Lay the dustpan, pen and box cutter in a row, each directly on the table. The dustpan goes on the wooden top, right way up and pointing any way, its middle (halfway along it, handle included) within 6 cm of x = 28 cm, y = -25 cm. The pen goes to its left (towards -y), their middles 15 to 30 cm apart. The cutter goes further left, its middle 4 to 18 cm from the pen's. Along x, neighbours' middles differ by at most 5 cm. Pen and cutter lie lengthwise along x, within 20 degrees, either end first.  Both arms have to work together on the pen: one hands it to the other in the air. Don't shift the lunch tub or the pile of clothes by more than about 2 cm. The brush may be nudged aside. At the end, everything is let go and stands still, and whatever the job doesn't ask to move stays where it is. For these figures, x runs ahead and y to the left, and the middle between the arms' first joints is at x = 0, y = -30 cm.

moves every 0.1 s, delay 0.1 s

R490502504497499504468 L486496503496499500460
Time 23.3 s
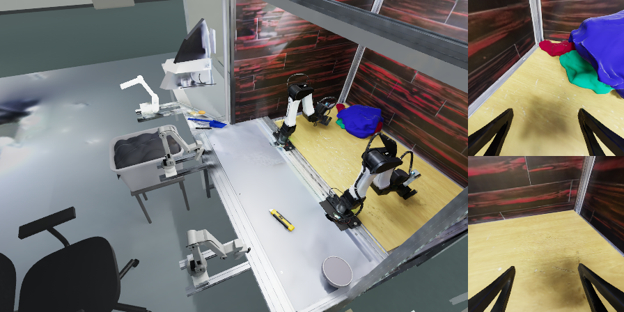C544 R735742445591531529528508404094 L666748610559544567573506432094

R480504507493499508468 L472492506493497500460
R472503510490499510482 L460487509490496500469
R467504509488498511500 L457487508488495499490
R464513505486499514500 L456495504486496500495
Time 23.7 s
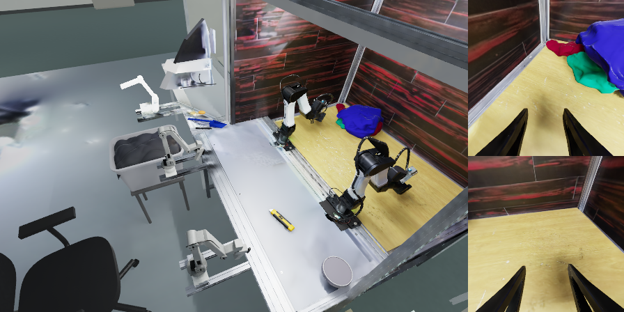C544 R729740449588536531531505405063 L658743613557546567576501435047

R463519501484500516500 L454504500485496502500
R460520501483499516500 L453508497484495503500
R460517499482498515500 L454507496484495502500
R460512499482497513500 L455507495485494502500
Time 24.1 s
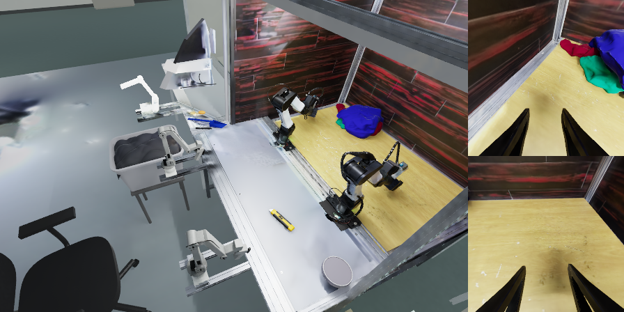C544 R718742453582549530536498407063 L643740616553553567581493441045

R461507498482496512500 L454507494485493501500
R461503498482495511500 L455507493486492500500
R462501496483495511500 L457505493487491499500
R461502495483493511500 L458504492488490499500
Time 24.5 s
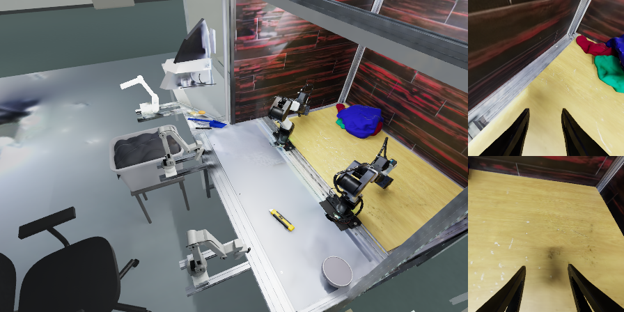C544 R705744455573562529545488411063 L628739618546560566587486452045

R459502493483493511500 L459502492489490499500
R461502493484493510500 L462499493490490498500
R461501492485492509500 L462496493492489498500
R461500491485492509500 L462492494493488498500
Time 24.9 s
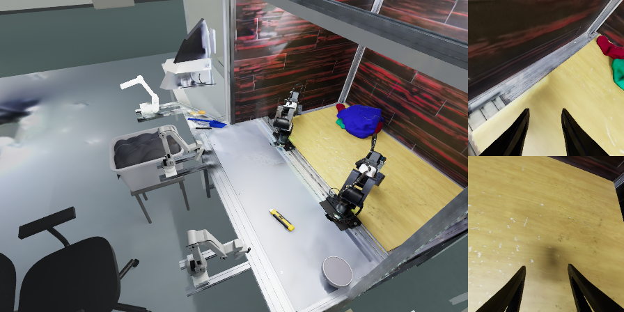C544 R691745457561574527559480422063 L611741617535567566594479471045

R460499490486491509500 L461491494495487498500
R459497490486490509500 L460490494495486498500
R460497488485490509500 L461491492496486499500
R460497487485489509500 L461491491496486499500
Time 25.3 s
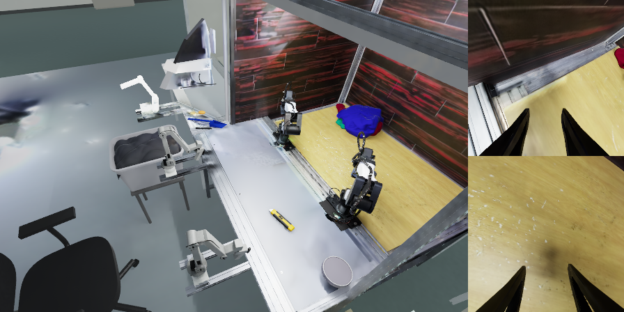C544 R678745458550583527573477435063 L596740616522570568597476493045

R460497486484489508500 L462489490497485499500
R460498484484489508500 L462488490498485499500
R461497483483489508500 L463487490498484499500
R463496482483489507500 L463487489498484499500
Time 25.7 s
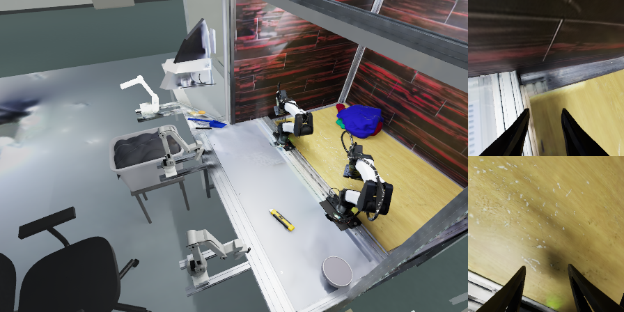C544 R666743458539588525584477451063 L583739613509572569596475514045

R462496481483488507500 L463486489498484499500
R461495481484488507500 L462487489498484499500
R461495479484488507500 L463488488498485498500
R462495479485489506500 L463488488498486498500
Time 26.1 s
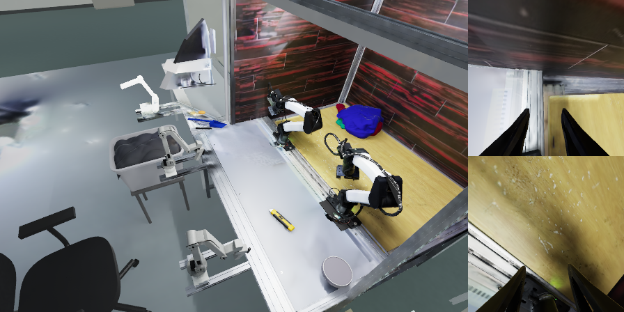C544 R653743456530594518593476471063 L568736609493574566589475537045

R463495478485489505500 L463487488499487498500
R463495477485490504500 L463486489500487498500
R467495477486491504500 L466486491500489498500
R468494477487492503500 L465486491501490499500
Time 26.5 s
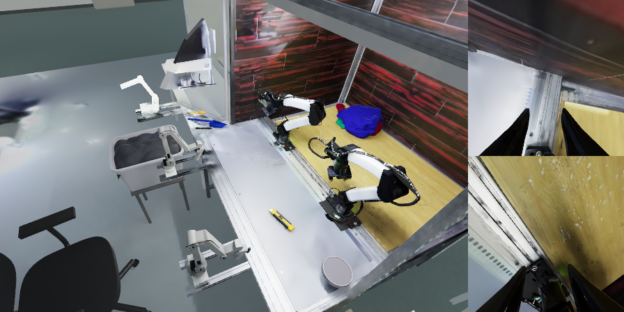C544 R639742453521597512597480491063 L554734604483577561578473556045

R469494475487492502500 L464486490501490499500
R468494475487491501500 L462486489501490499500
R469495474487491500500 L460486490501491499500
R470495473488491500500 L459485490502492499500
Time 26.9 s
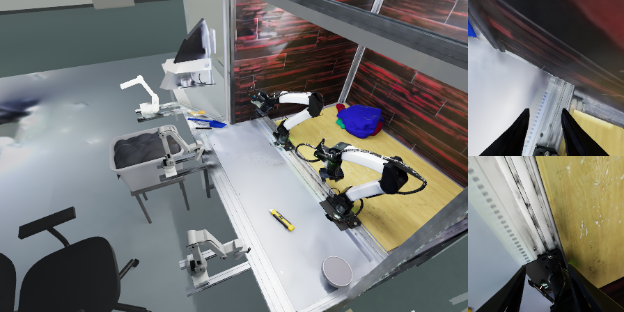C544 R625741448516599505598484509063 L540733599476580555566471570045

R471494473489492499500 L458486490502492500500
R472494472490492499500 L458486490503493501500
R473494472491493498500 L457485490503494502500
R474494472491493498500 L456485490503494502500
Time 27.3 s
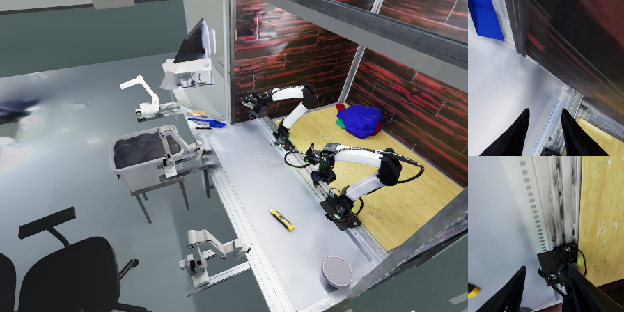C544 R614741443513599501596487523063 L529732594474582552556469577045

R474494473492493497500 L455487491503494502500
R474494473493493498500 L455487492503495502500
R474494474494493498500 L454487492503495502500
R474494474495493498500 L453487493503496502500
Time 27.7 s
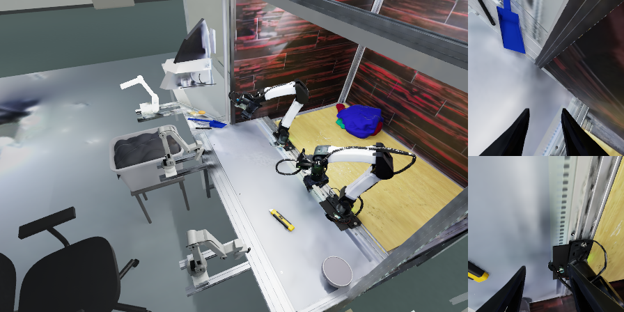C544 R603740435513599497593489535063 L515731590471582549548468582045

R473495475496493498500 L453488494503496502500
R473495476497493499500 L453488495502497502500
R473496476498494499500 L453489498502497502500
R473495476498494500500 L453489499502497502500
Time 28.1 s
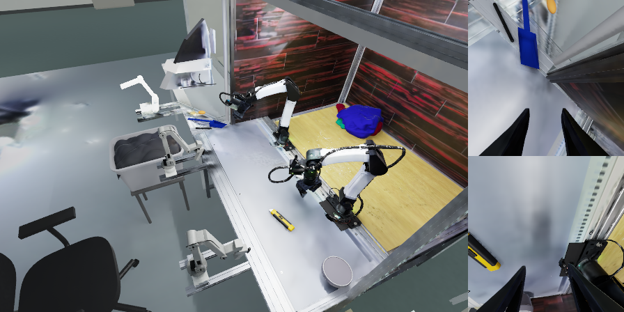C544 R591740427511599496588492547063 L498730587468582548543468584045

R472496476499494500500 L454491500502497502500
R473496477499495500500 L454492501502496502500
R473497477499495500500 L454492502501496502500
R473497477500495500500 L453493503500495502500
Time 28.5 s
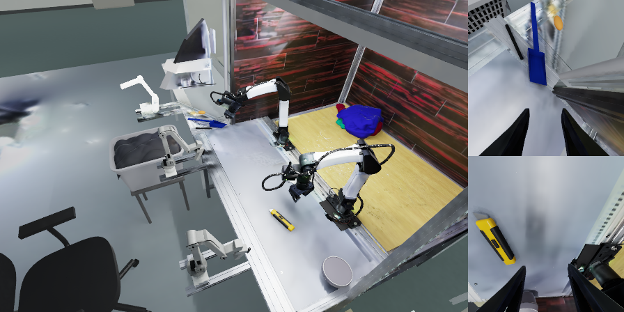C544 R581739421508600496584495553063 L485729588467581547542468585045

R473497477500495501500 L453493505499495503500
R474498477501495501500 L456495507499495503500
R477498480501496501500 L460496506498495502500
R484498485501497500500 L470497506498496502500
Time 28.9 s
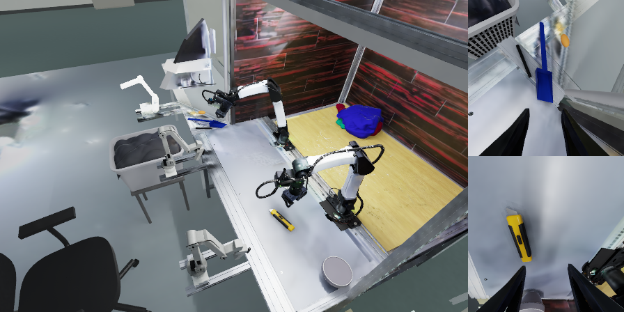C544 R570739413504600497580499560063 L470728589462581546539469587045

R488499489501498499500 L475496506498496502500
R491498491501498499500 L480497505498496502500
R491499491 L480496505499496502500
R493499492502498499500 L482497504499497502500
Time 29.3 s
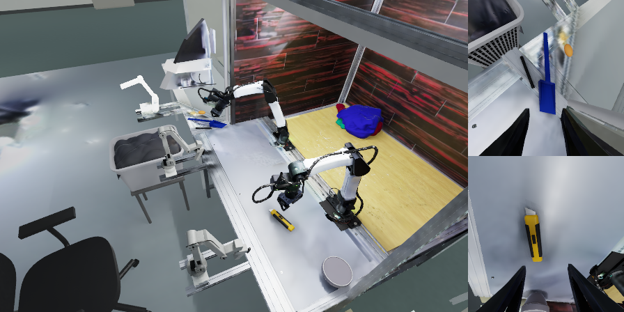C544 R564739409501600497578501562063 L462728591459581543537471588045

R496499494 L484497504499497502500
R498499495 L486497503499497502500
R498499497502500498500 L487497504499498502500
R498499497503499498500 L487496503499498502500
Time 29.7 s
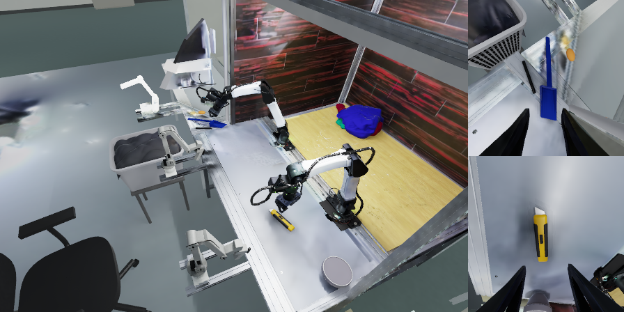C544 R561739407500600497577503564063 L459729592458581542535472589045

R498499497503499498500 L486496503499498502500
R499499498503499498500 L489496503
R502500500502500497500 L493497502
R504500501502500497500 L496498502
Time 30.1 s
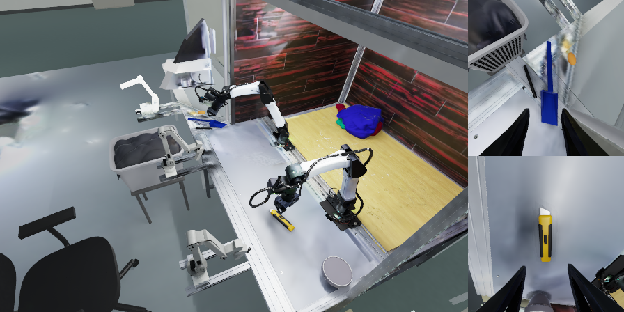C544 R560739405499600497576503565063 L455728592456580541535473590045

R504500502502501497500 L497498501
R504500502502501497500 L497498501
R505500502502500497500 L497498501
R504500501502500497500 L498498501
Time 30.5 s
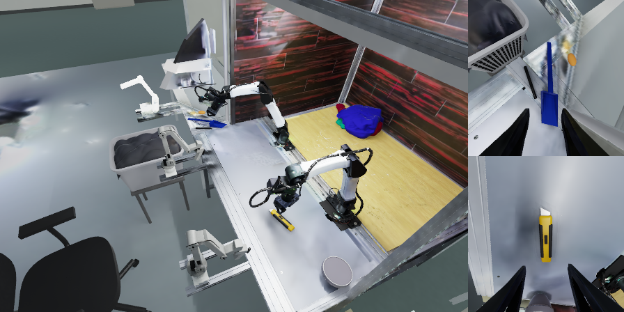C544 R559739405499600497576503565063 L455728592456580540534474590045

R504499501502500497500
R504499500
R504500501
R504500501
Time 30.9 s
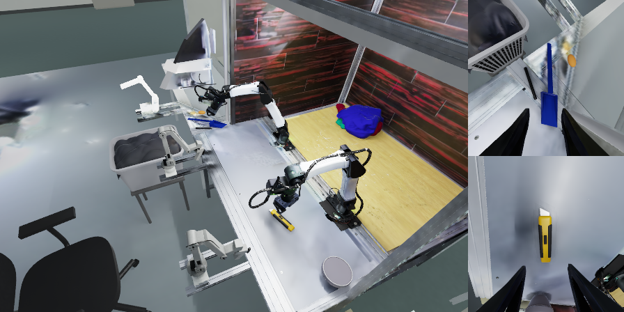C544 R559739405500600499576501565063 L454728593456580540534474590045

R502500500
hold
hold
hold
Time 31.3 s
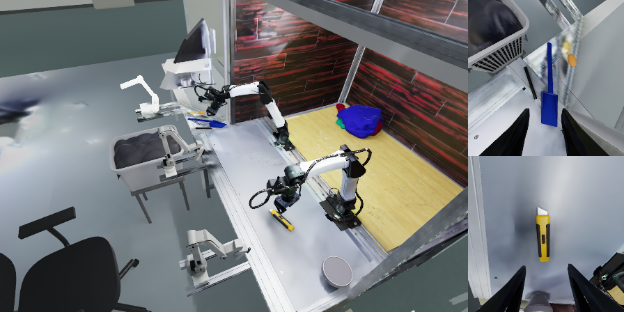C544 R560739405501600499576499565063 L455728593456580540534474590045

hold
R500510497 L492511505505502498500
R500520494 L483521509511504496500
R500529493 L478532514515508495500
R500535494 L478537516516510495500
R497535495 L478532514517511497500
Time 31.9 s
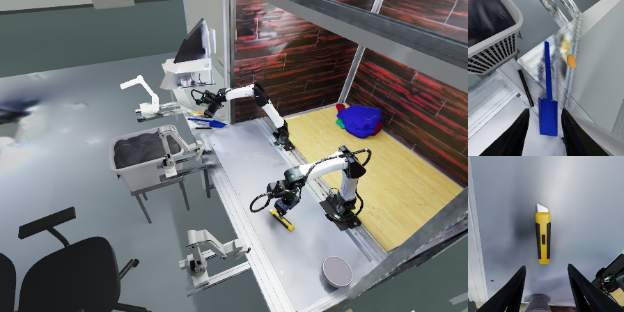C544 R561745404503600500576498565063 L449739596463579549536464586045

R495531497 L478523521508508502500
R494527497499500503500 L480517528499506506500
R494525498499500503500 L481515532492503508500
R496523498499500503500 L482514537486500510500
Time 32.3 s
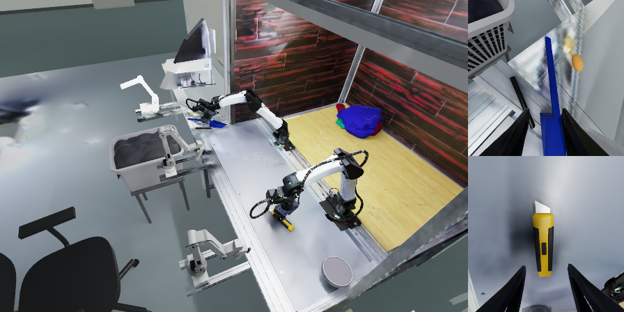C544 R561753403503600500576498565063 L443748602466578552539461583045

R497521498 L482518535482496511500
R498518498 L485521522484494509500
R497516498 L485522510487492508500
R498515499 L487520499492493507500
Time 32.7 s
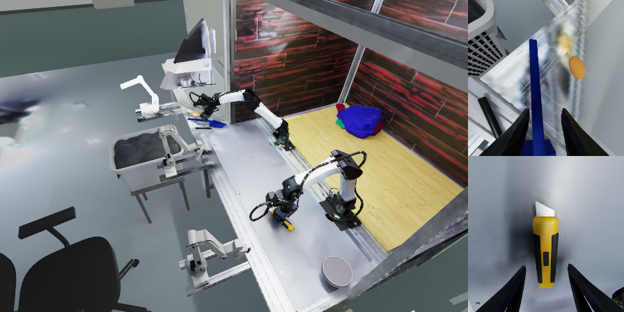C544 R561758403501600499576499565063 L441754616461583540543478588045

R499514499 L487519491496494505500
R500513499 L492521491498496503500
R501512500 L495520493499498501500
R501511500 L496518494
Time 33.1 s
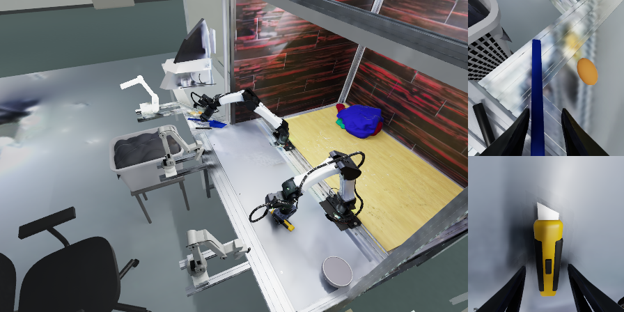C544 R560760403501600499576500565063 L439758615456582536540482590045

R502511500 L497516494
R501510500 L498513494
R502509500 L498512494
R502508500 L498510494
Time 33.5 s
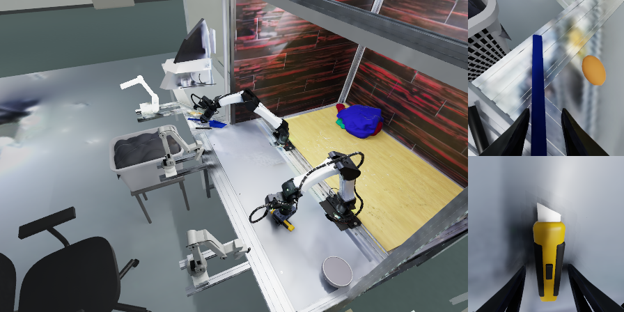C544 R560762403500600499576500565063 L439761615456582536540482590045

R502507500 L498509494
R503506500 L499509494
R503506500 L499509493
R503506500 L499509493
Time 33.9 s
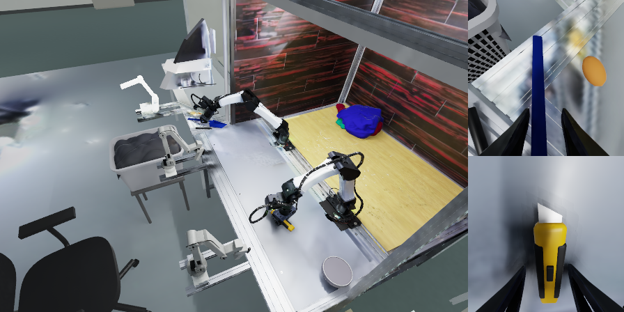C544 R560762403500600499576500565063 L438761615456582536541482590045

R502505500 L499509493
R503504500500500499460 L499507494500498500460
R504504500500500499460 L499504496500499501460
R504505500500500499460 L499501498500499501477
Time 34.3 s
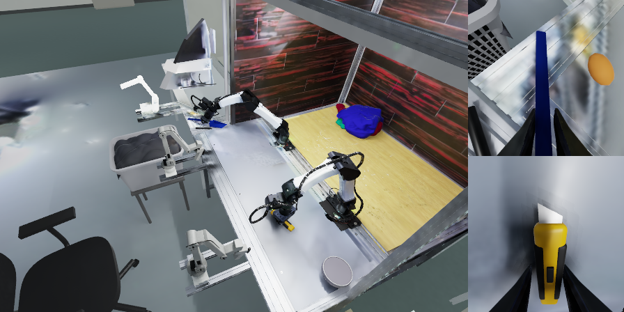C544 R560762403500600499576501565039 L438763614455582536540482590020

R504504500500500498469 L501501499500500500484
R505504500500500498469 L502501499499500499484
R505504500500500498469 L502501499499500499484
R504490500 L504480493500502499490
R504476501 L505459487501504498490
R505470502499501498490 L510455477502506498490
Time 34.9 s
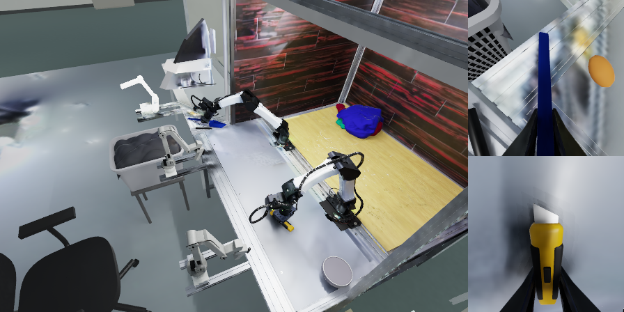C544 R560762403500600499576500565032 L438763613455582536540482590017

R504466503499502499490 L513453471503507498490
R502466504498503501490 L514453475505509500490
R502467504498503502490 L514455485506510502490
R500468504498503503490 L513460494506510503490
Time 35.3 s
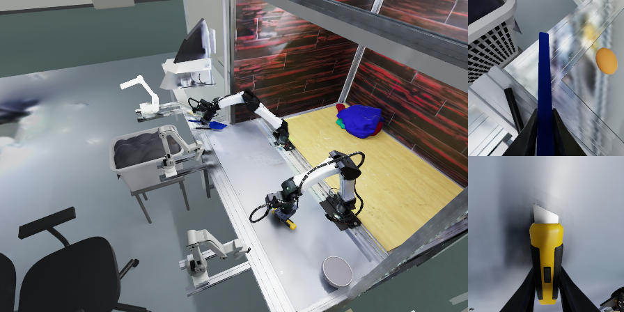C544 R563758404506600500576496564032 L440757601460584538540479589017

R498472502498503503490 L511466501505509503490
R498474501498503503490 L509467503505508503490
R498476502497503503490 L508466502505507504490
R498476503497503504490 L508465500504506504490
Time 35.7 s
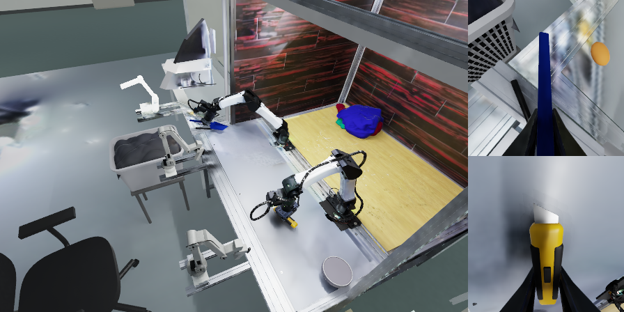C544 R564756404507600500577494563032 L443756599463583541544477587017

R498475503497503504490 L507463499504505504490
R497475502497503504490 L506462500504505505490
R498476501497503504490 L507464500505505504490
R497477501498503504490 L507467502504505504490
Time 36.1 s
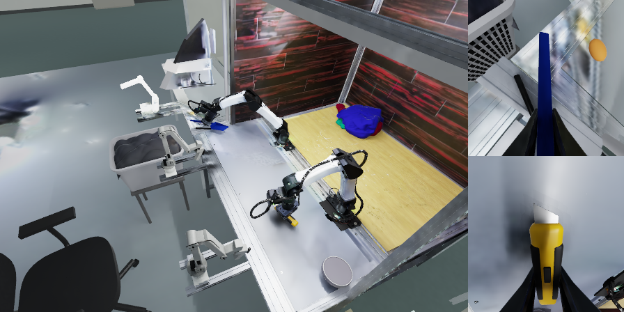C544 R564754405508600500579494562032 L445755597464583542545476586017

R496478500498502505490 L504468504504504504490
R496479500498502505490 L503469506504504504490
R495480499498501505490 L503469507504504505490
R495480500498501505490 L502469506504504505490
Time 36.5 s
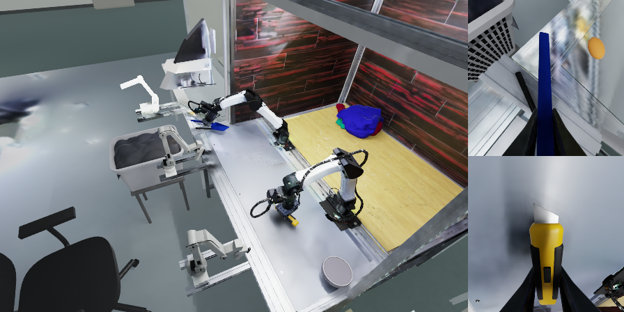C544 R565754406508600500579494561032 L445755596465583543546475585017

R495480499498501505490 L502469506503503505490
R495483500498501504490 L499470506503503505490
R497489500498501503490 L499479504502502503490
R499497500 L499491503
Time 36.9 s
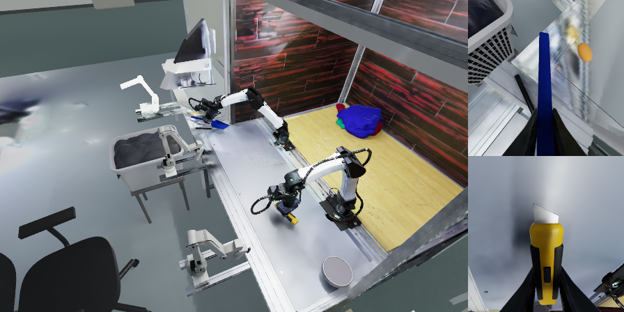C544 R564749406504600498580498560032 L446748597463581546548475584017

hold
R501502499 L500502501
L499503500
L499503501
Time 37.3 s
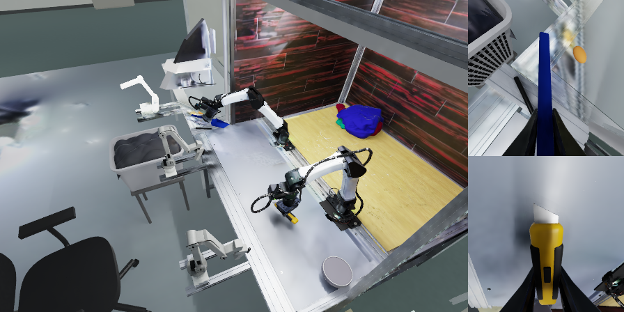C544 R564748406503600497580499560032 L446746598463580547549474583017

L499503500
L499504500
L499504500
L499504500
L499504500
L499504500
R506497506500503498490 L510500490501500499490
R513492512499507497490 L521497481502500497490
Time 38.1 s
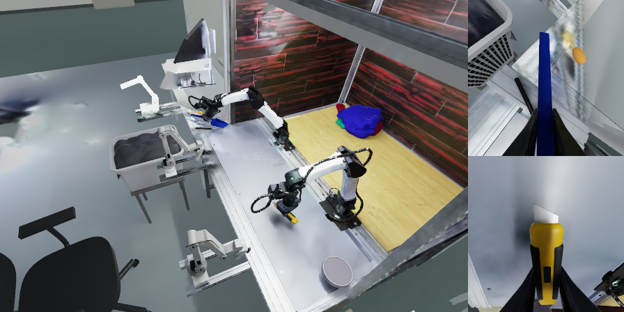C544 R564748406503600497580499560032 L446745598462580547550474583017

R518487517499510496490 L531492473502500496490
R524484519499511495490 L534477471502498498490
R526484519498511494490 L536466476501496500490
R528486518498511494490 L540466482500495499490
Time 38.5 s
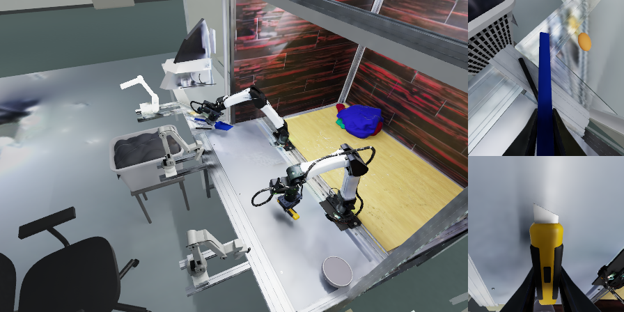C544 R567745411505600496586498552032 L454746590466582547546471584017

R529488518498512493490 L543472487498493496490
R530488517498512493490 L546480488496490493490
R529488516498512494490 L547486486494486491490
R529489517498512494490 L549488486493484490490
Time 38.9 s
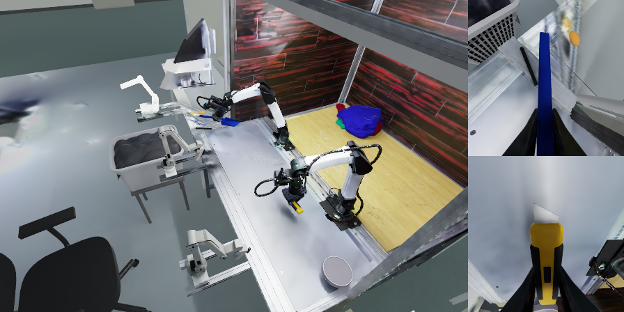C544 R574741418508599493592495539032 L468736585465583543540471587017

R530490517498512494490 L549488488491482491490
R530490516499511494490 L550489491491482491490
R530491516499511495490 L552491492490481491490
R530491515499511495490 L552494491490480491490
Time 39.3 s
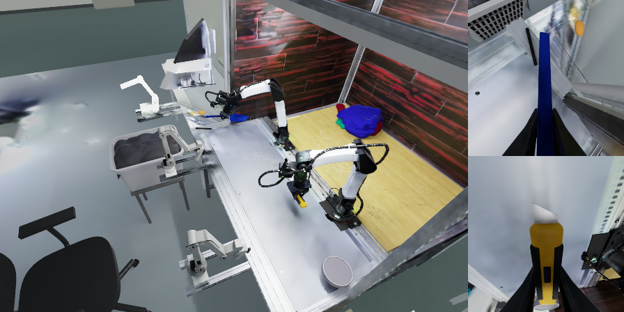C544 R580738423509599491596494528032 L479731584465587534528475593017

R530492516498512495490 L552496490490480492490
R530492516498512495490 L552497490490480493490
R531493515498512494490 L552497491490480493490
R531494514498511494490 L551497491490480494490
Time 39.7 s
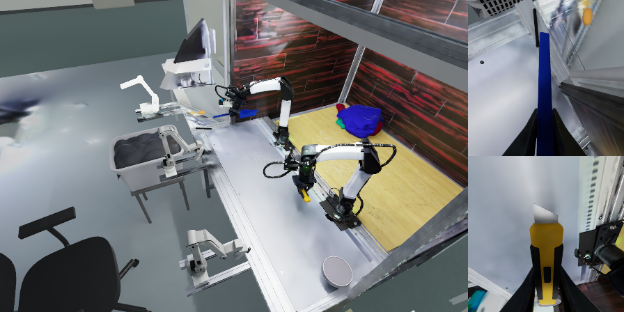C544 R587736430509599489599493515032 L494727585465591523514481597017

R531495514498511495490 L551499492490481495490
R532495514498512495490 L552500491490482495490
R531495513498512495490 L552501491491482496490
R531496513498511495490 L551501492491483497490
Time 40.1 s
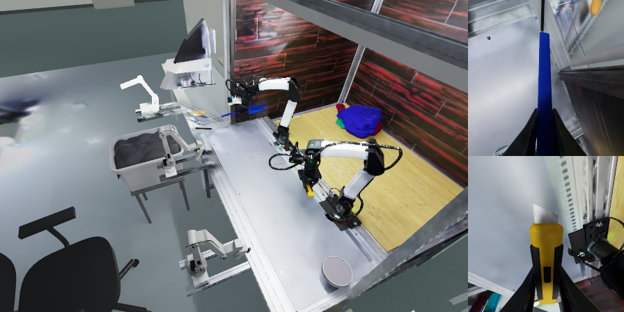C544 R595734436509599487600491499032 L508724587465593514502486599017

R531497512498511495490 L551503492492485497490
R532498512498511495490 L550503493492486498490
R532498512498511495490 L549504492493488498490
R532499512498510495490 L549504492493489498490
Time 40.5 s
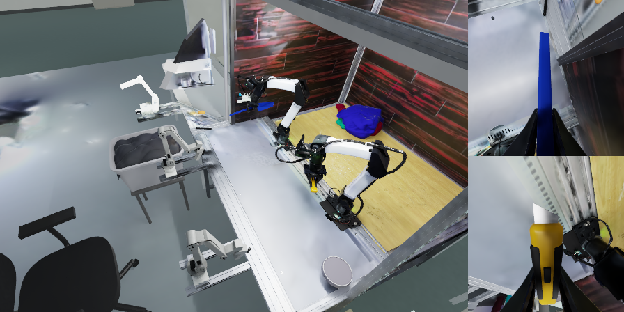C544 R602733441508599485598490483032 L523722591465593509496489599017

R532499512498510495490 L548504492494490498490
R533500511498510495490 L548505491494492499490
R533500510498510496490 L547506491494494499490
R533500509497510496490 L546507489494495499490
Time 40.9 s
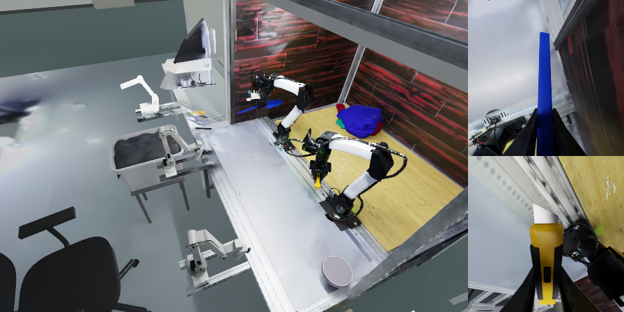C544 R611733447505598483593489465032 L541720595465593510497488599017

R533500509497510496490 L544507489494498499490
R533501508497509496490 L543508487494500499490
R533501507497509496490 L542508487494501500490
R533501506497509496490 L541508486494504501490
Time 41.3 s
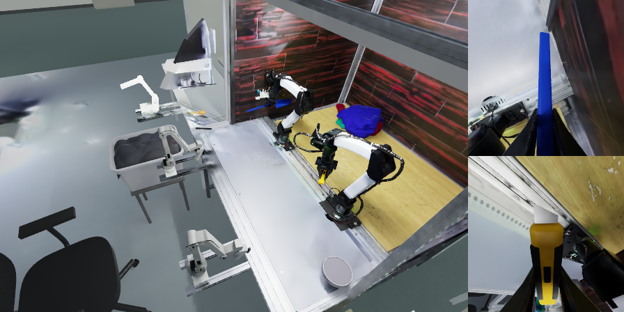C544 R619733452503598482587489452032 L554719598467594514504487599017

R533501505497509496490 L540509485494506501490
R532502504497508497490 L536509484494506502490
R532502503497507497490 L534510483495508502490
R531502502497507498490 L533510484495510503490
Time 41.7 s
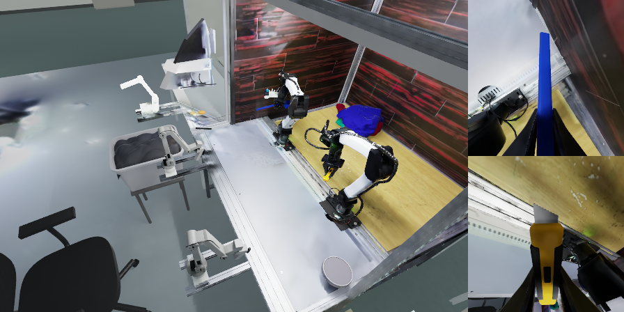C544 R630733456501598481578488438032 L573720599474594521523485596017

R531502502498506498490 L532511483495513504490
R531503502498506498490 L532511483495515505490
R532504502498506498490 L529511482496516506490
R531504503498505498490 L527511483497516506490
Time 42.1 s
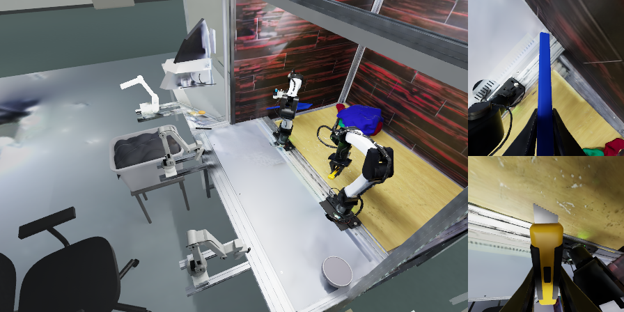C544 R638733458498598481570488430032 L587721597481595526544485589017

R531505503498505498490 L524511483498516507490
R531506503498504499490 L523511483498517507490
R532507503498504499490 L523511482499518508490
R532507503498503499490 L523511483500518508490
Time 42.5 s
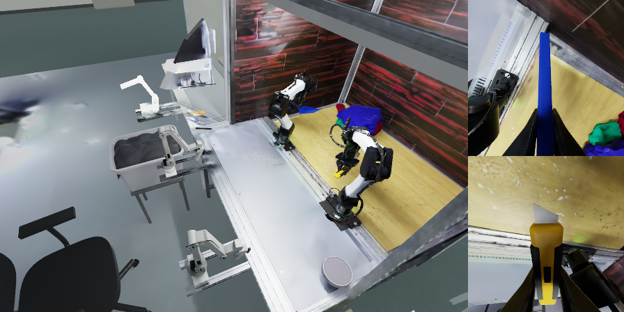C544 R647734459496598483562489422032 L601722593490595530566483573017

R531507502498502499490 L523513483501518509490
R531507501498502499490 L523513484502518509490
R531506501499501499490 L524513484503518508490
R532506501499501499490 L525512485504518507490
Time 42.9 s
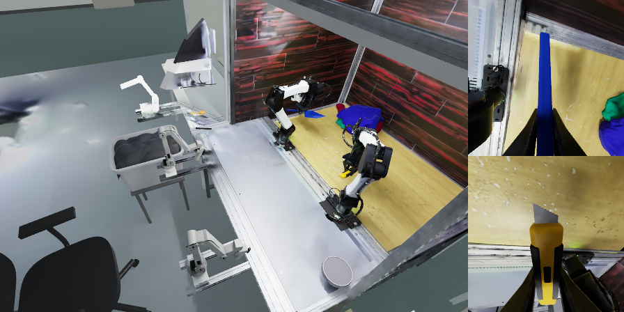C544 R657736459494598483555489417032 L614724586498595531584485552017

R532506501499500499490 L525513484506517507490
R533506501500500499490 L525513484506517506490
R533505501501499498490 L525512484507516505490
R534504501501499498490 L525512485508516505490
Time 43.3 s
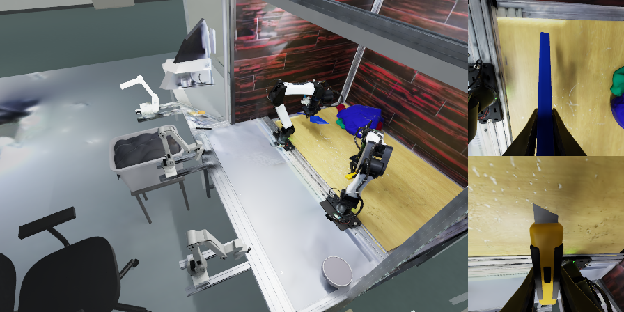C544 R666738459493598483550489414032 L626727578503595531595487530017

R534505501501499498490 L526511484509516504490
R534506500501499499490 L527512484509516503490
R534507499501499498490 L528511484509515502490
R534507499502499498490 L529510484510515501490
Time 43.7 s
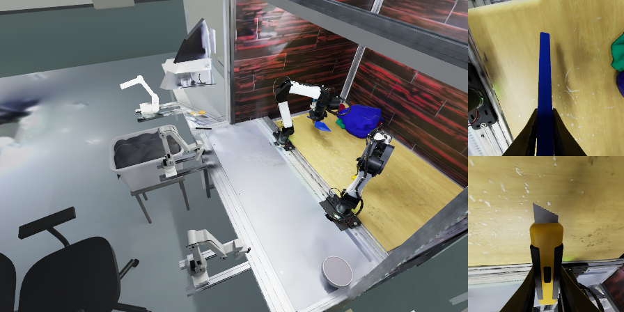C544 R675740458493599486545491411032 L636731569508594532599489509017

R533507499502498498490 L529509484510515501490
R533507499503498498490 L529510484511515500490
R534508499503498498490 L529510484511516500490
R534509499503499498490 L529511483511516499490
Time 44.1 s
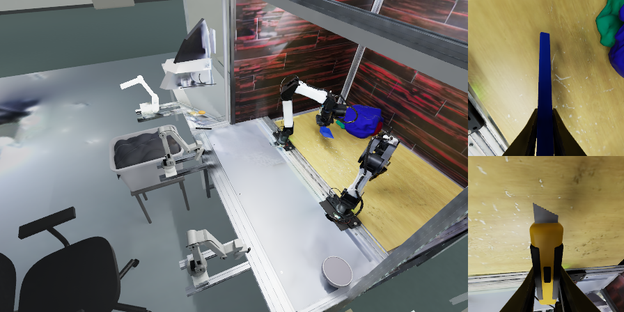C544 R685743455493599489542493410032 L648735559516593534599487489017

R534510499504499497490 L530511482511516499490
R533512500505499497490 L530511481511515498490
R532512500505499497490 L531511481511515497490
R530517500505499497490 L530513481512515496490
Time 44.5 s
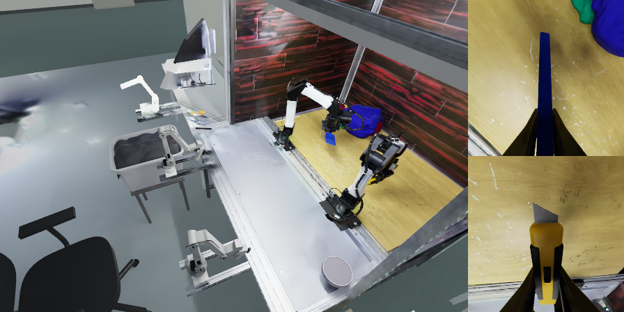C544 R693745454495600492539495408032 L657739551523591534595486473017

R528520500505499498490 L530514482512515496490
R527522501505499497490 L530514481512514495490
R520527500504498498490 L531516482512513495490
R515531500503498499490 L530519482512513494490
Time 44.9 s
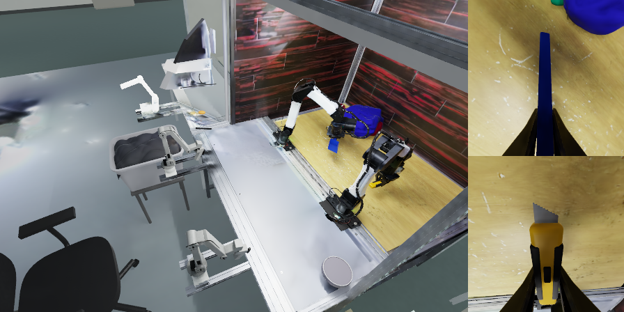C544 R701750452499600497536497407032 L666744541532589533589484457017

R512531501503498500490 L529521483512512494490
R510523502503498500490 L519514492510508495490
R508519503502498499490 L514516497509505495490
R505516503502497499490 L511517502508503496490
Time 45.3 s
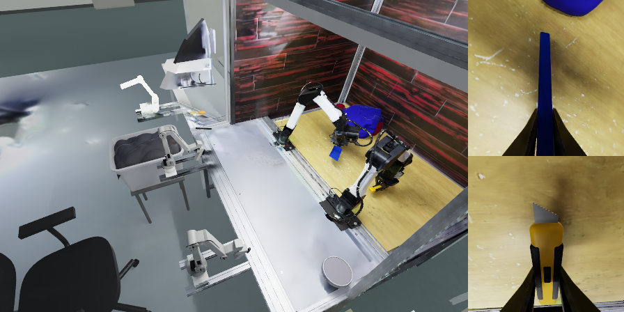C544 R703757451498600498536499407032 L674751534539586532582483446017

R502517502 L508523503509503497490
R501517501 L503526505510502499490
R501515500 L499523506509502499490
R501511500 L497516508509501499490
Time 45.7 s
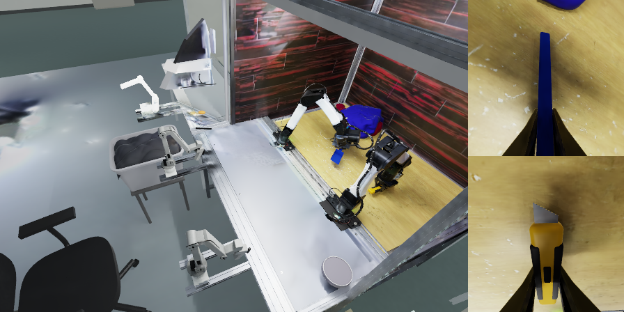C544 R704760452500600499537500407032 L678756531544584531579480442017

R501511500 L496514511508500500490
R501511500 L495514512508499500490
R500512500 L493517513509499501490
R499512500 L492518514509498502490
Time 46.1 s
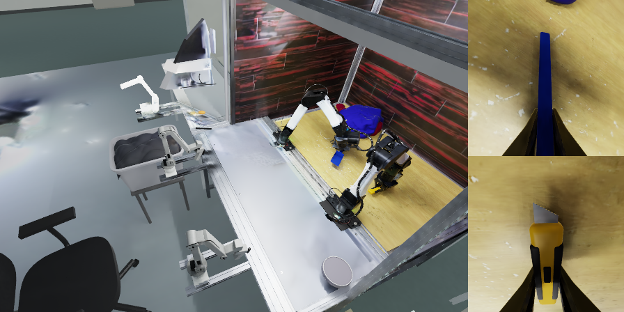C544 R704761452500600500537500407032 L679758530546583531578478441017

R499510500 L492515514509498502490
R499510500 L492513514508498502490
R499511500 L491513514508498501490
R499510499 L491513514508498501490
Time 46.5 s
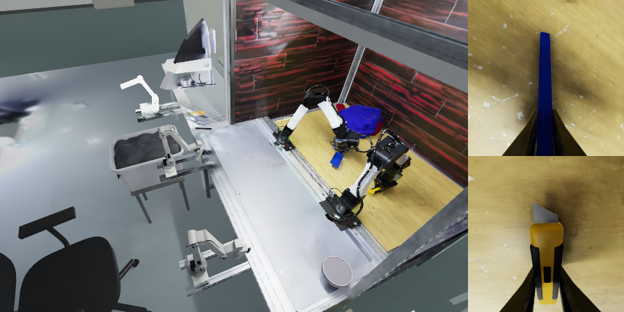C544 R705763452501600500537500407032 L680760530546583531578479441017

R499509499 L490512515509498502490
R499508499 L491510514509498502490
R499507499 L491509514508499502490
R498507499 L490509514508499502490
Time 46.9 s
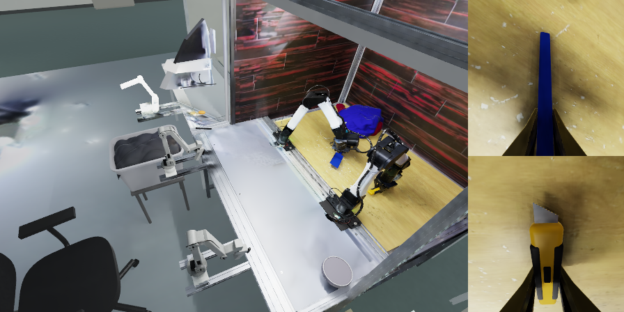C544 R705763452500600500537500407032 L680761530546583531578479441017

R498506499 L490509514508499502490
R499504500 L491508512507499503490
L494505508505499502490
L495504505503499502490
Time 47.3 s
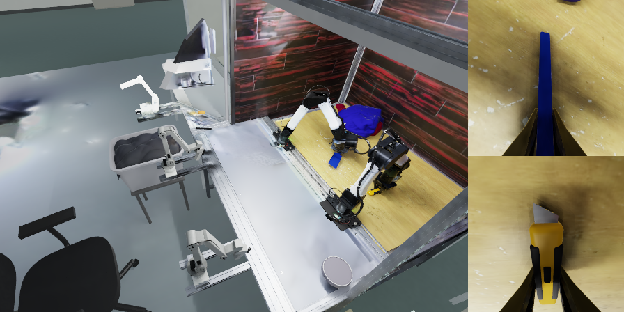C544 R704765452499600500538500408032 L679762533546581536579482441017

L495503503
L496502502
L497501500
L498501500
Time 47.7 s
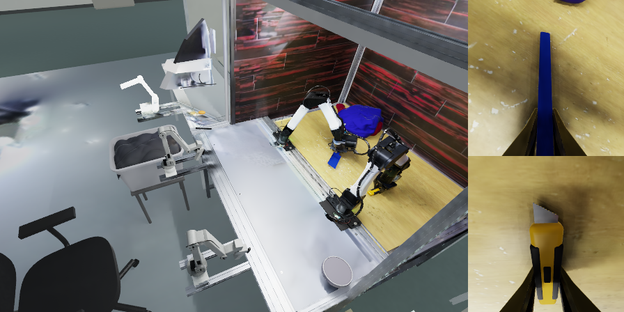C544 R704765452499600500539500408032 L678763534545581538579484441017

hold
hold
hold
hold
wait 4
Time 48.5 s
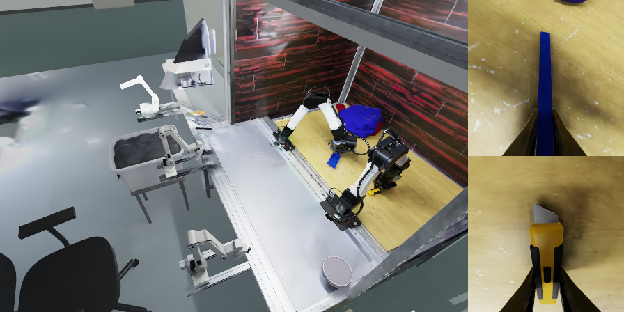C544 R704765452499600500539500408032 L677763534544581538579484441017

hold
R499501500500500501525 L500501499499501500524
R499501500500500500525 L500501499499501500524
R499501500500500500523 L500500499499501500520
R498502502 L496502501
R498502502 L496502502
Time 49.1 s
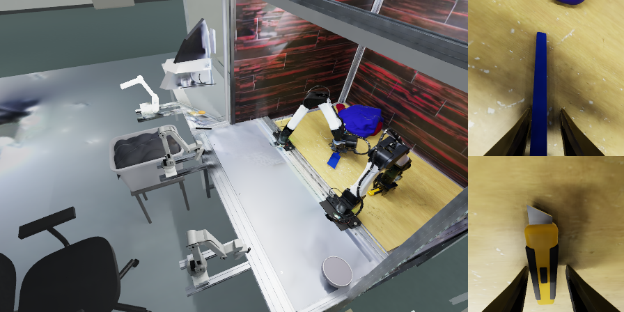C544 R705764451499600499538500407055 L679763533547580537579481441039

R498502502 L496502502
R498502502 L496502501
R498479502 L495480502500500503500
R497457502 L494458503499500504500
R499443503 L487452512496498507500
R500434503 L488447517491496505500
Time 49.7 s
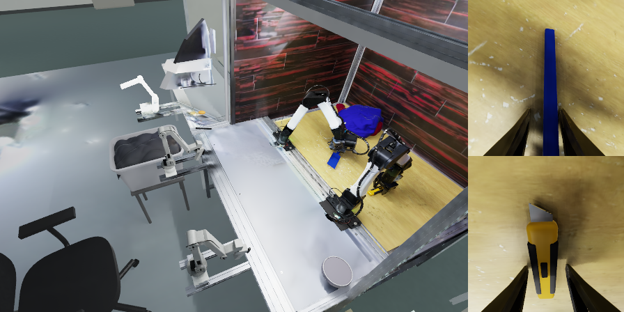C544 R705761451498600499538500407056 L674761534540584537580489440040

R496438500 L486455523490494505500
R491442497 L480468526489494508500
R489443496 L477476525489494509500
R490451496 L474479526488493509500
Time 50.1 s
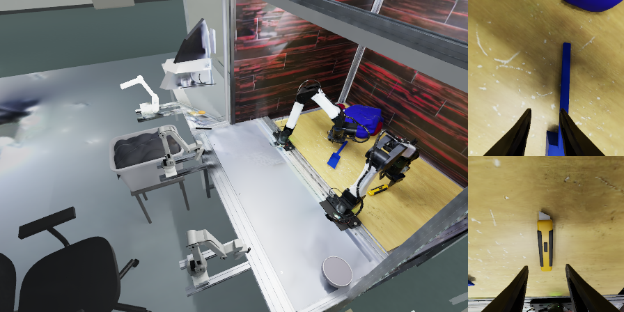C544 R707746453499600500538501407056 L667750541528591531585492448040

R491460497 L471482527488493509500
R490470496 L471485525489494509500
R491477497 L471487524489494508500
R494479498 L470488524489493507500
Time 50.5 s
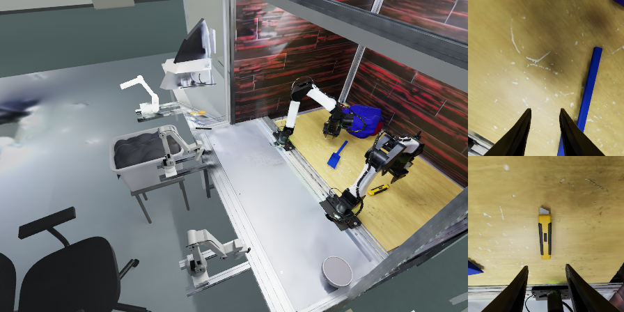C544 R706739452497600499538500407056 L657747550513597521590497457040

R496480499 L469488525490493507500
R497481500501500497500 L468488526491492507500
R498481500501500496500 L469488525491492506500
R498481500501500496500 L468489526492492506500
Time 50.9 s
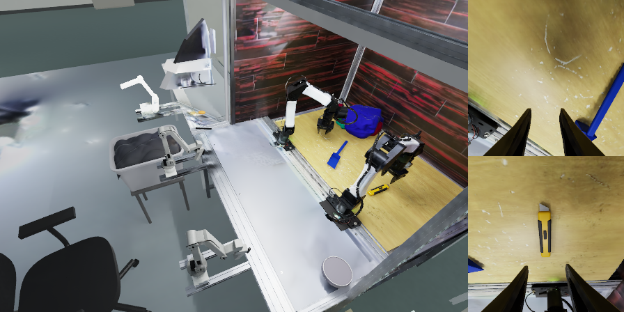C544 R705738452496600499538500407056 L645745560500600509595503469040

R498484500501500496500 L467490525492492505500
R499489499 L467490525493491504500
R499496499 L466491525493491504500
L466491525494491504500
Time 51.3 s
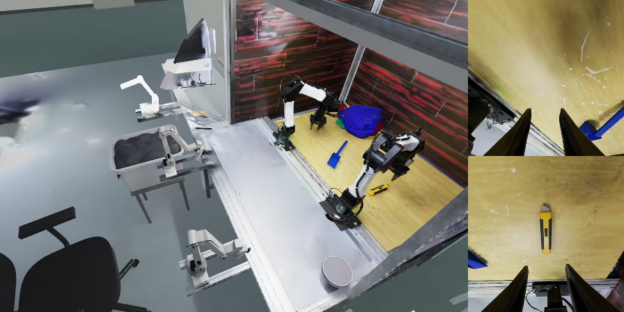C544 R705734452499600500539501408056 L634744567492600499598508480040

L465492524494490503500
L464492523494490503500
L463492522495489502500
L462492522496489502500
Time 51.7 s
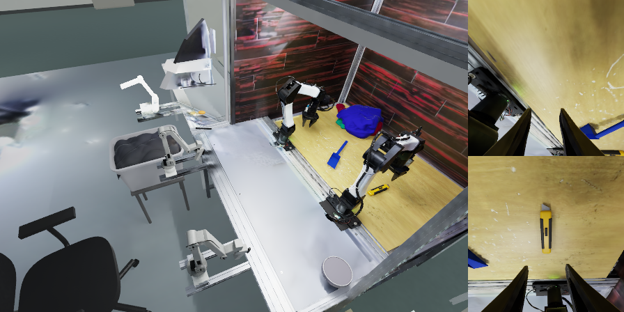C544 R705733452499600500538501408056 L621743576488598488599512498040

L463493520496490502500
L462494519497489502500
L461494518498488502500
L458494517499487501500
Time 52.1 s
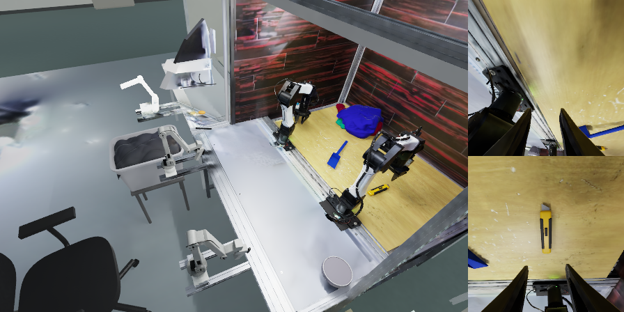C544 R705733452499600500538501408056 L610742581488597480598515513040

L457494517500486501500
L455494515500486502500
L454495513501486503500
L452495511502486504500
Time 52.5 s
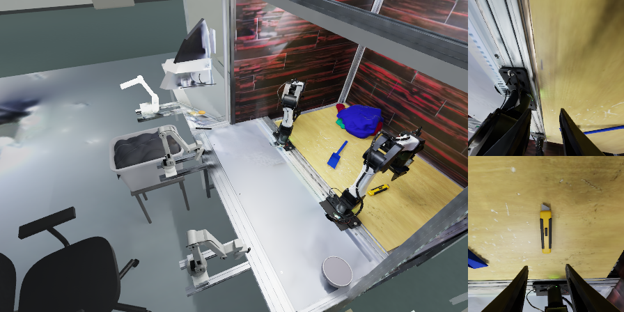C544 R705733452499600500538501408056 L595741586496596473591514538040

L451495509502486504500
L449494506502486504500
L449494504502486505500
L448494503503487505500
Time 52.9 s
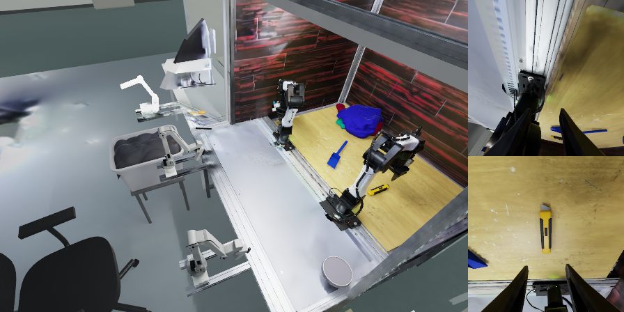C544 R705733452499600500538500408056 L583741587503596472581514556040

L448493503503487506500
L447492503504487506500
L446492503505487507500
L444492503506487508500
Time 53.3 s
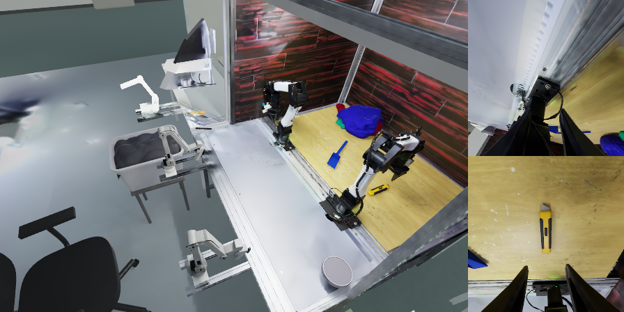C544 R705733452499600500538500408056 L570741585510596473567514573040

L443493502507488508500
L445493502507489509500
L444493501507490510500
L442493500507491510500
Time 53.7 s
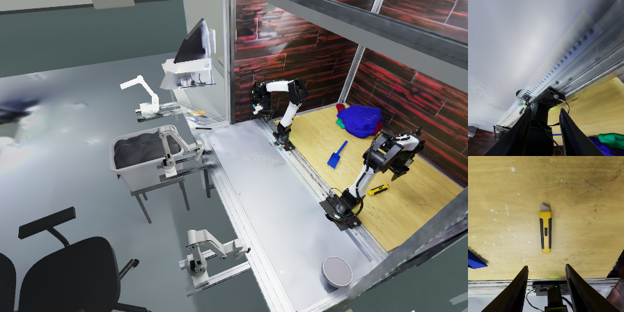C544 R705733452499600500538500408056 L556740583514597480551510585040

L440493499507490511500
L439493498507491512500
L440493498507492512500
L439493498507492513500
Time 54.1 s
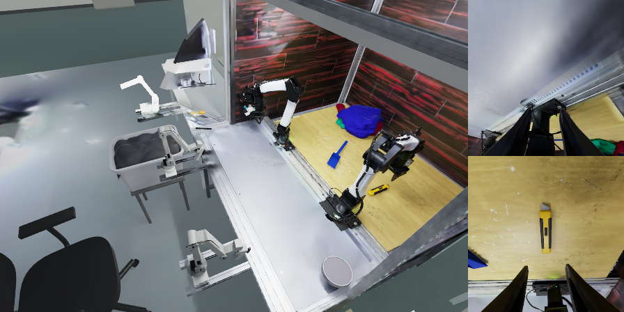C544 R705734452499600500538500408056 L540740581513598488537507593040

L438493497507492513500
L438493497507492513500
L438492496507493514500
L437491497507493515500
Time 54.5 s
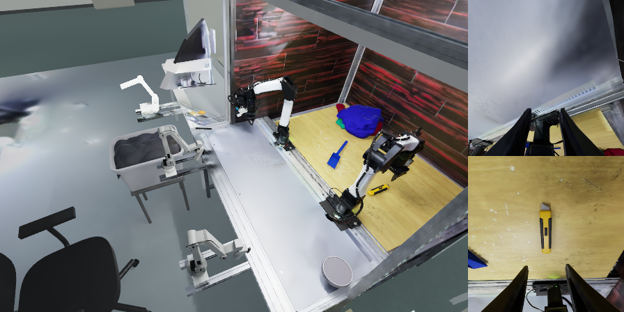C544 R705734452499600500538500408056 L528740579509599494527503596040

L437491497506494515500
L436491497506494515500
L435491498505495516500
L435491498505495516500
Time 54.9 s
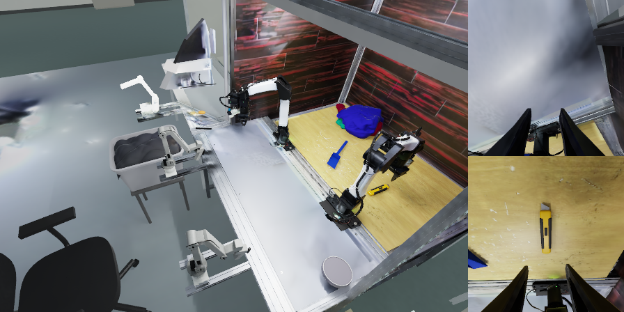C544 R705734452499600500538500408056 L512740576503600500518499598040

L435490499505495517500
L434490500504495517500
L433489502503495518500
L433489503503496518500
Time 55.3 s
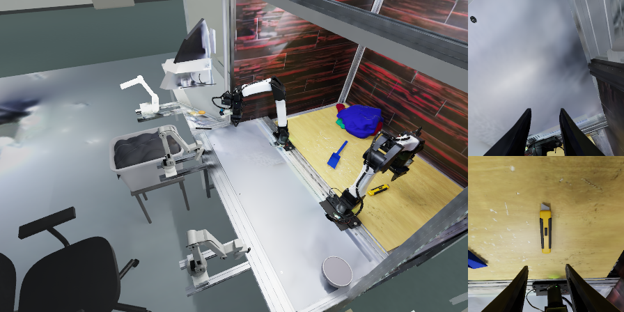C544 R705734452499600500538500408056 L498740576495600504514496599040

L433488505502496518500
L433488506502495519500
L433487508502495519500
L433487510501494520500
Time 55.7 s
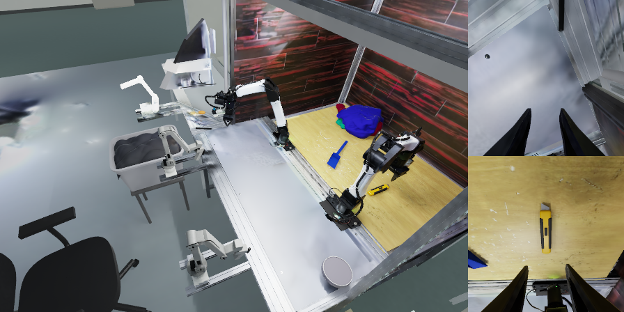C544 R705734452499600500538500408056 L485741578487599506513495599040

L436487511500495520500
L441486511499495519500
L448485509498495518500
L457484506498496516500
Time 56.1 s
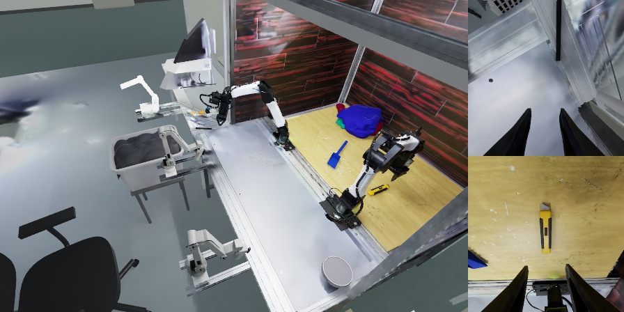C544 R705734452499600500538500408056 L471742582478597507510495599040

L461484504498496515500
L463483503497496515500
L463483504497496515500
L465484504497496515500
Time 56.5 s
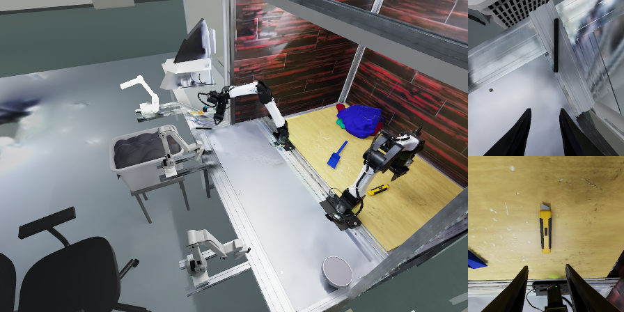C544 R705734452499600500538500408056 L467742583474596506509496600040

L466483504498496515500
L466483503498496514500
L465482502498496514500
L466482503498496514500
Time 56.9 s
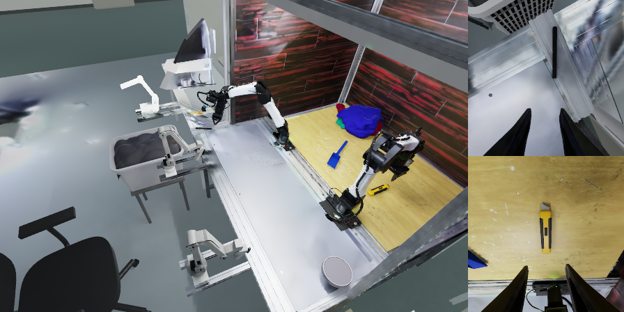C544 R705734452499600500538500408056 L463742584471596505508498600040

L470483502498496514500
L473483501498497513500
L475483500498497512500
L476483499498497512500
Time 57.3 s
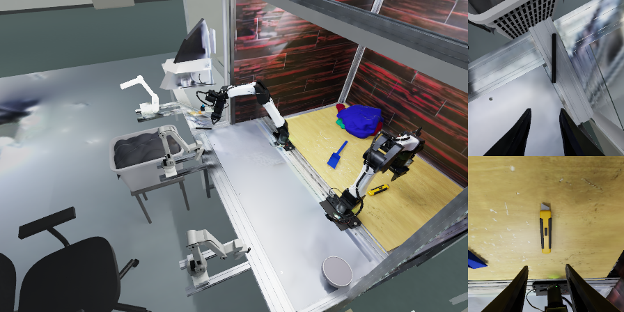C544 R705734452499600500538500408056 L462742585470595504508499600040

L476483500499497512500
L476483500499497512500
L478484500499498511500
L484489500499498508500
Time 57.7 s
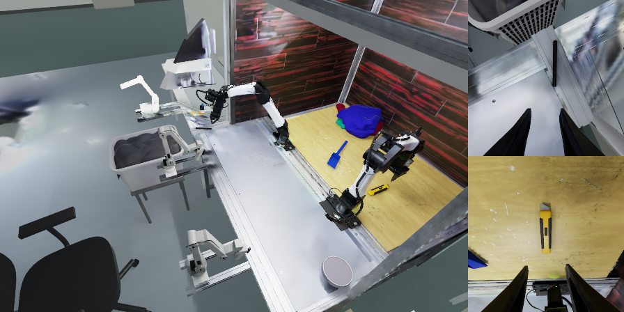C544 R705734452499600500538500408056 L459740585465594503507500600040

L491494500500499504500
L497499500
hold
hold
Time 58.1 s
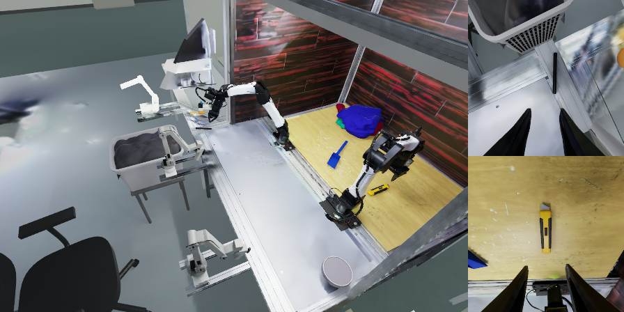C544 R704734452499600500538500408056 L456738585460591502505501600040

hold
L493512507
L485522513
L479531519500501500500
L482538518
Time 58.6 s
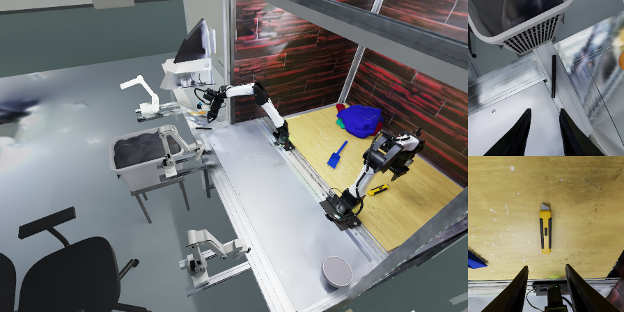C544 R704734452499600500538500408056 L453742587460592502505501600040

L485538514500502500500
L487530509
L489523505
L492518503
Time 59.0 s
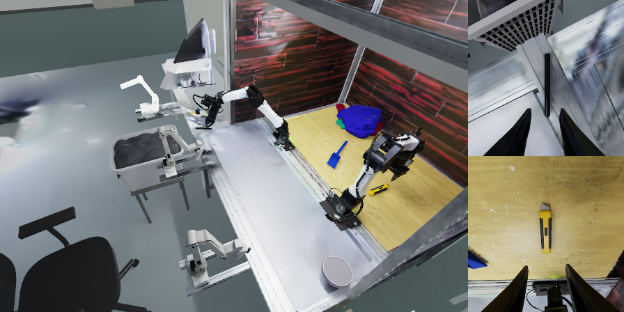C544 R705734452499600500538500408056 L449757591462593502507501600040

L495515502
L499517501
L502520500
L503520500
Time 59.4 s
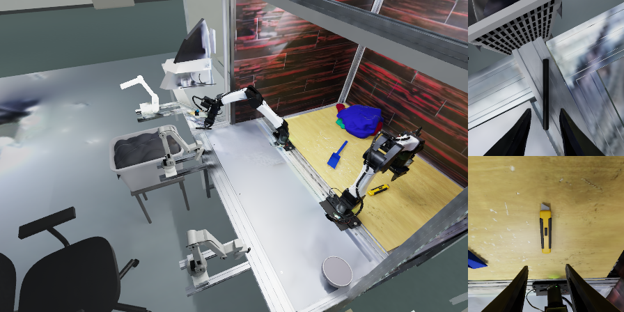C544 R705734452499600500538500408056 L446759592459591503507500600040

L503517500
L504515500
L505512500
L505511499
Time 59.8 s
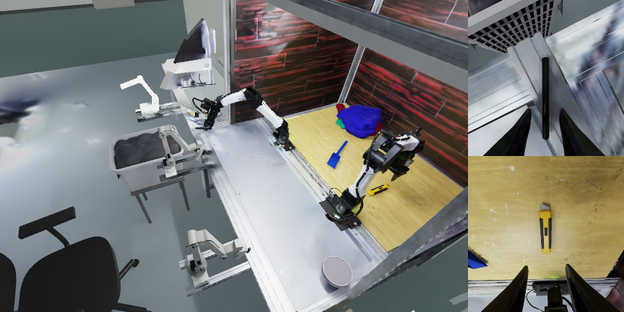C544 R705734452499600500538500408056 L446762592459591503507500600040

L505510499
L505509499
L506509499
L506509499
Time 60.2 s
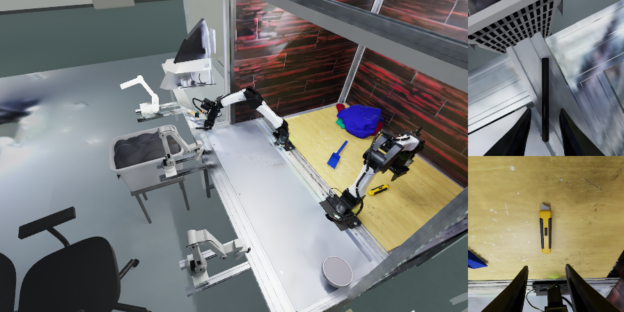C544 R705734452499600500538500408056 L446762592458591503507500600040

L506508499
L506507498
L506506497499500498460
L506505497499500498460
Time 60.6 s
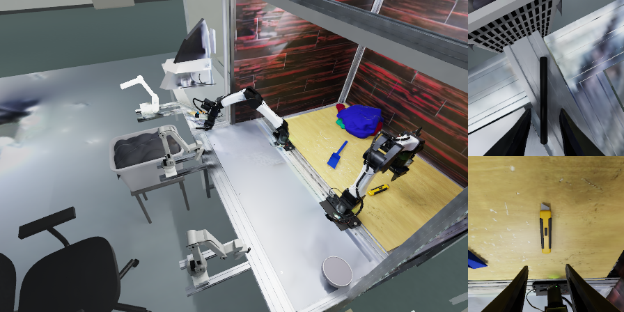C544 R704734452499600500538500408056 L446763592457590503507501600017

L507506498499500497483
L507506500500500496491
L507505500500500496491
L507505499500500496491
L510484496501500495491
L513462494501501495491
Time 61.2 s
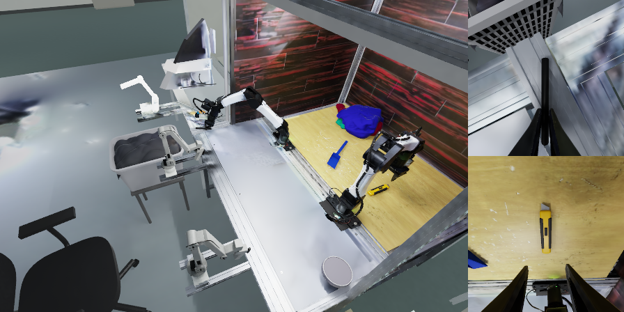C544 R704734452499600500538500408056 L446763592457590502507501600010

L517456491502501494491
L519453487503501495491
L510456490503501500491
L499459494503501505491
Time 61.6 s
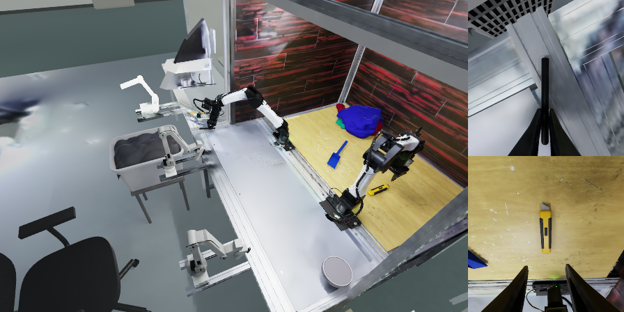C544 R704734452499600500538500408056 L455760589471596502507500600010

L490462500503501509491
L486463503503502510491
L484463503503502511491
L484463503503501511491
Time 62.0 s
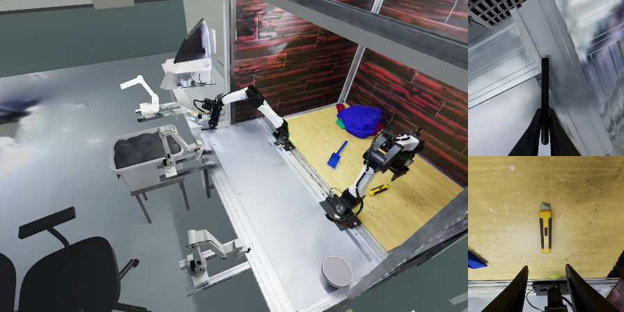C544 R704734452499600500538500408056 L456760588474596502507500600010

L483464503503501511491
L484470502502500510491
L487482502501500508491
L492494501500500504491
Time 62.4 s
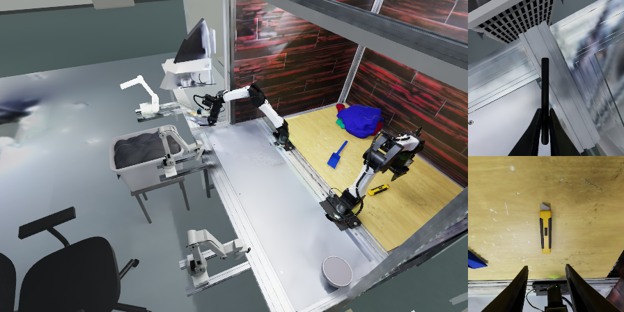C544 R704734452499600500538500408056 L453750589465594505508498600010

L496502500
L498504499
L498504499
L499504499
L499505499
L500505499
L500505499
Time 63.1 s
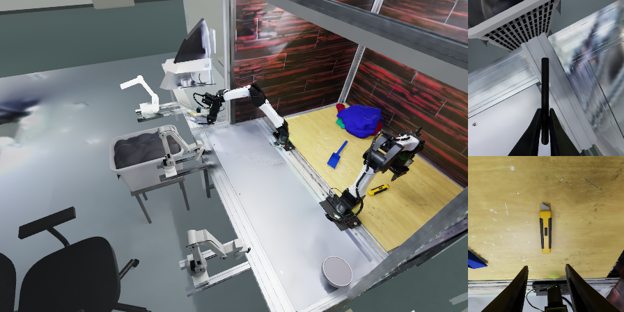C544 R704734452499600500538500408056 L452749589464593505508498600010

L500505499
L500505499
L501506499
L501506500
L501506500
L501505500
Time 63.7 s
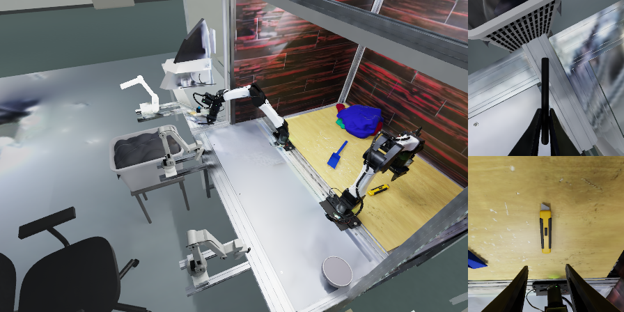C544 R704734452499600500538500408056 L452749589463593505508498600010

L501503500
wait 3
L513493493502500497491
L525487487503500495491
L536482482504501492491
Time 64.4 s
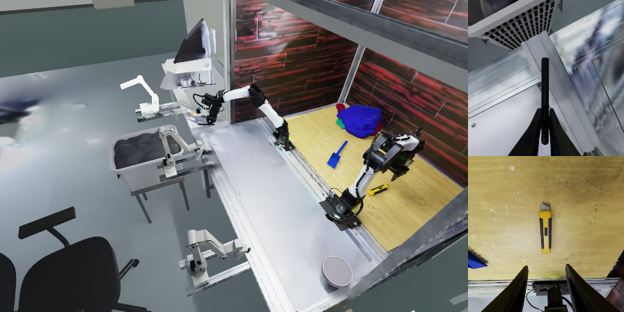C544 R704734452499600500538500408056 L453751588465594504508498600010

L543472483506501492491
L545464487507502494491
L548466491507503494491
L552472494507503492491
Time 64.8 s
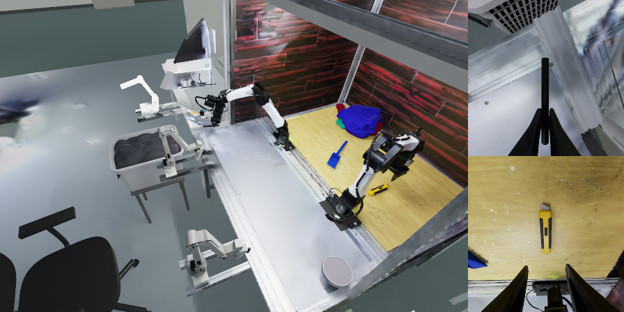C544 R704734452499600500538500408056 L463747581472596506506496600010

L554477496506503491491
L555480497506503491491
L557481499505503491491
L557481501504503492491
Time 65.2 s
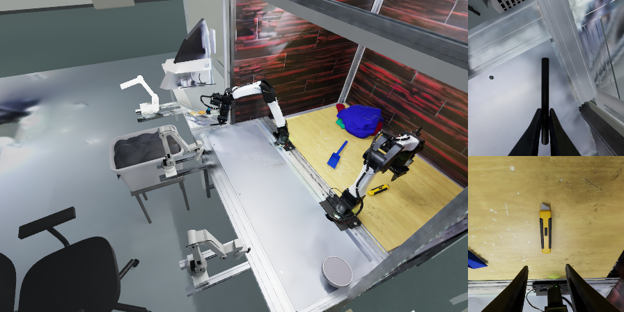C544 R704734452499600500538500408056 L476742578479597510507492599010

L557482502503503492491
L557484504502503492491
L558485506502503492491
L559487507501504492491
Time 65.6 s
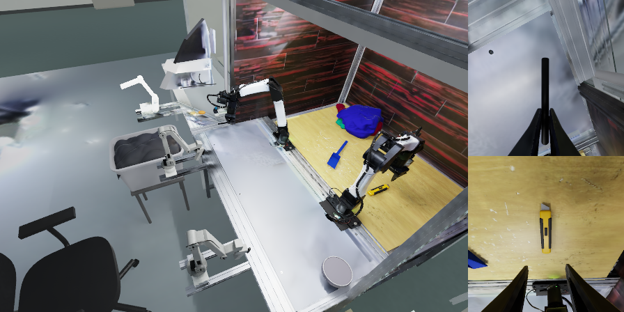C544 R704734452499600500538500408056 L490737577484598510508491599010

L560488509501504492491
L560489510500505492491
L560491509499504491491
L560493509498504492491
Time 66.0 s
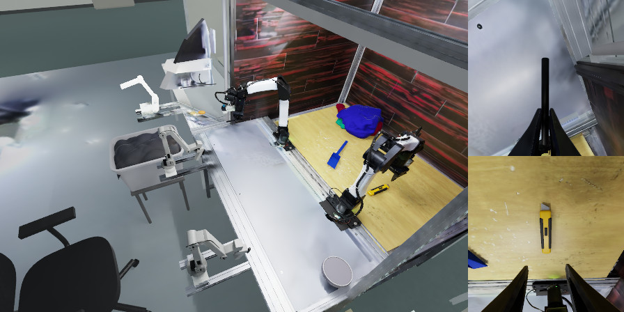C544 R704734452499600500538500408056 L506733580489599511514491599010

L560494509498504492491
L560495507497504492491
L559495507497505493491
L559497506496505493491
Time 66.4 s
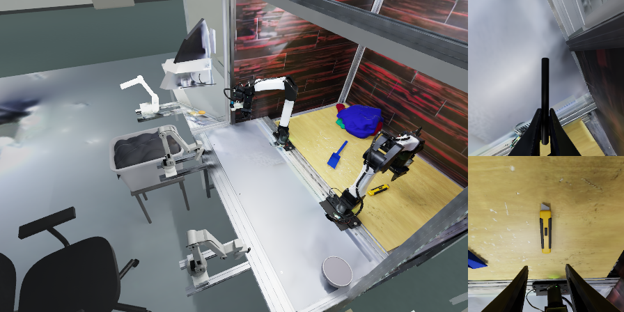C544 R704734452499600500538500408056 L519731584493599510520492598010

L559498505496505493491
L559498505496506493491
L558499505496507493491
L558500504497508493491
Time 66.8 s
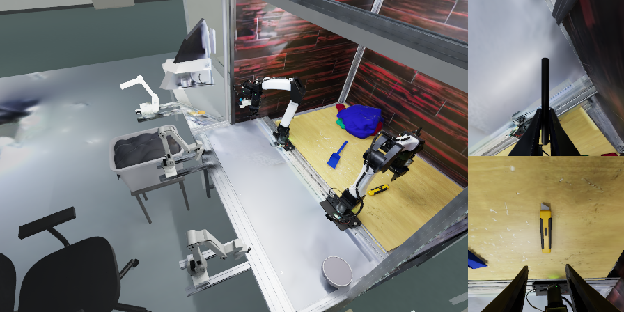C544 R704734452499600500538500408056 L534729588496600508529494595010

L558501503497509494491
L558501502498509494491
L557501502498509494491
L556502500498510493491
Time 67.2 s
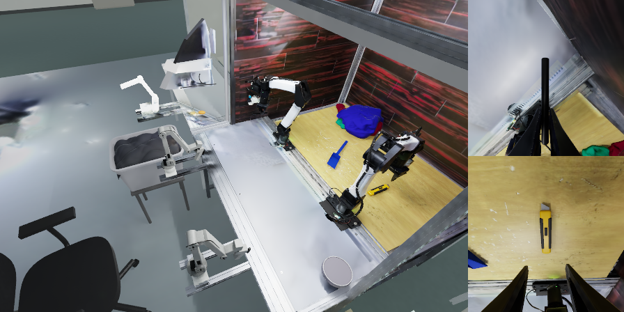C544 R704734452499600500538500408056 L549728593498600508543493590010

L556503498498511492491
L556503497499512492491
L557503495499512492491
L557503493500513491491
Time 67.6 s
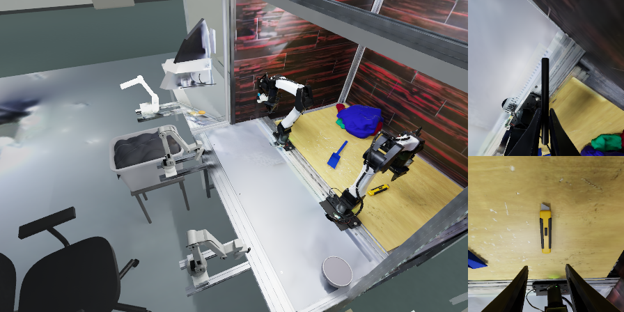C544 R704734452499600500538500408056 L565728596501599510560492579010

L556504489499513491491
L555504487499514490491
L554504484498515490491
L553504482498516490491
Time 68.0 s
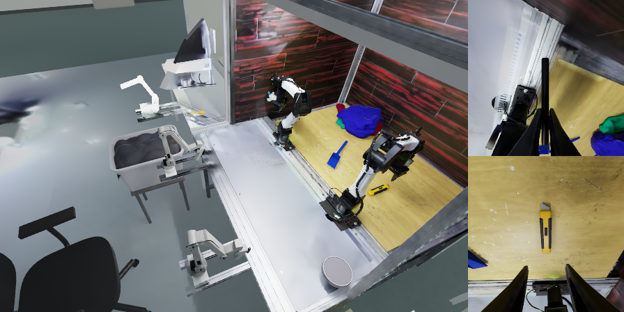C544 R704734452499600500538500408056 L581727597507599513575486564010

L552505479497517489491
L550505477497517489491
L548505474496517489491
L547504473496518490491
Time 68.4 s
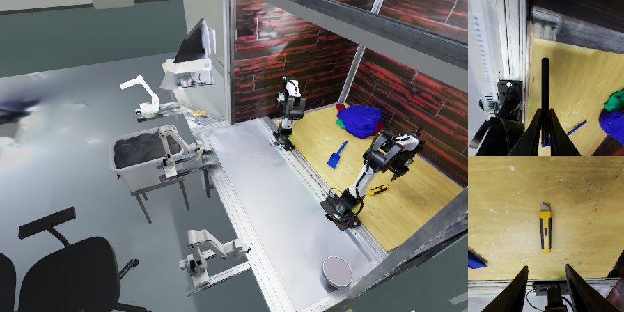C544 R704734452499600500538500408056 L595727594516598512586480546010

L545503472496519490491
L544503471496519490491
L542504469496519490491
L540503468496519490491
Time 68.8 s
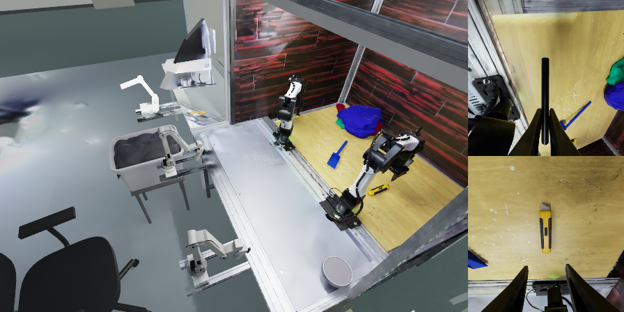C544 R704734452499600500538500408056 L609727587526596507594473522010

R496497511505501501500 L538503467495519490491
R492493521509501501500 L537502466495519490491
R487489533514502501486 L536502464495519490491
R485485542518503501486 L535502463495519491491
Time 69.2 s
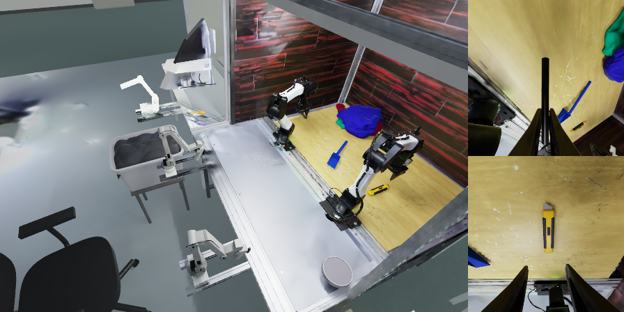C544 R703734455497600502538503408053 L622727578534594499594466497010

R484481546522504501492 L533502462495518491491
R484478548523505500500 L532501462495518491491
R484476548524505500500 L531501461495518491491
R483477549524505500500 L531501461496517491491
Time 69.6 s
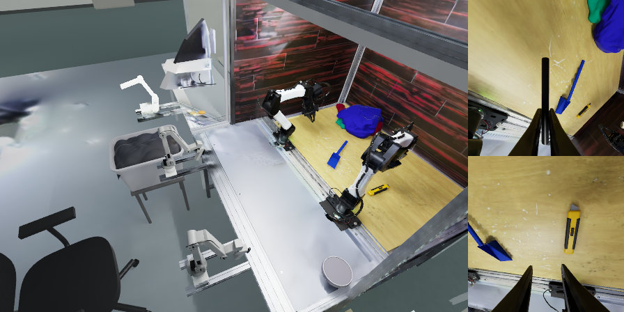C544 R697730469496598520537520409043 L634726566542590488586457473010

R483478549524505501500 L531502461496517491491
R484477549525505501500 L530501461496516491491
R485476550525505501500 L530500461497515490491
R486474551526505501500 L530500460497514490491
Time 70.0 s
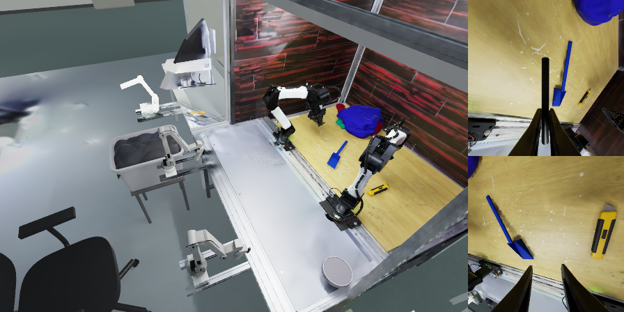C544 R692727480495593535534535413043 L642727556545587480576451458010

R487473550526505501500 L528500462498513490491
R488472550526505500500 L528498463498512489491
R488471551527505500500 L528498463499511488491
R489469551527504500500 L527499463499511488491
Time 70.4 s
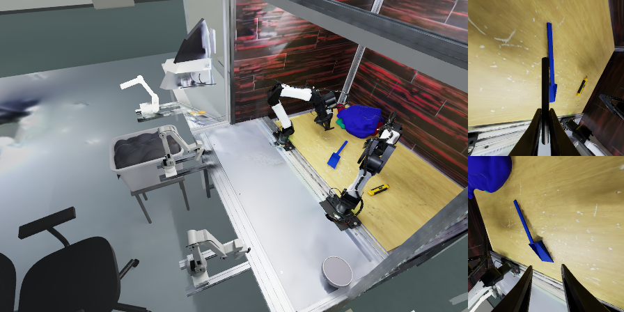C544 R686725493494585552529551419043 L651727543548583471564445446010

R493470543524504499500 L527498462499510488491
R497471535521503499500 L528497462499509487491
R499472528518503498500 L528496461498508486491
R500474520515501497500 L527494463498507486491
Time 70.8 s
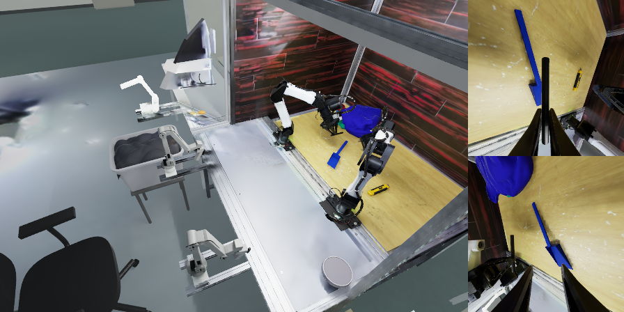C544 R683722503495577564525563426043 L658727531551579465550440438010

R501476515512500497500 L524494467498505486491
R501478510510500497500 L520494472498504488491
R501479508509500497500 L517494476498503489491
R501480507509499497500 L514495481497502491491
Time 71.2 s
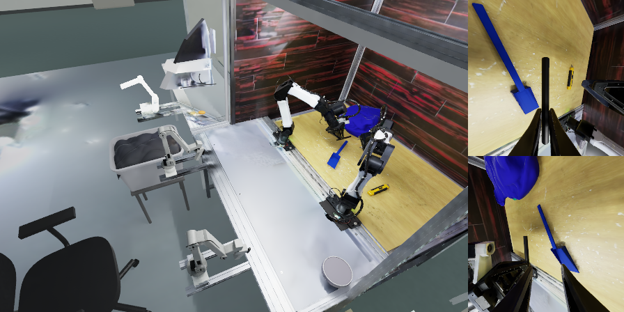C544 R683721506496574567523566428043 L665727521556573462539435434010

R501480507509499497500 L511495484497502493491
R500483506508499497500 L509495486497502494491
R501489504505499498500 L507496487498501494491
R500496502 L506496487498501494491
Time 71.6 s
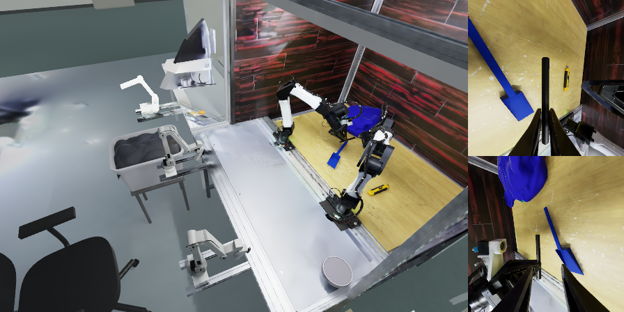C544 R683716507497569572526570434043 L669727517560570460534433434010

L506495487498501495491
L506496488498501495491
R501502500 L505497490498501496491
R500502500 L503494492497501496491
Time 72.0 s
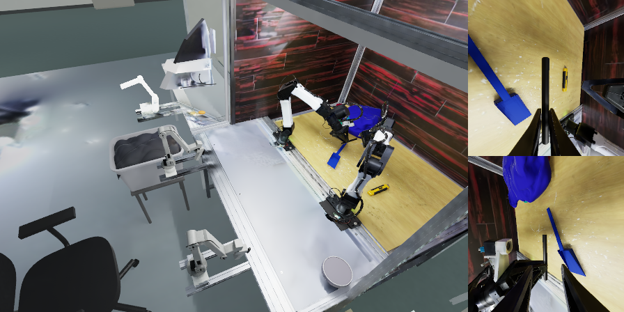C544 R683716508497569573526571434043 L670727514561569460532433433010

R500502500 L502494494497501497491
R500502500 L501495495497501497491
R501502499 L500495495498501498491
R500502500 L500495495498501498491
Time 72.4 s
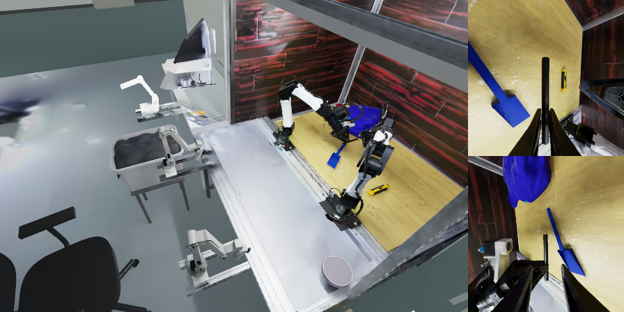C544 R683716508497569573526571434043 L671727514562567460531432433010

R500502500 L499497496
R500502500 L500497497
L499498499
hold
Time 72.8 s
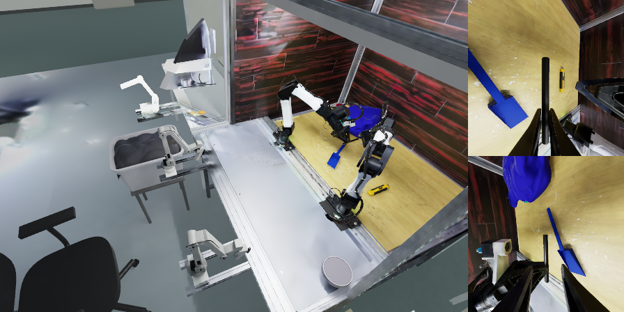C544 R683716508497569573526571434043 L671726513563566459529431434010

L498500499
L498500499
hold
hold
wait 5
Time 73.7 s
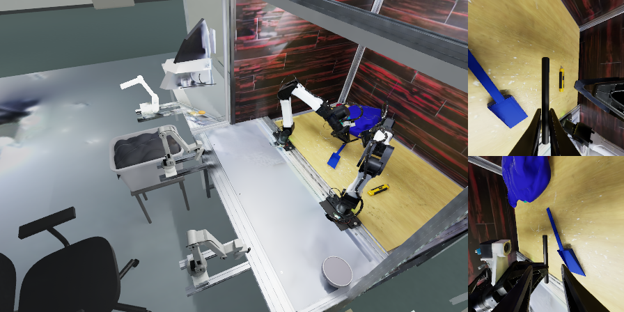C544 R683716508497569572526571434043 L671726513563566458529431434010

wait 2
R500508508
R499515515
R499518520
R501516520
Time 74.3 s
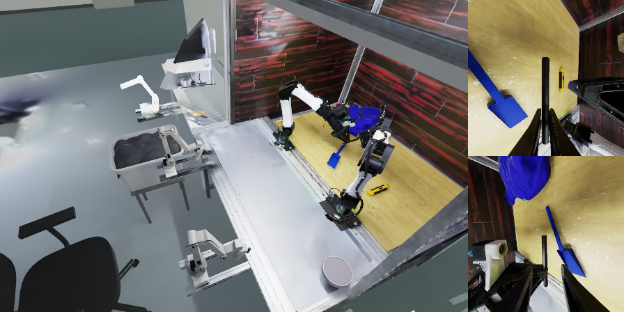C544 R681720511495571571527569433043 L671725513563566458529431434010

R503509517502503499500
R504505515503503499500
R505504513503503499500
R505504512503503499500
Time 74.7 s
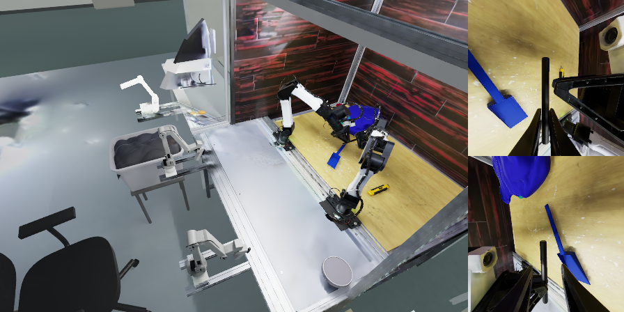C544 R681724514495571570527569433043 L671725513563566458529431434010

R504505511503503499500
R503503508502503500500
R503503508502503500500
R504503508502503500500
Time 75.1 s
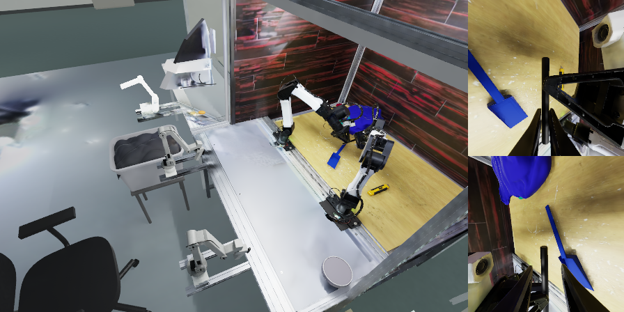C544 R681726517496571570527569433043 L671725513563566458529431434010

R504502508502502499500
R504501506502502500500
R504499504503502500500
R503497504503502500500
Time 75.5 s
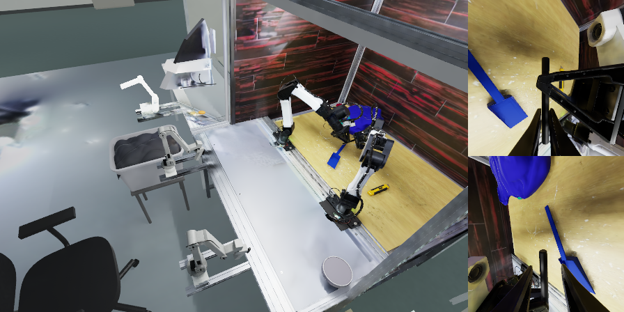C544 R681727518496571570527569432043 L671725513563566458529431434010

R503497503503502500500
R503498503
R502498502
R502498501501501500460
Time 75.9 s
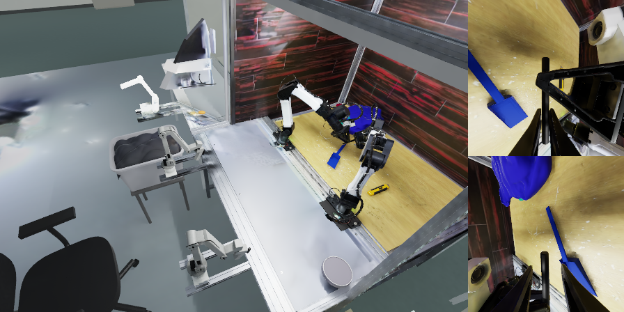C544 R681727519497570572526570433043 L671725513563566458529431434010

R502498500501501500460
R501499500500500500478
R501499500500501499491
R501499500500501499491
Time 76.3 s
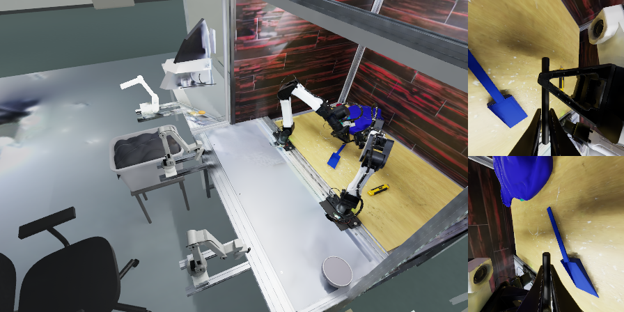C544 R681727519496569572526570434010 L671726513563566458529431434010

R501499500500501499491
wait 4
L500500500500500500521
L500500500500500500521
L500500500500500500517
R498499500
R498499500
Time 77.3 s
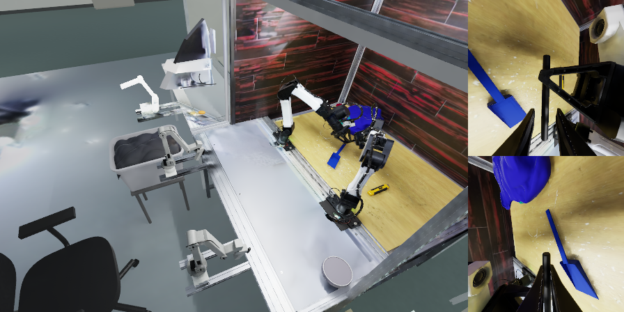C544 R683727519499570572526570433010 L671726513562566458529431434030

R497499499
R503505487495498499491 L491490507
R509511474490498497491 L481481513
R513516464485498495491 L474474518
R517519457480499493491 L470473520
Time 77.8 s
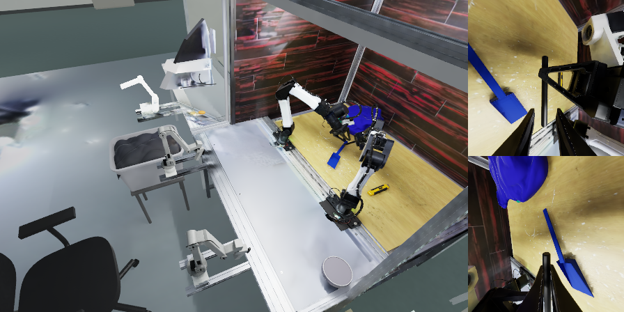C544 R684729515500574568528565429010 L666719515564564457527429435030

R517521454476499491491 L470478522
R517521454473498490491 L476484519502500503500
R519520455472498489491 L482486515502500503500
R522520457471499488491 L489492509502501502500
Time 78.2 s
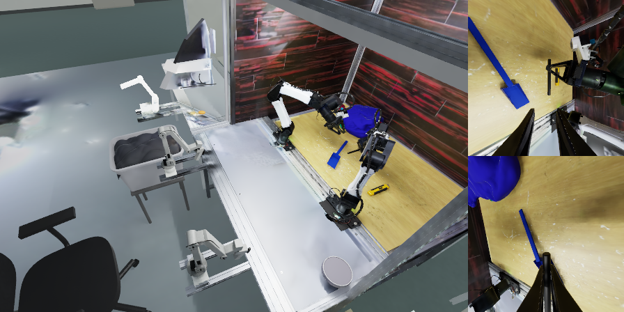C544 R688735505505585553532549419010 L659713520564564457528429436030

R522526456470499489491 L495497505502501502500
R522532455469499490491 L499498502
R522535454469500491491 L501497502
R521537456474500492491 L502495501
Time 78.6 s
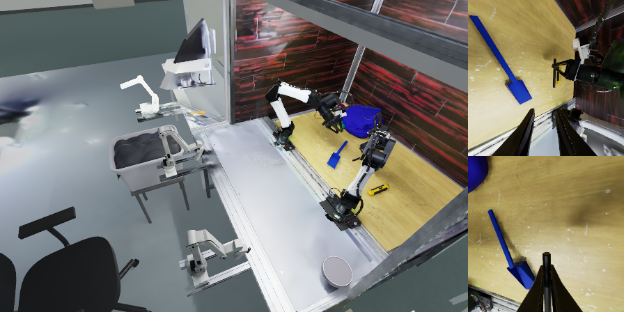C544 R694741495515593532537525410010 L656713521562565457529430435030

R519540458478500494491 L502495501
R516542460481500496491 L503495501
R514539470487499498491 L502498501
R512535479491499498491
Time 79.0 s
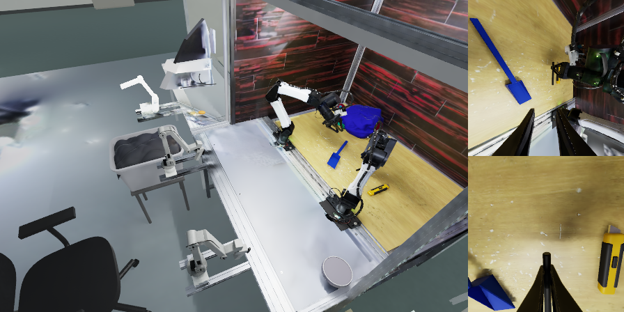C544 R699753483521597514538505407010 L657711522563565458528430435030

R509529485494499499491 L501502500
R507526489495499500491
R505523491496500500491
R503521492496500501491
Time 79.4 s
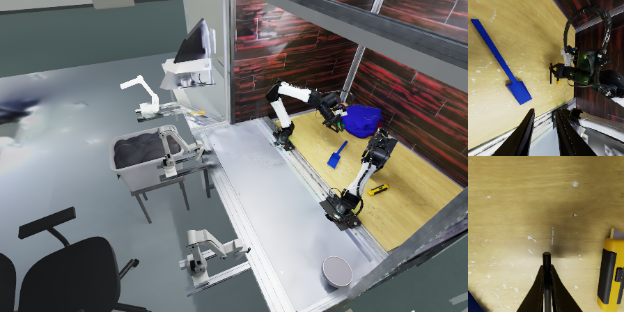C544 R701758481523596513538503408010 L657712522563566458529430434030

R501519492496500501491
R501518491495500501491
R501516491495500502491
R500515490495501502491
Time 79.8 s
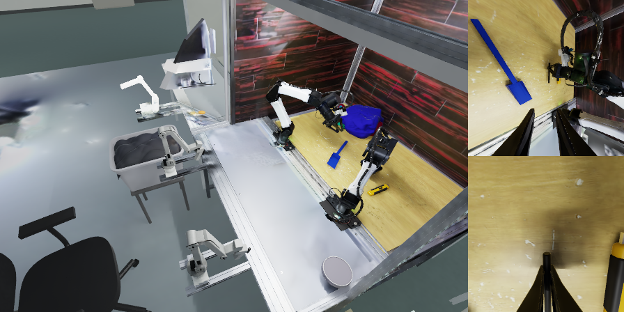C544 R702762482524596514539504408010 L657712522563566458529430434030

R500513490495501502491
R499512489495501502491
R499511490494501502491
R498511489494501503491
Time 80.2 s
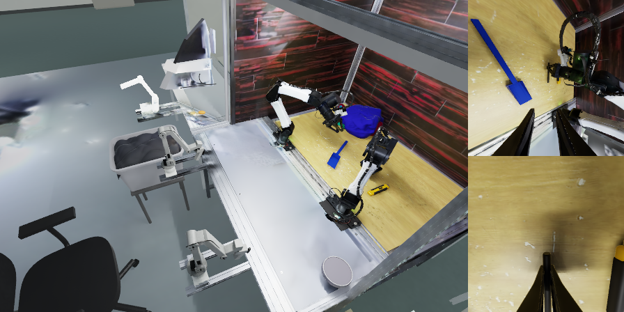C544 R702763482524596514539504408010 L657712522563566458529430434030

R498510489494501503491
R498510489494501503491
R498508490495501502525
R498505492496500502525
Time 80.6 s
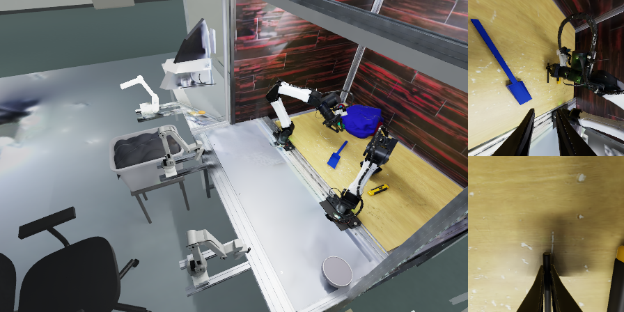C544 R702764481524596513539503408012 L657712522563566458529430434030

R498504492496500502520
R497504493496500502500
R497504493497500502500
R497504494497500502500
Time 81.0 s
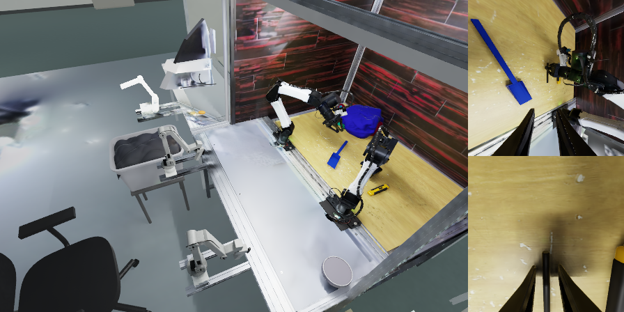C544 R702764481524596512539502408033 L657712522563566458529430434030

R497489494
R497474495
R497460498
R499446505503500498500
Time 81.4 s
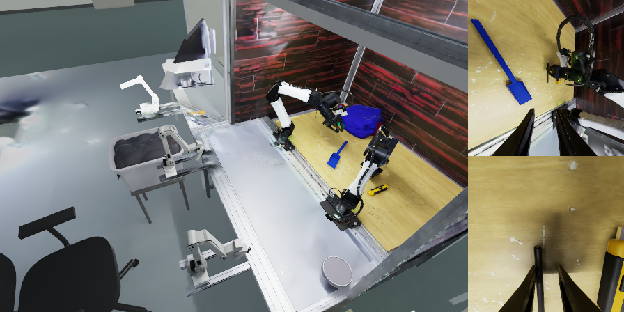C544 R701764477520598505538497408033 L657712522563566458529430434030

R501436510506499496500
R501436510507499495500
R499450508506499496500
R497459506505500497500
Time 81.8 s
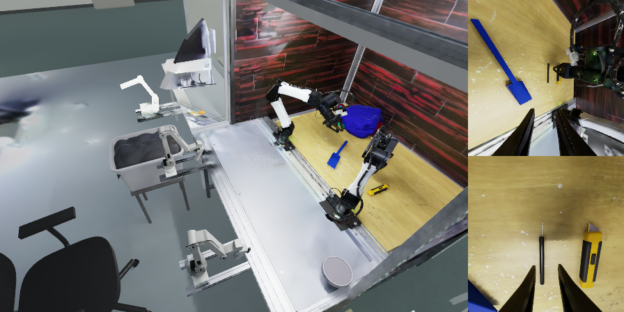C544 R701750477520598505538497408033 L657712522563566458529430434030

R496463506505500498500
R498462508506500497500
R500462510508500495500
R500465511508500495500
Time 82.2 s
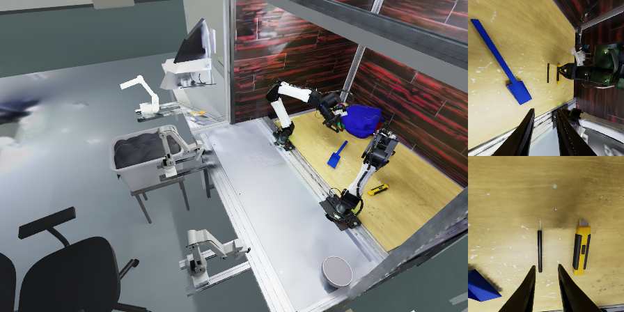C544 R700744476518598502538495408033 L657712522563566458529430434030

R500467511508500495500
R501469512508500495500
R500469512509500495500
R500469512509500494500
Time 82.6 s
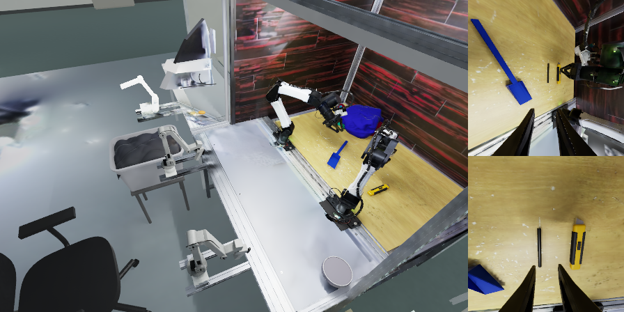C544 R700741475517598501538494408033 L657712522563566458529430434030

R501470512509500494500
R501472513509500494500
R502475514509500494500
R502477514509500494500
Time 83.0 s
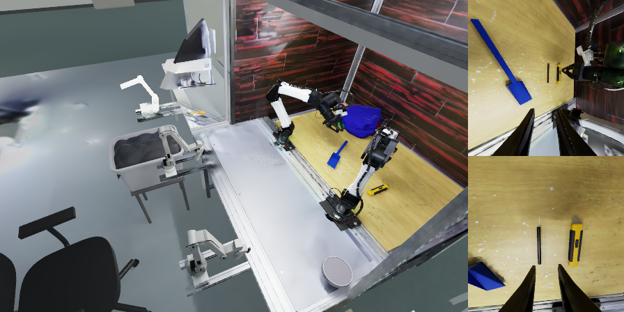C544 R699738475517598501538494408033 L657712522563566458529430434030

R502478514510499494500
R502478514510499494500
R502478514510499494500
R503480514509500495500
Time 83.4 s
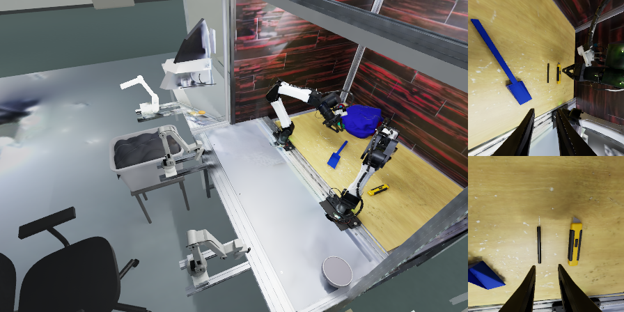C544 R699736475519598503538495408033 L657712522563566458529430434030

R503487512507500496500
R502496508504500499500
R500501504
R499502502
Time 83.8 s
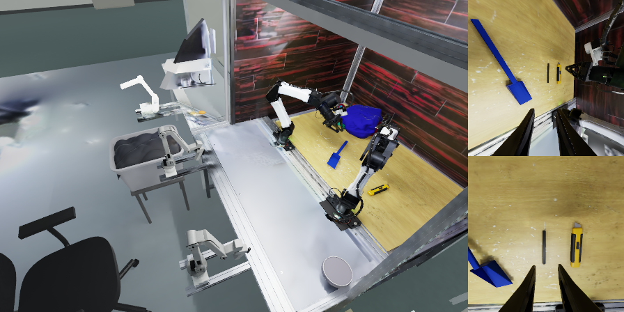C544 R700732478523597508538499408033 L657712522563566458529430434030

hold
hold
hold
R500502499
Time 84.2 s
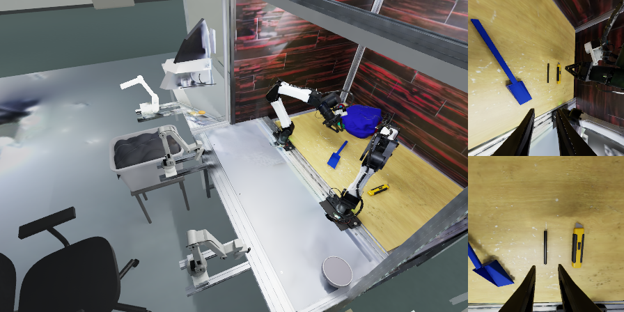C544 R700732479522597509538500408033 L657712522563566458529430434030

hold
R500502499
hold
hold
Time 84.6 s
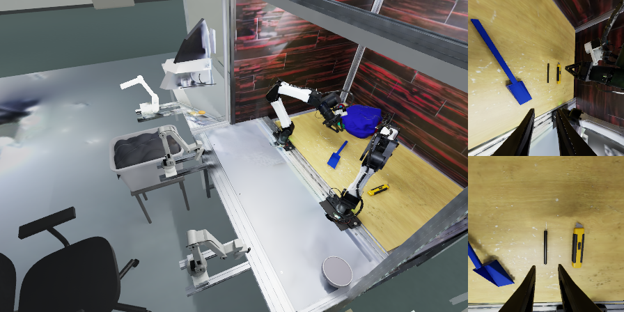C544 R700732479522597510538500408033 L657712522563566458529430434030

hold
hold
hold
hold
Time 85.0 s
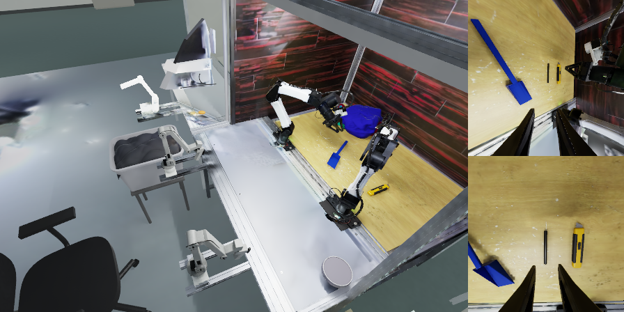C544 R700732479522597510538500408033 L657712522563566458529430434030

hold
hold
hold
hold
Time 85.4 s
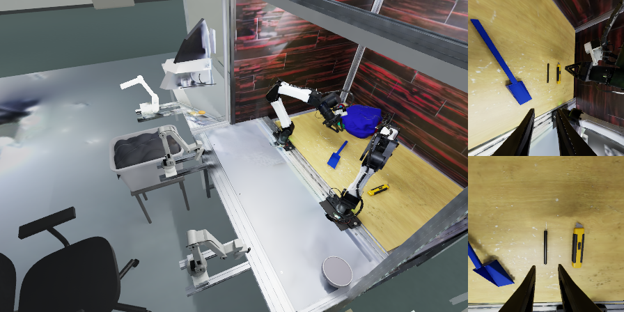C544 R700732479522597510538500408033 L657712522563565458529430434030

done
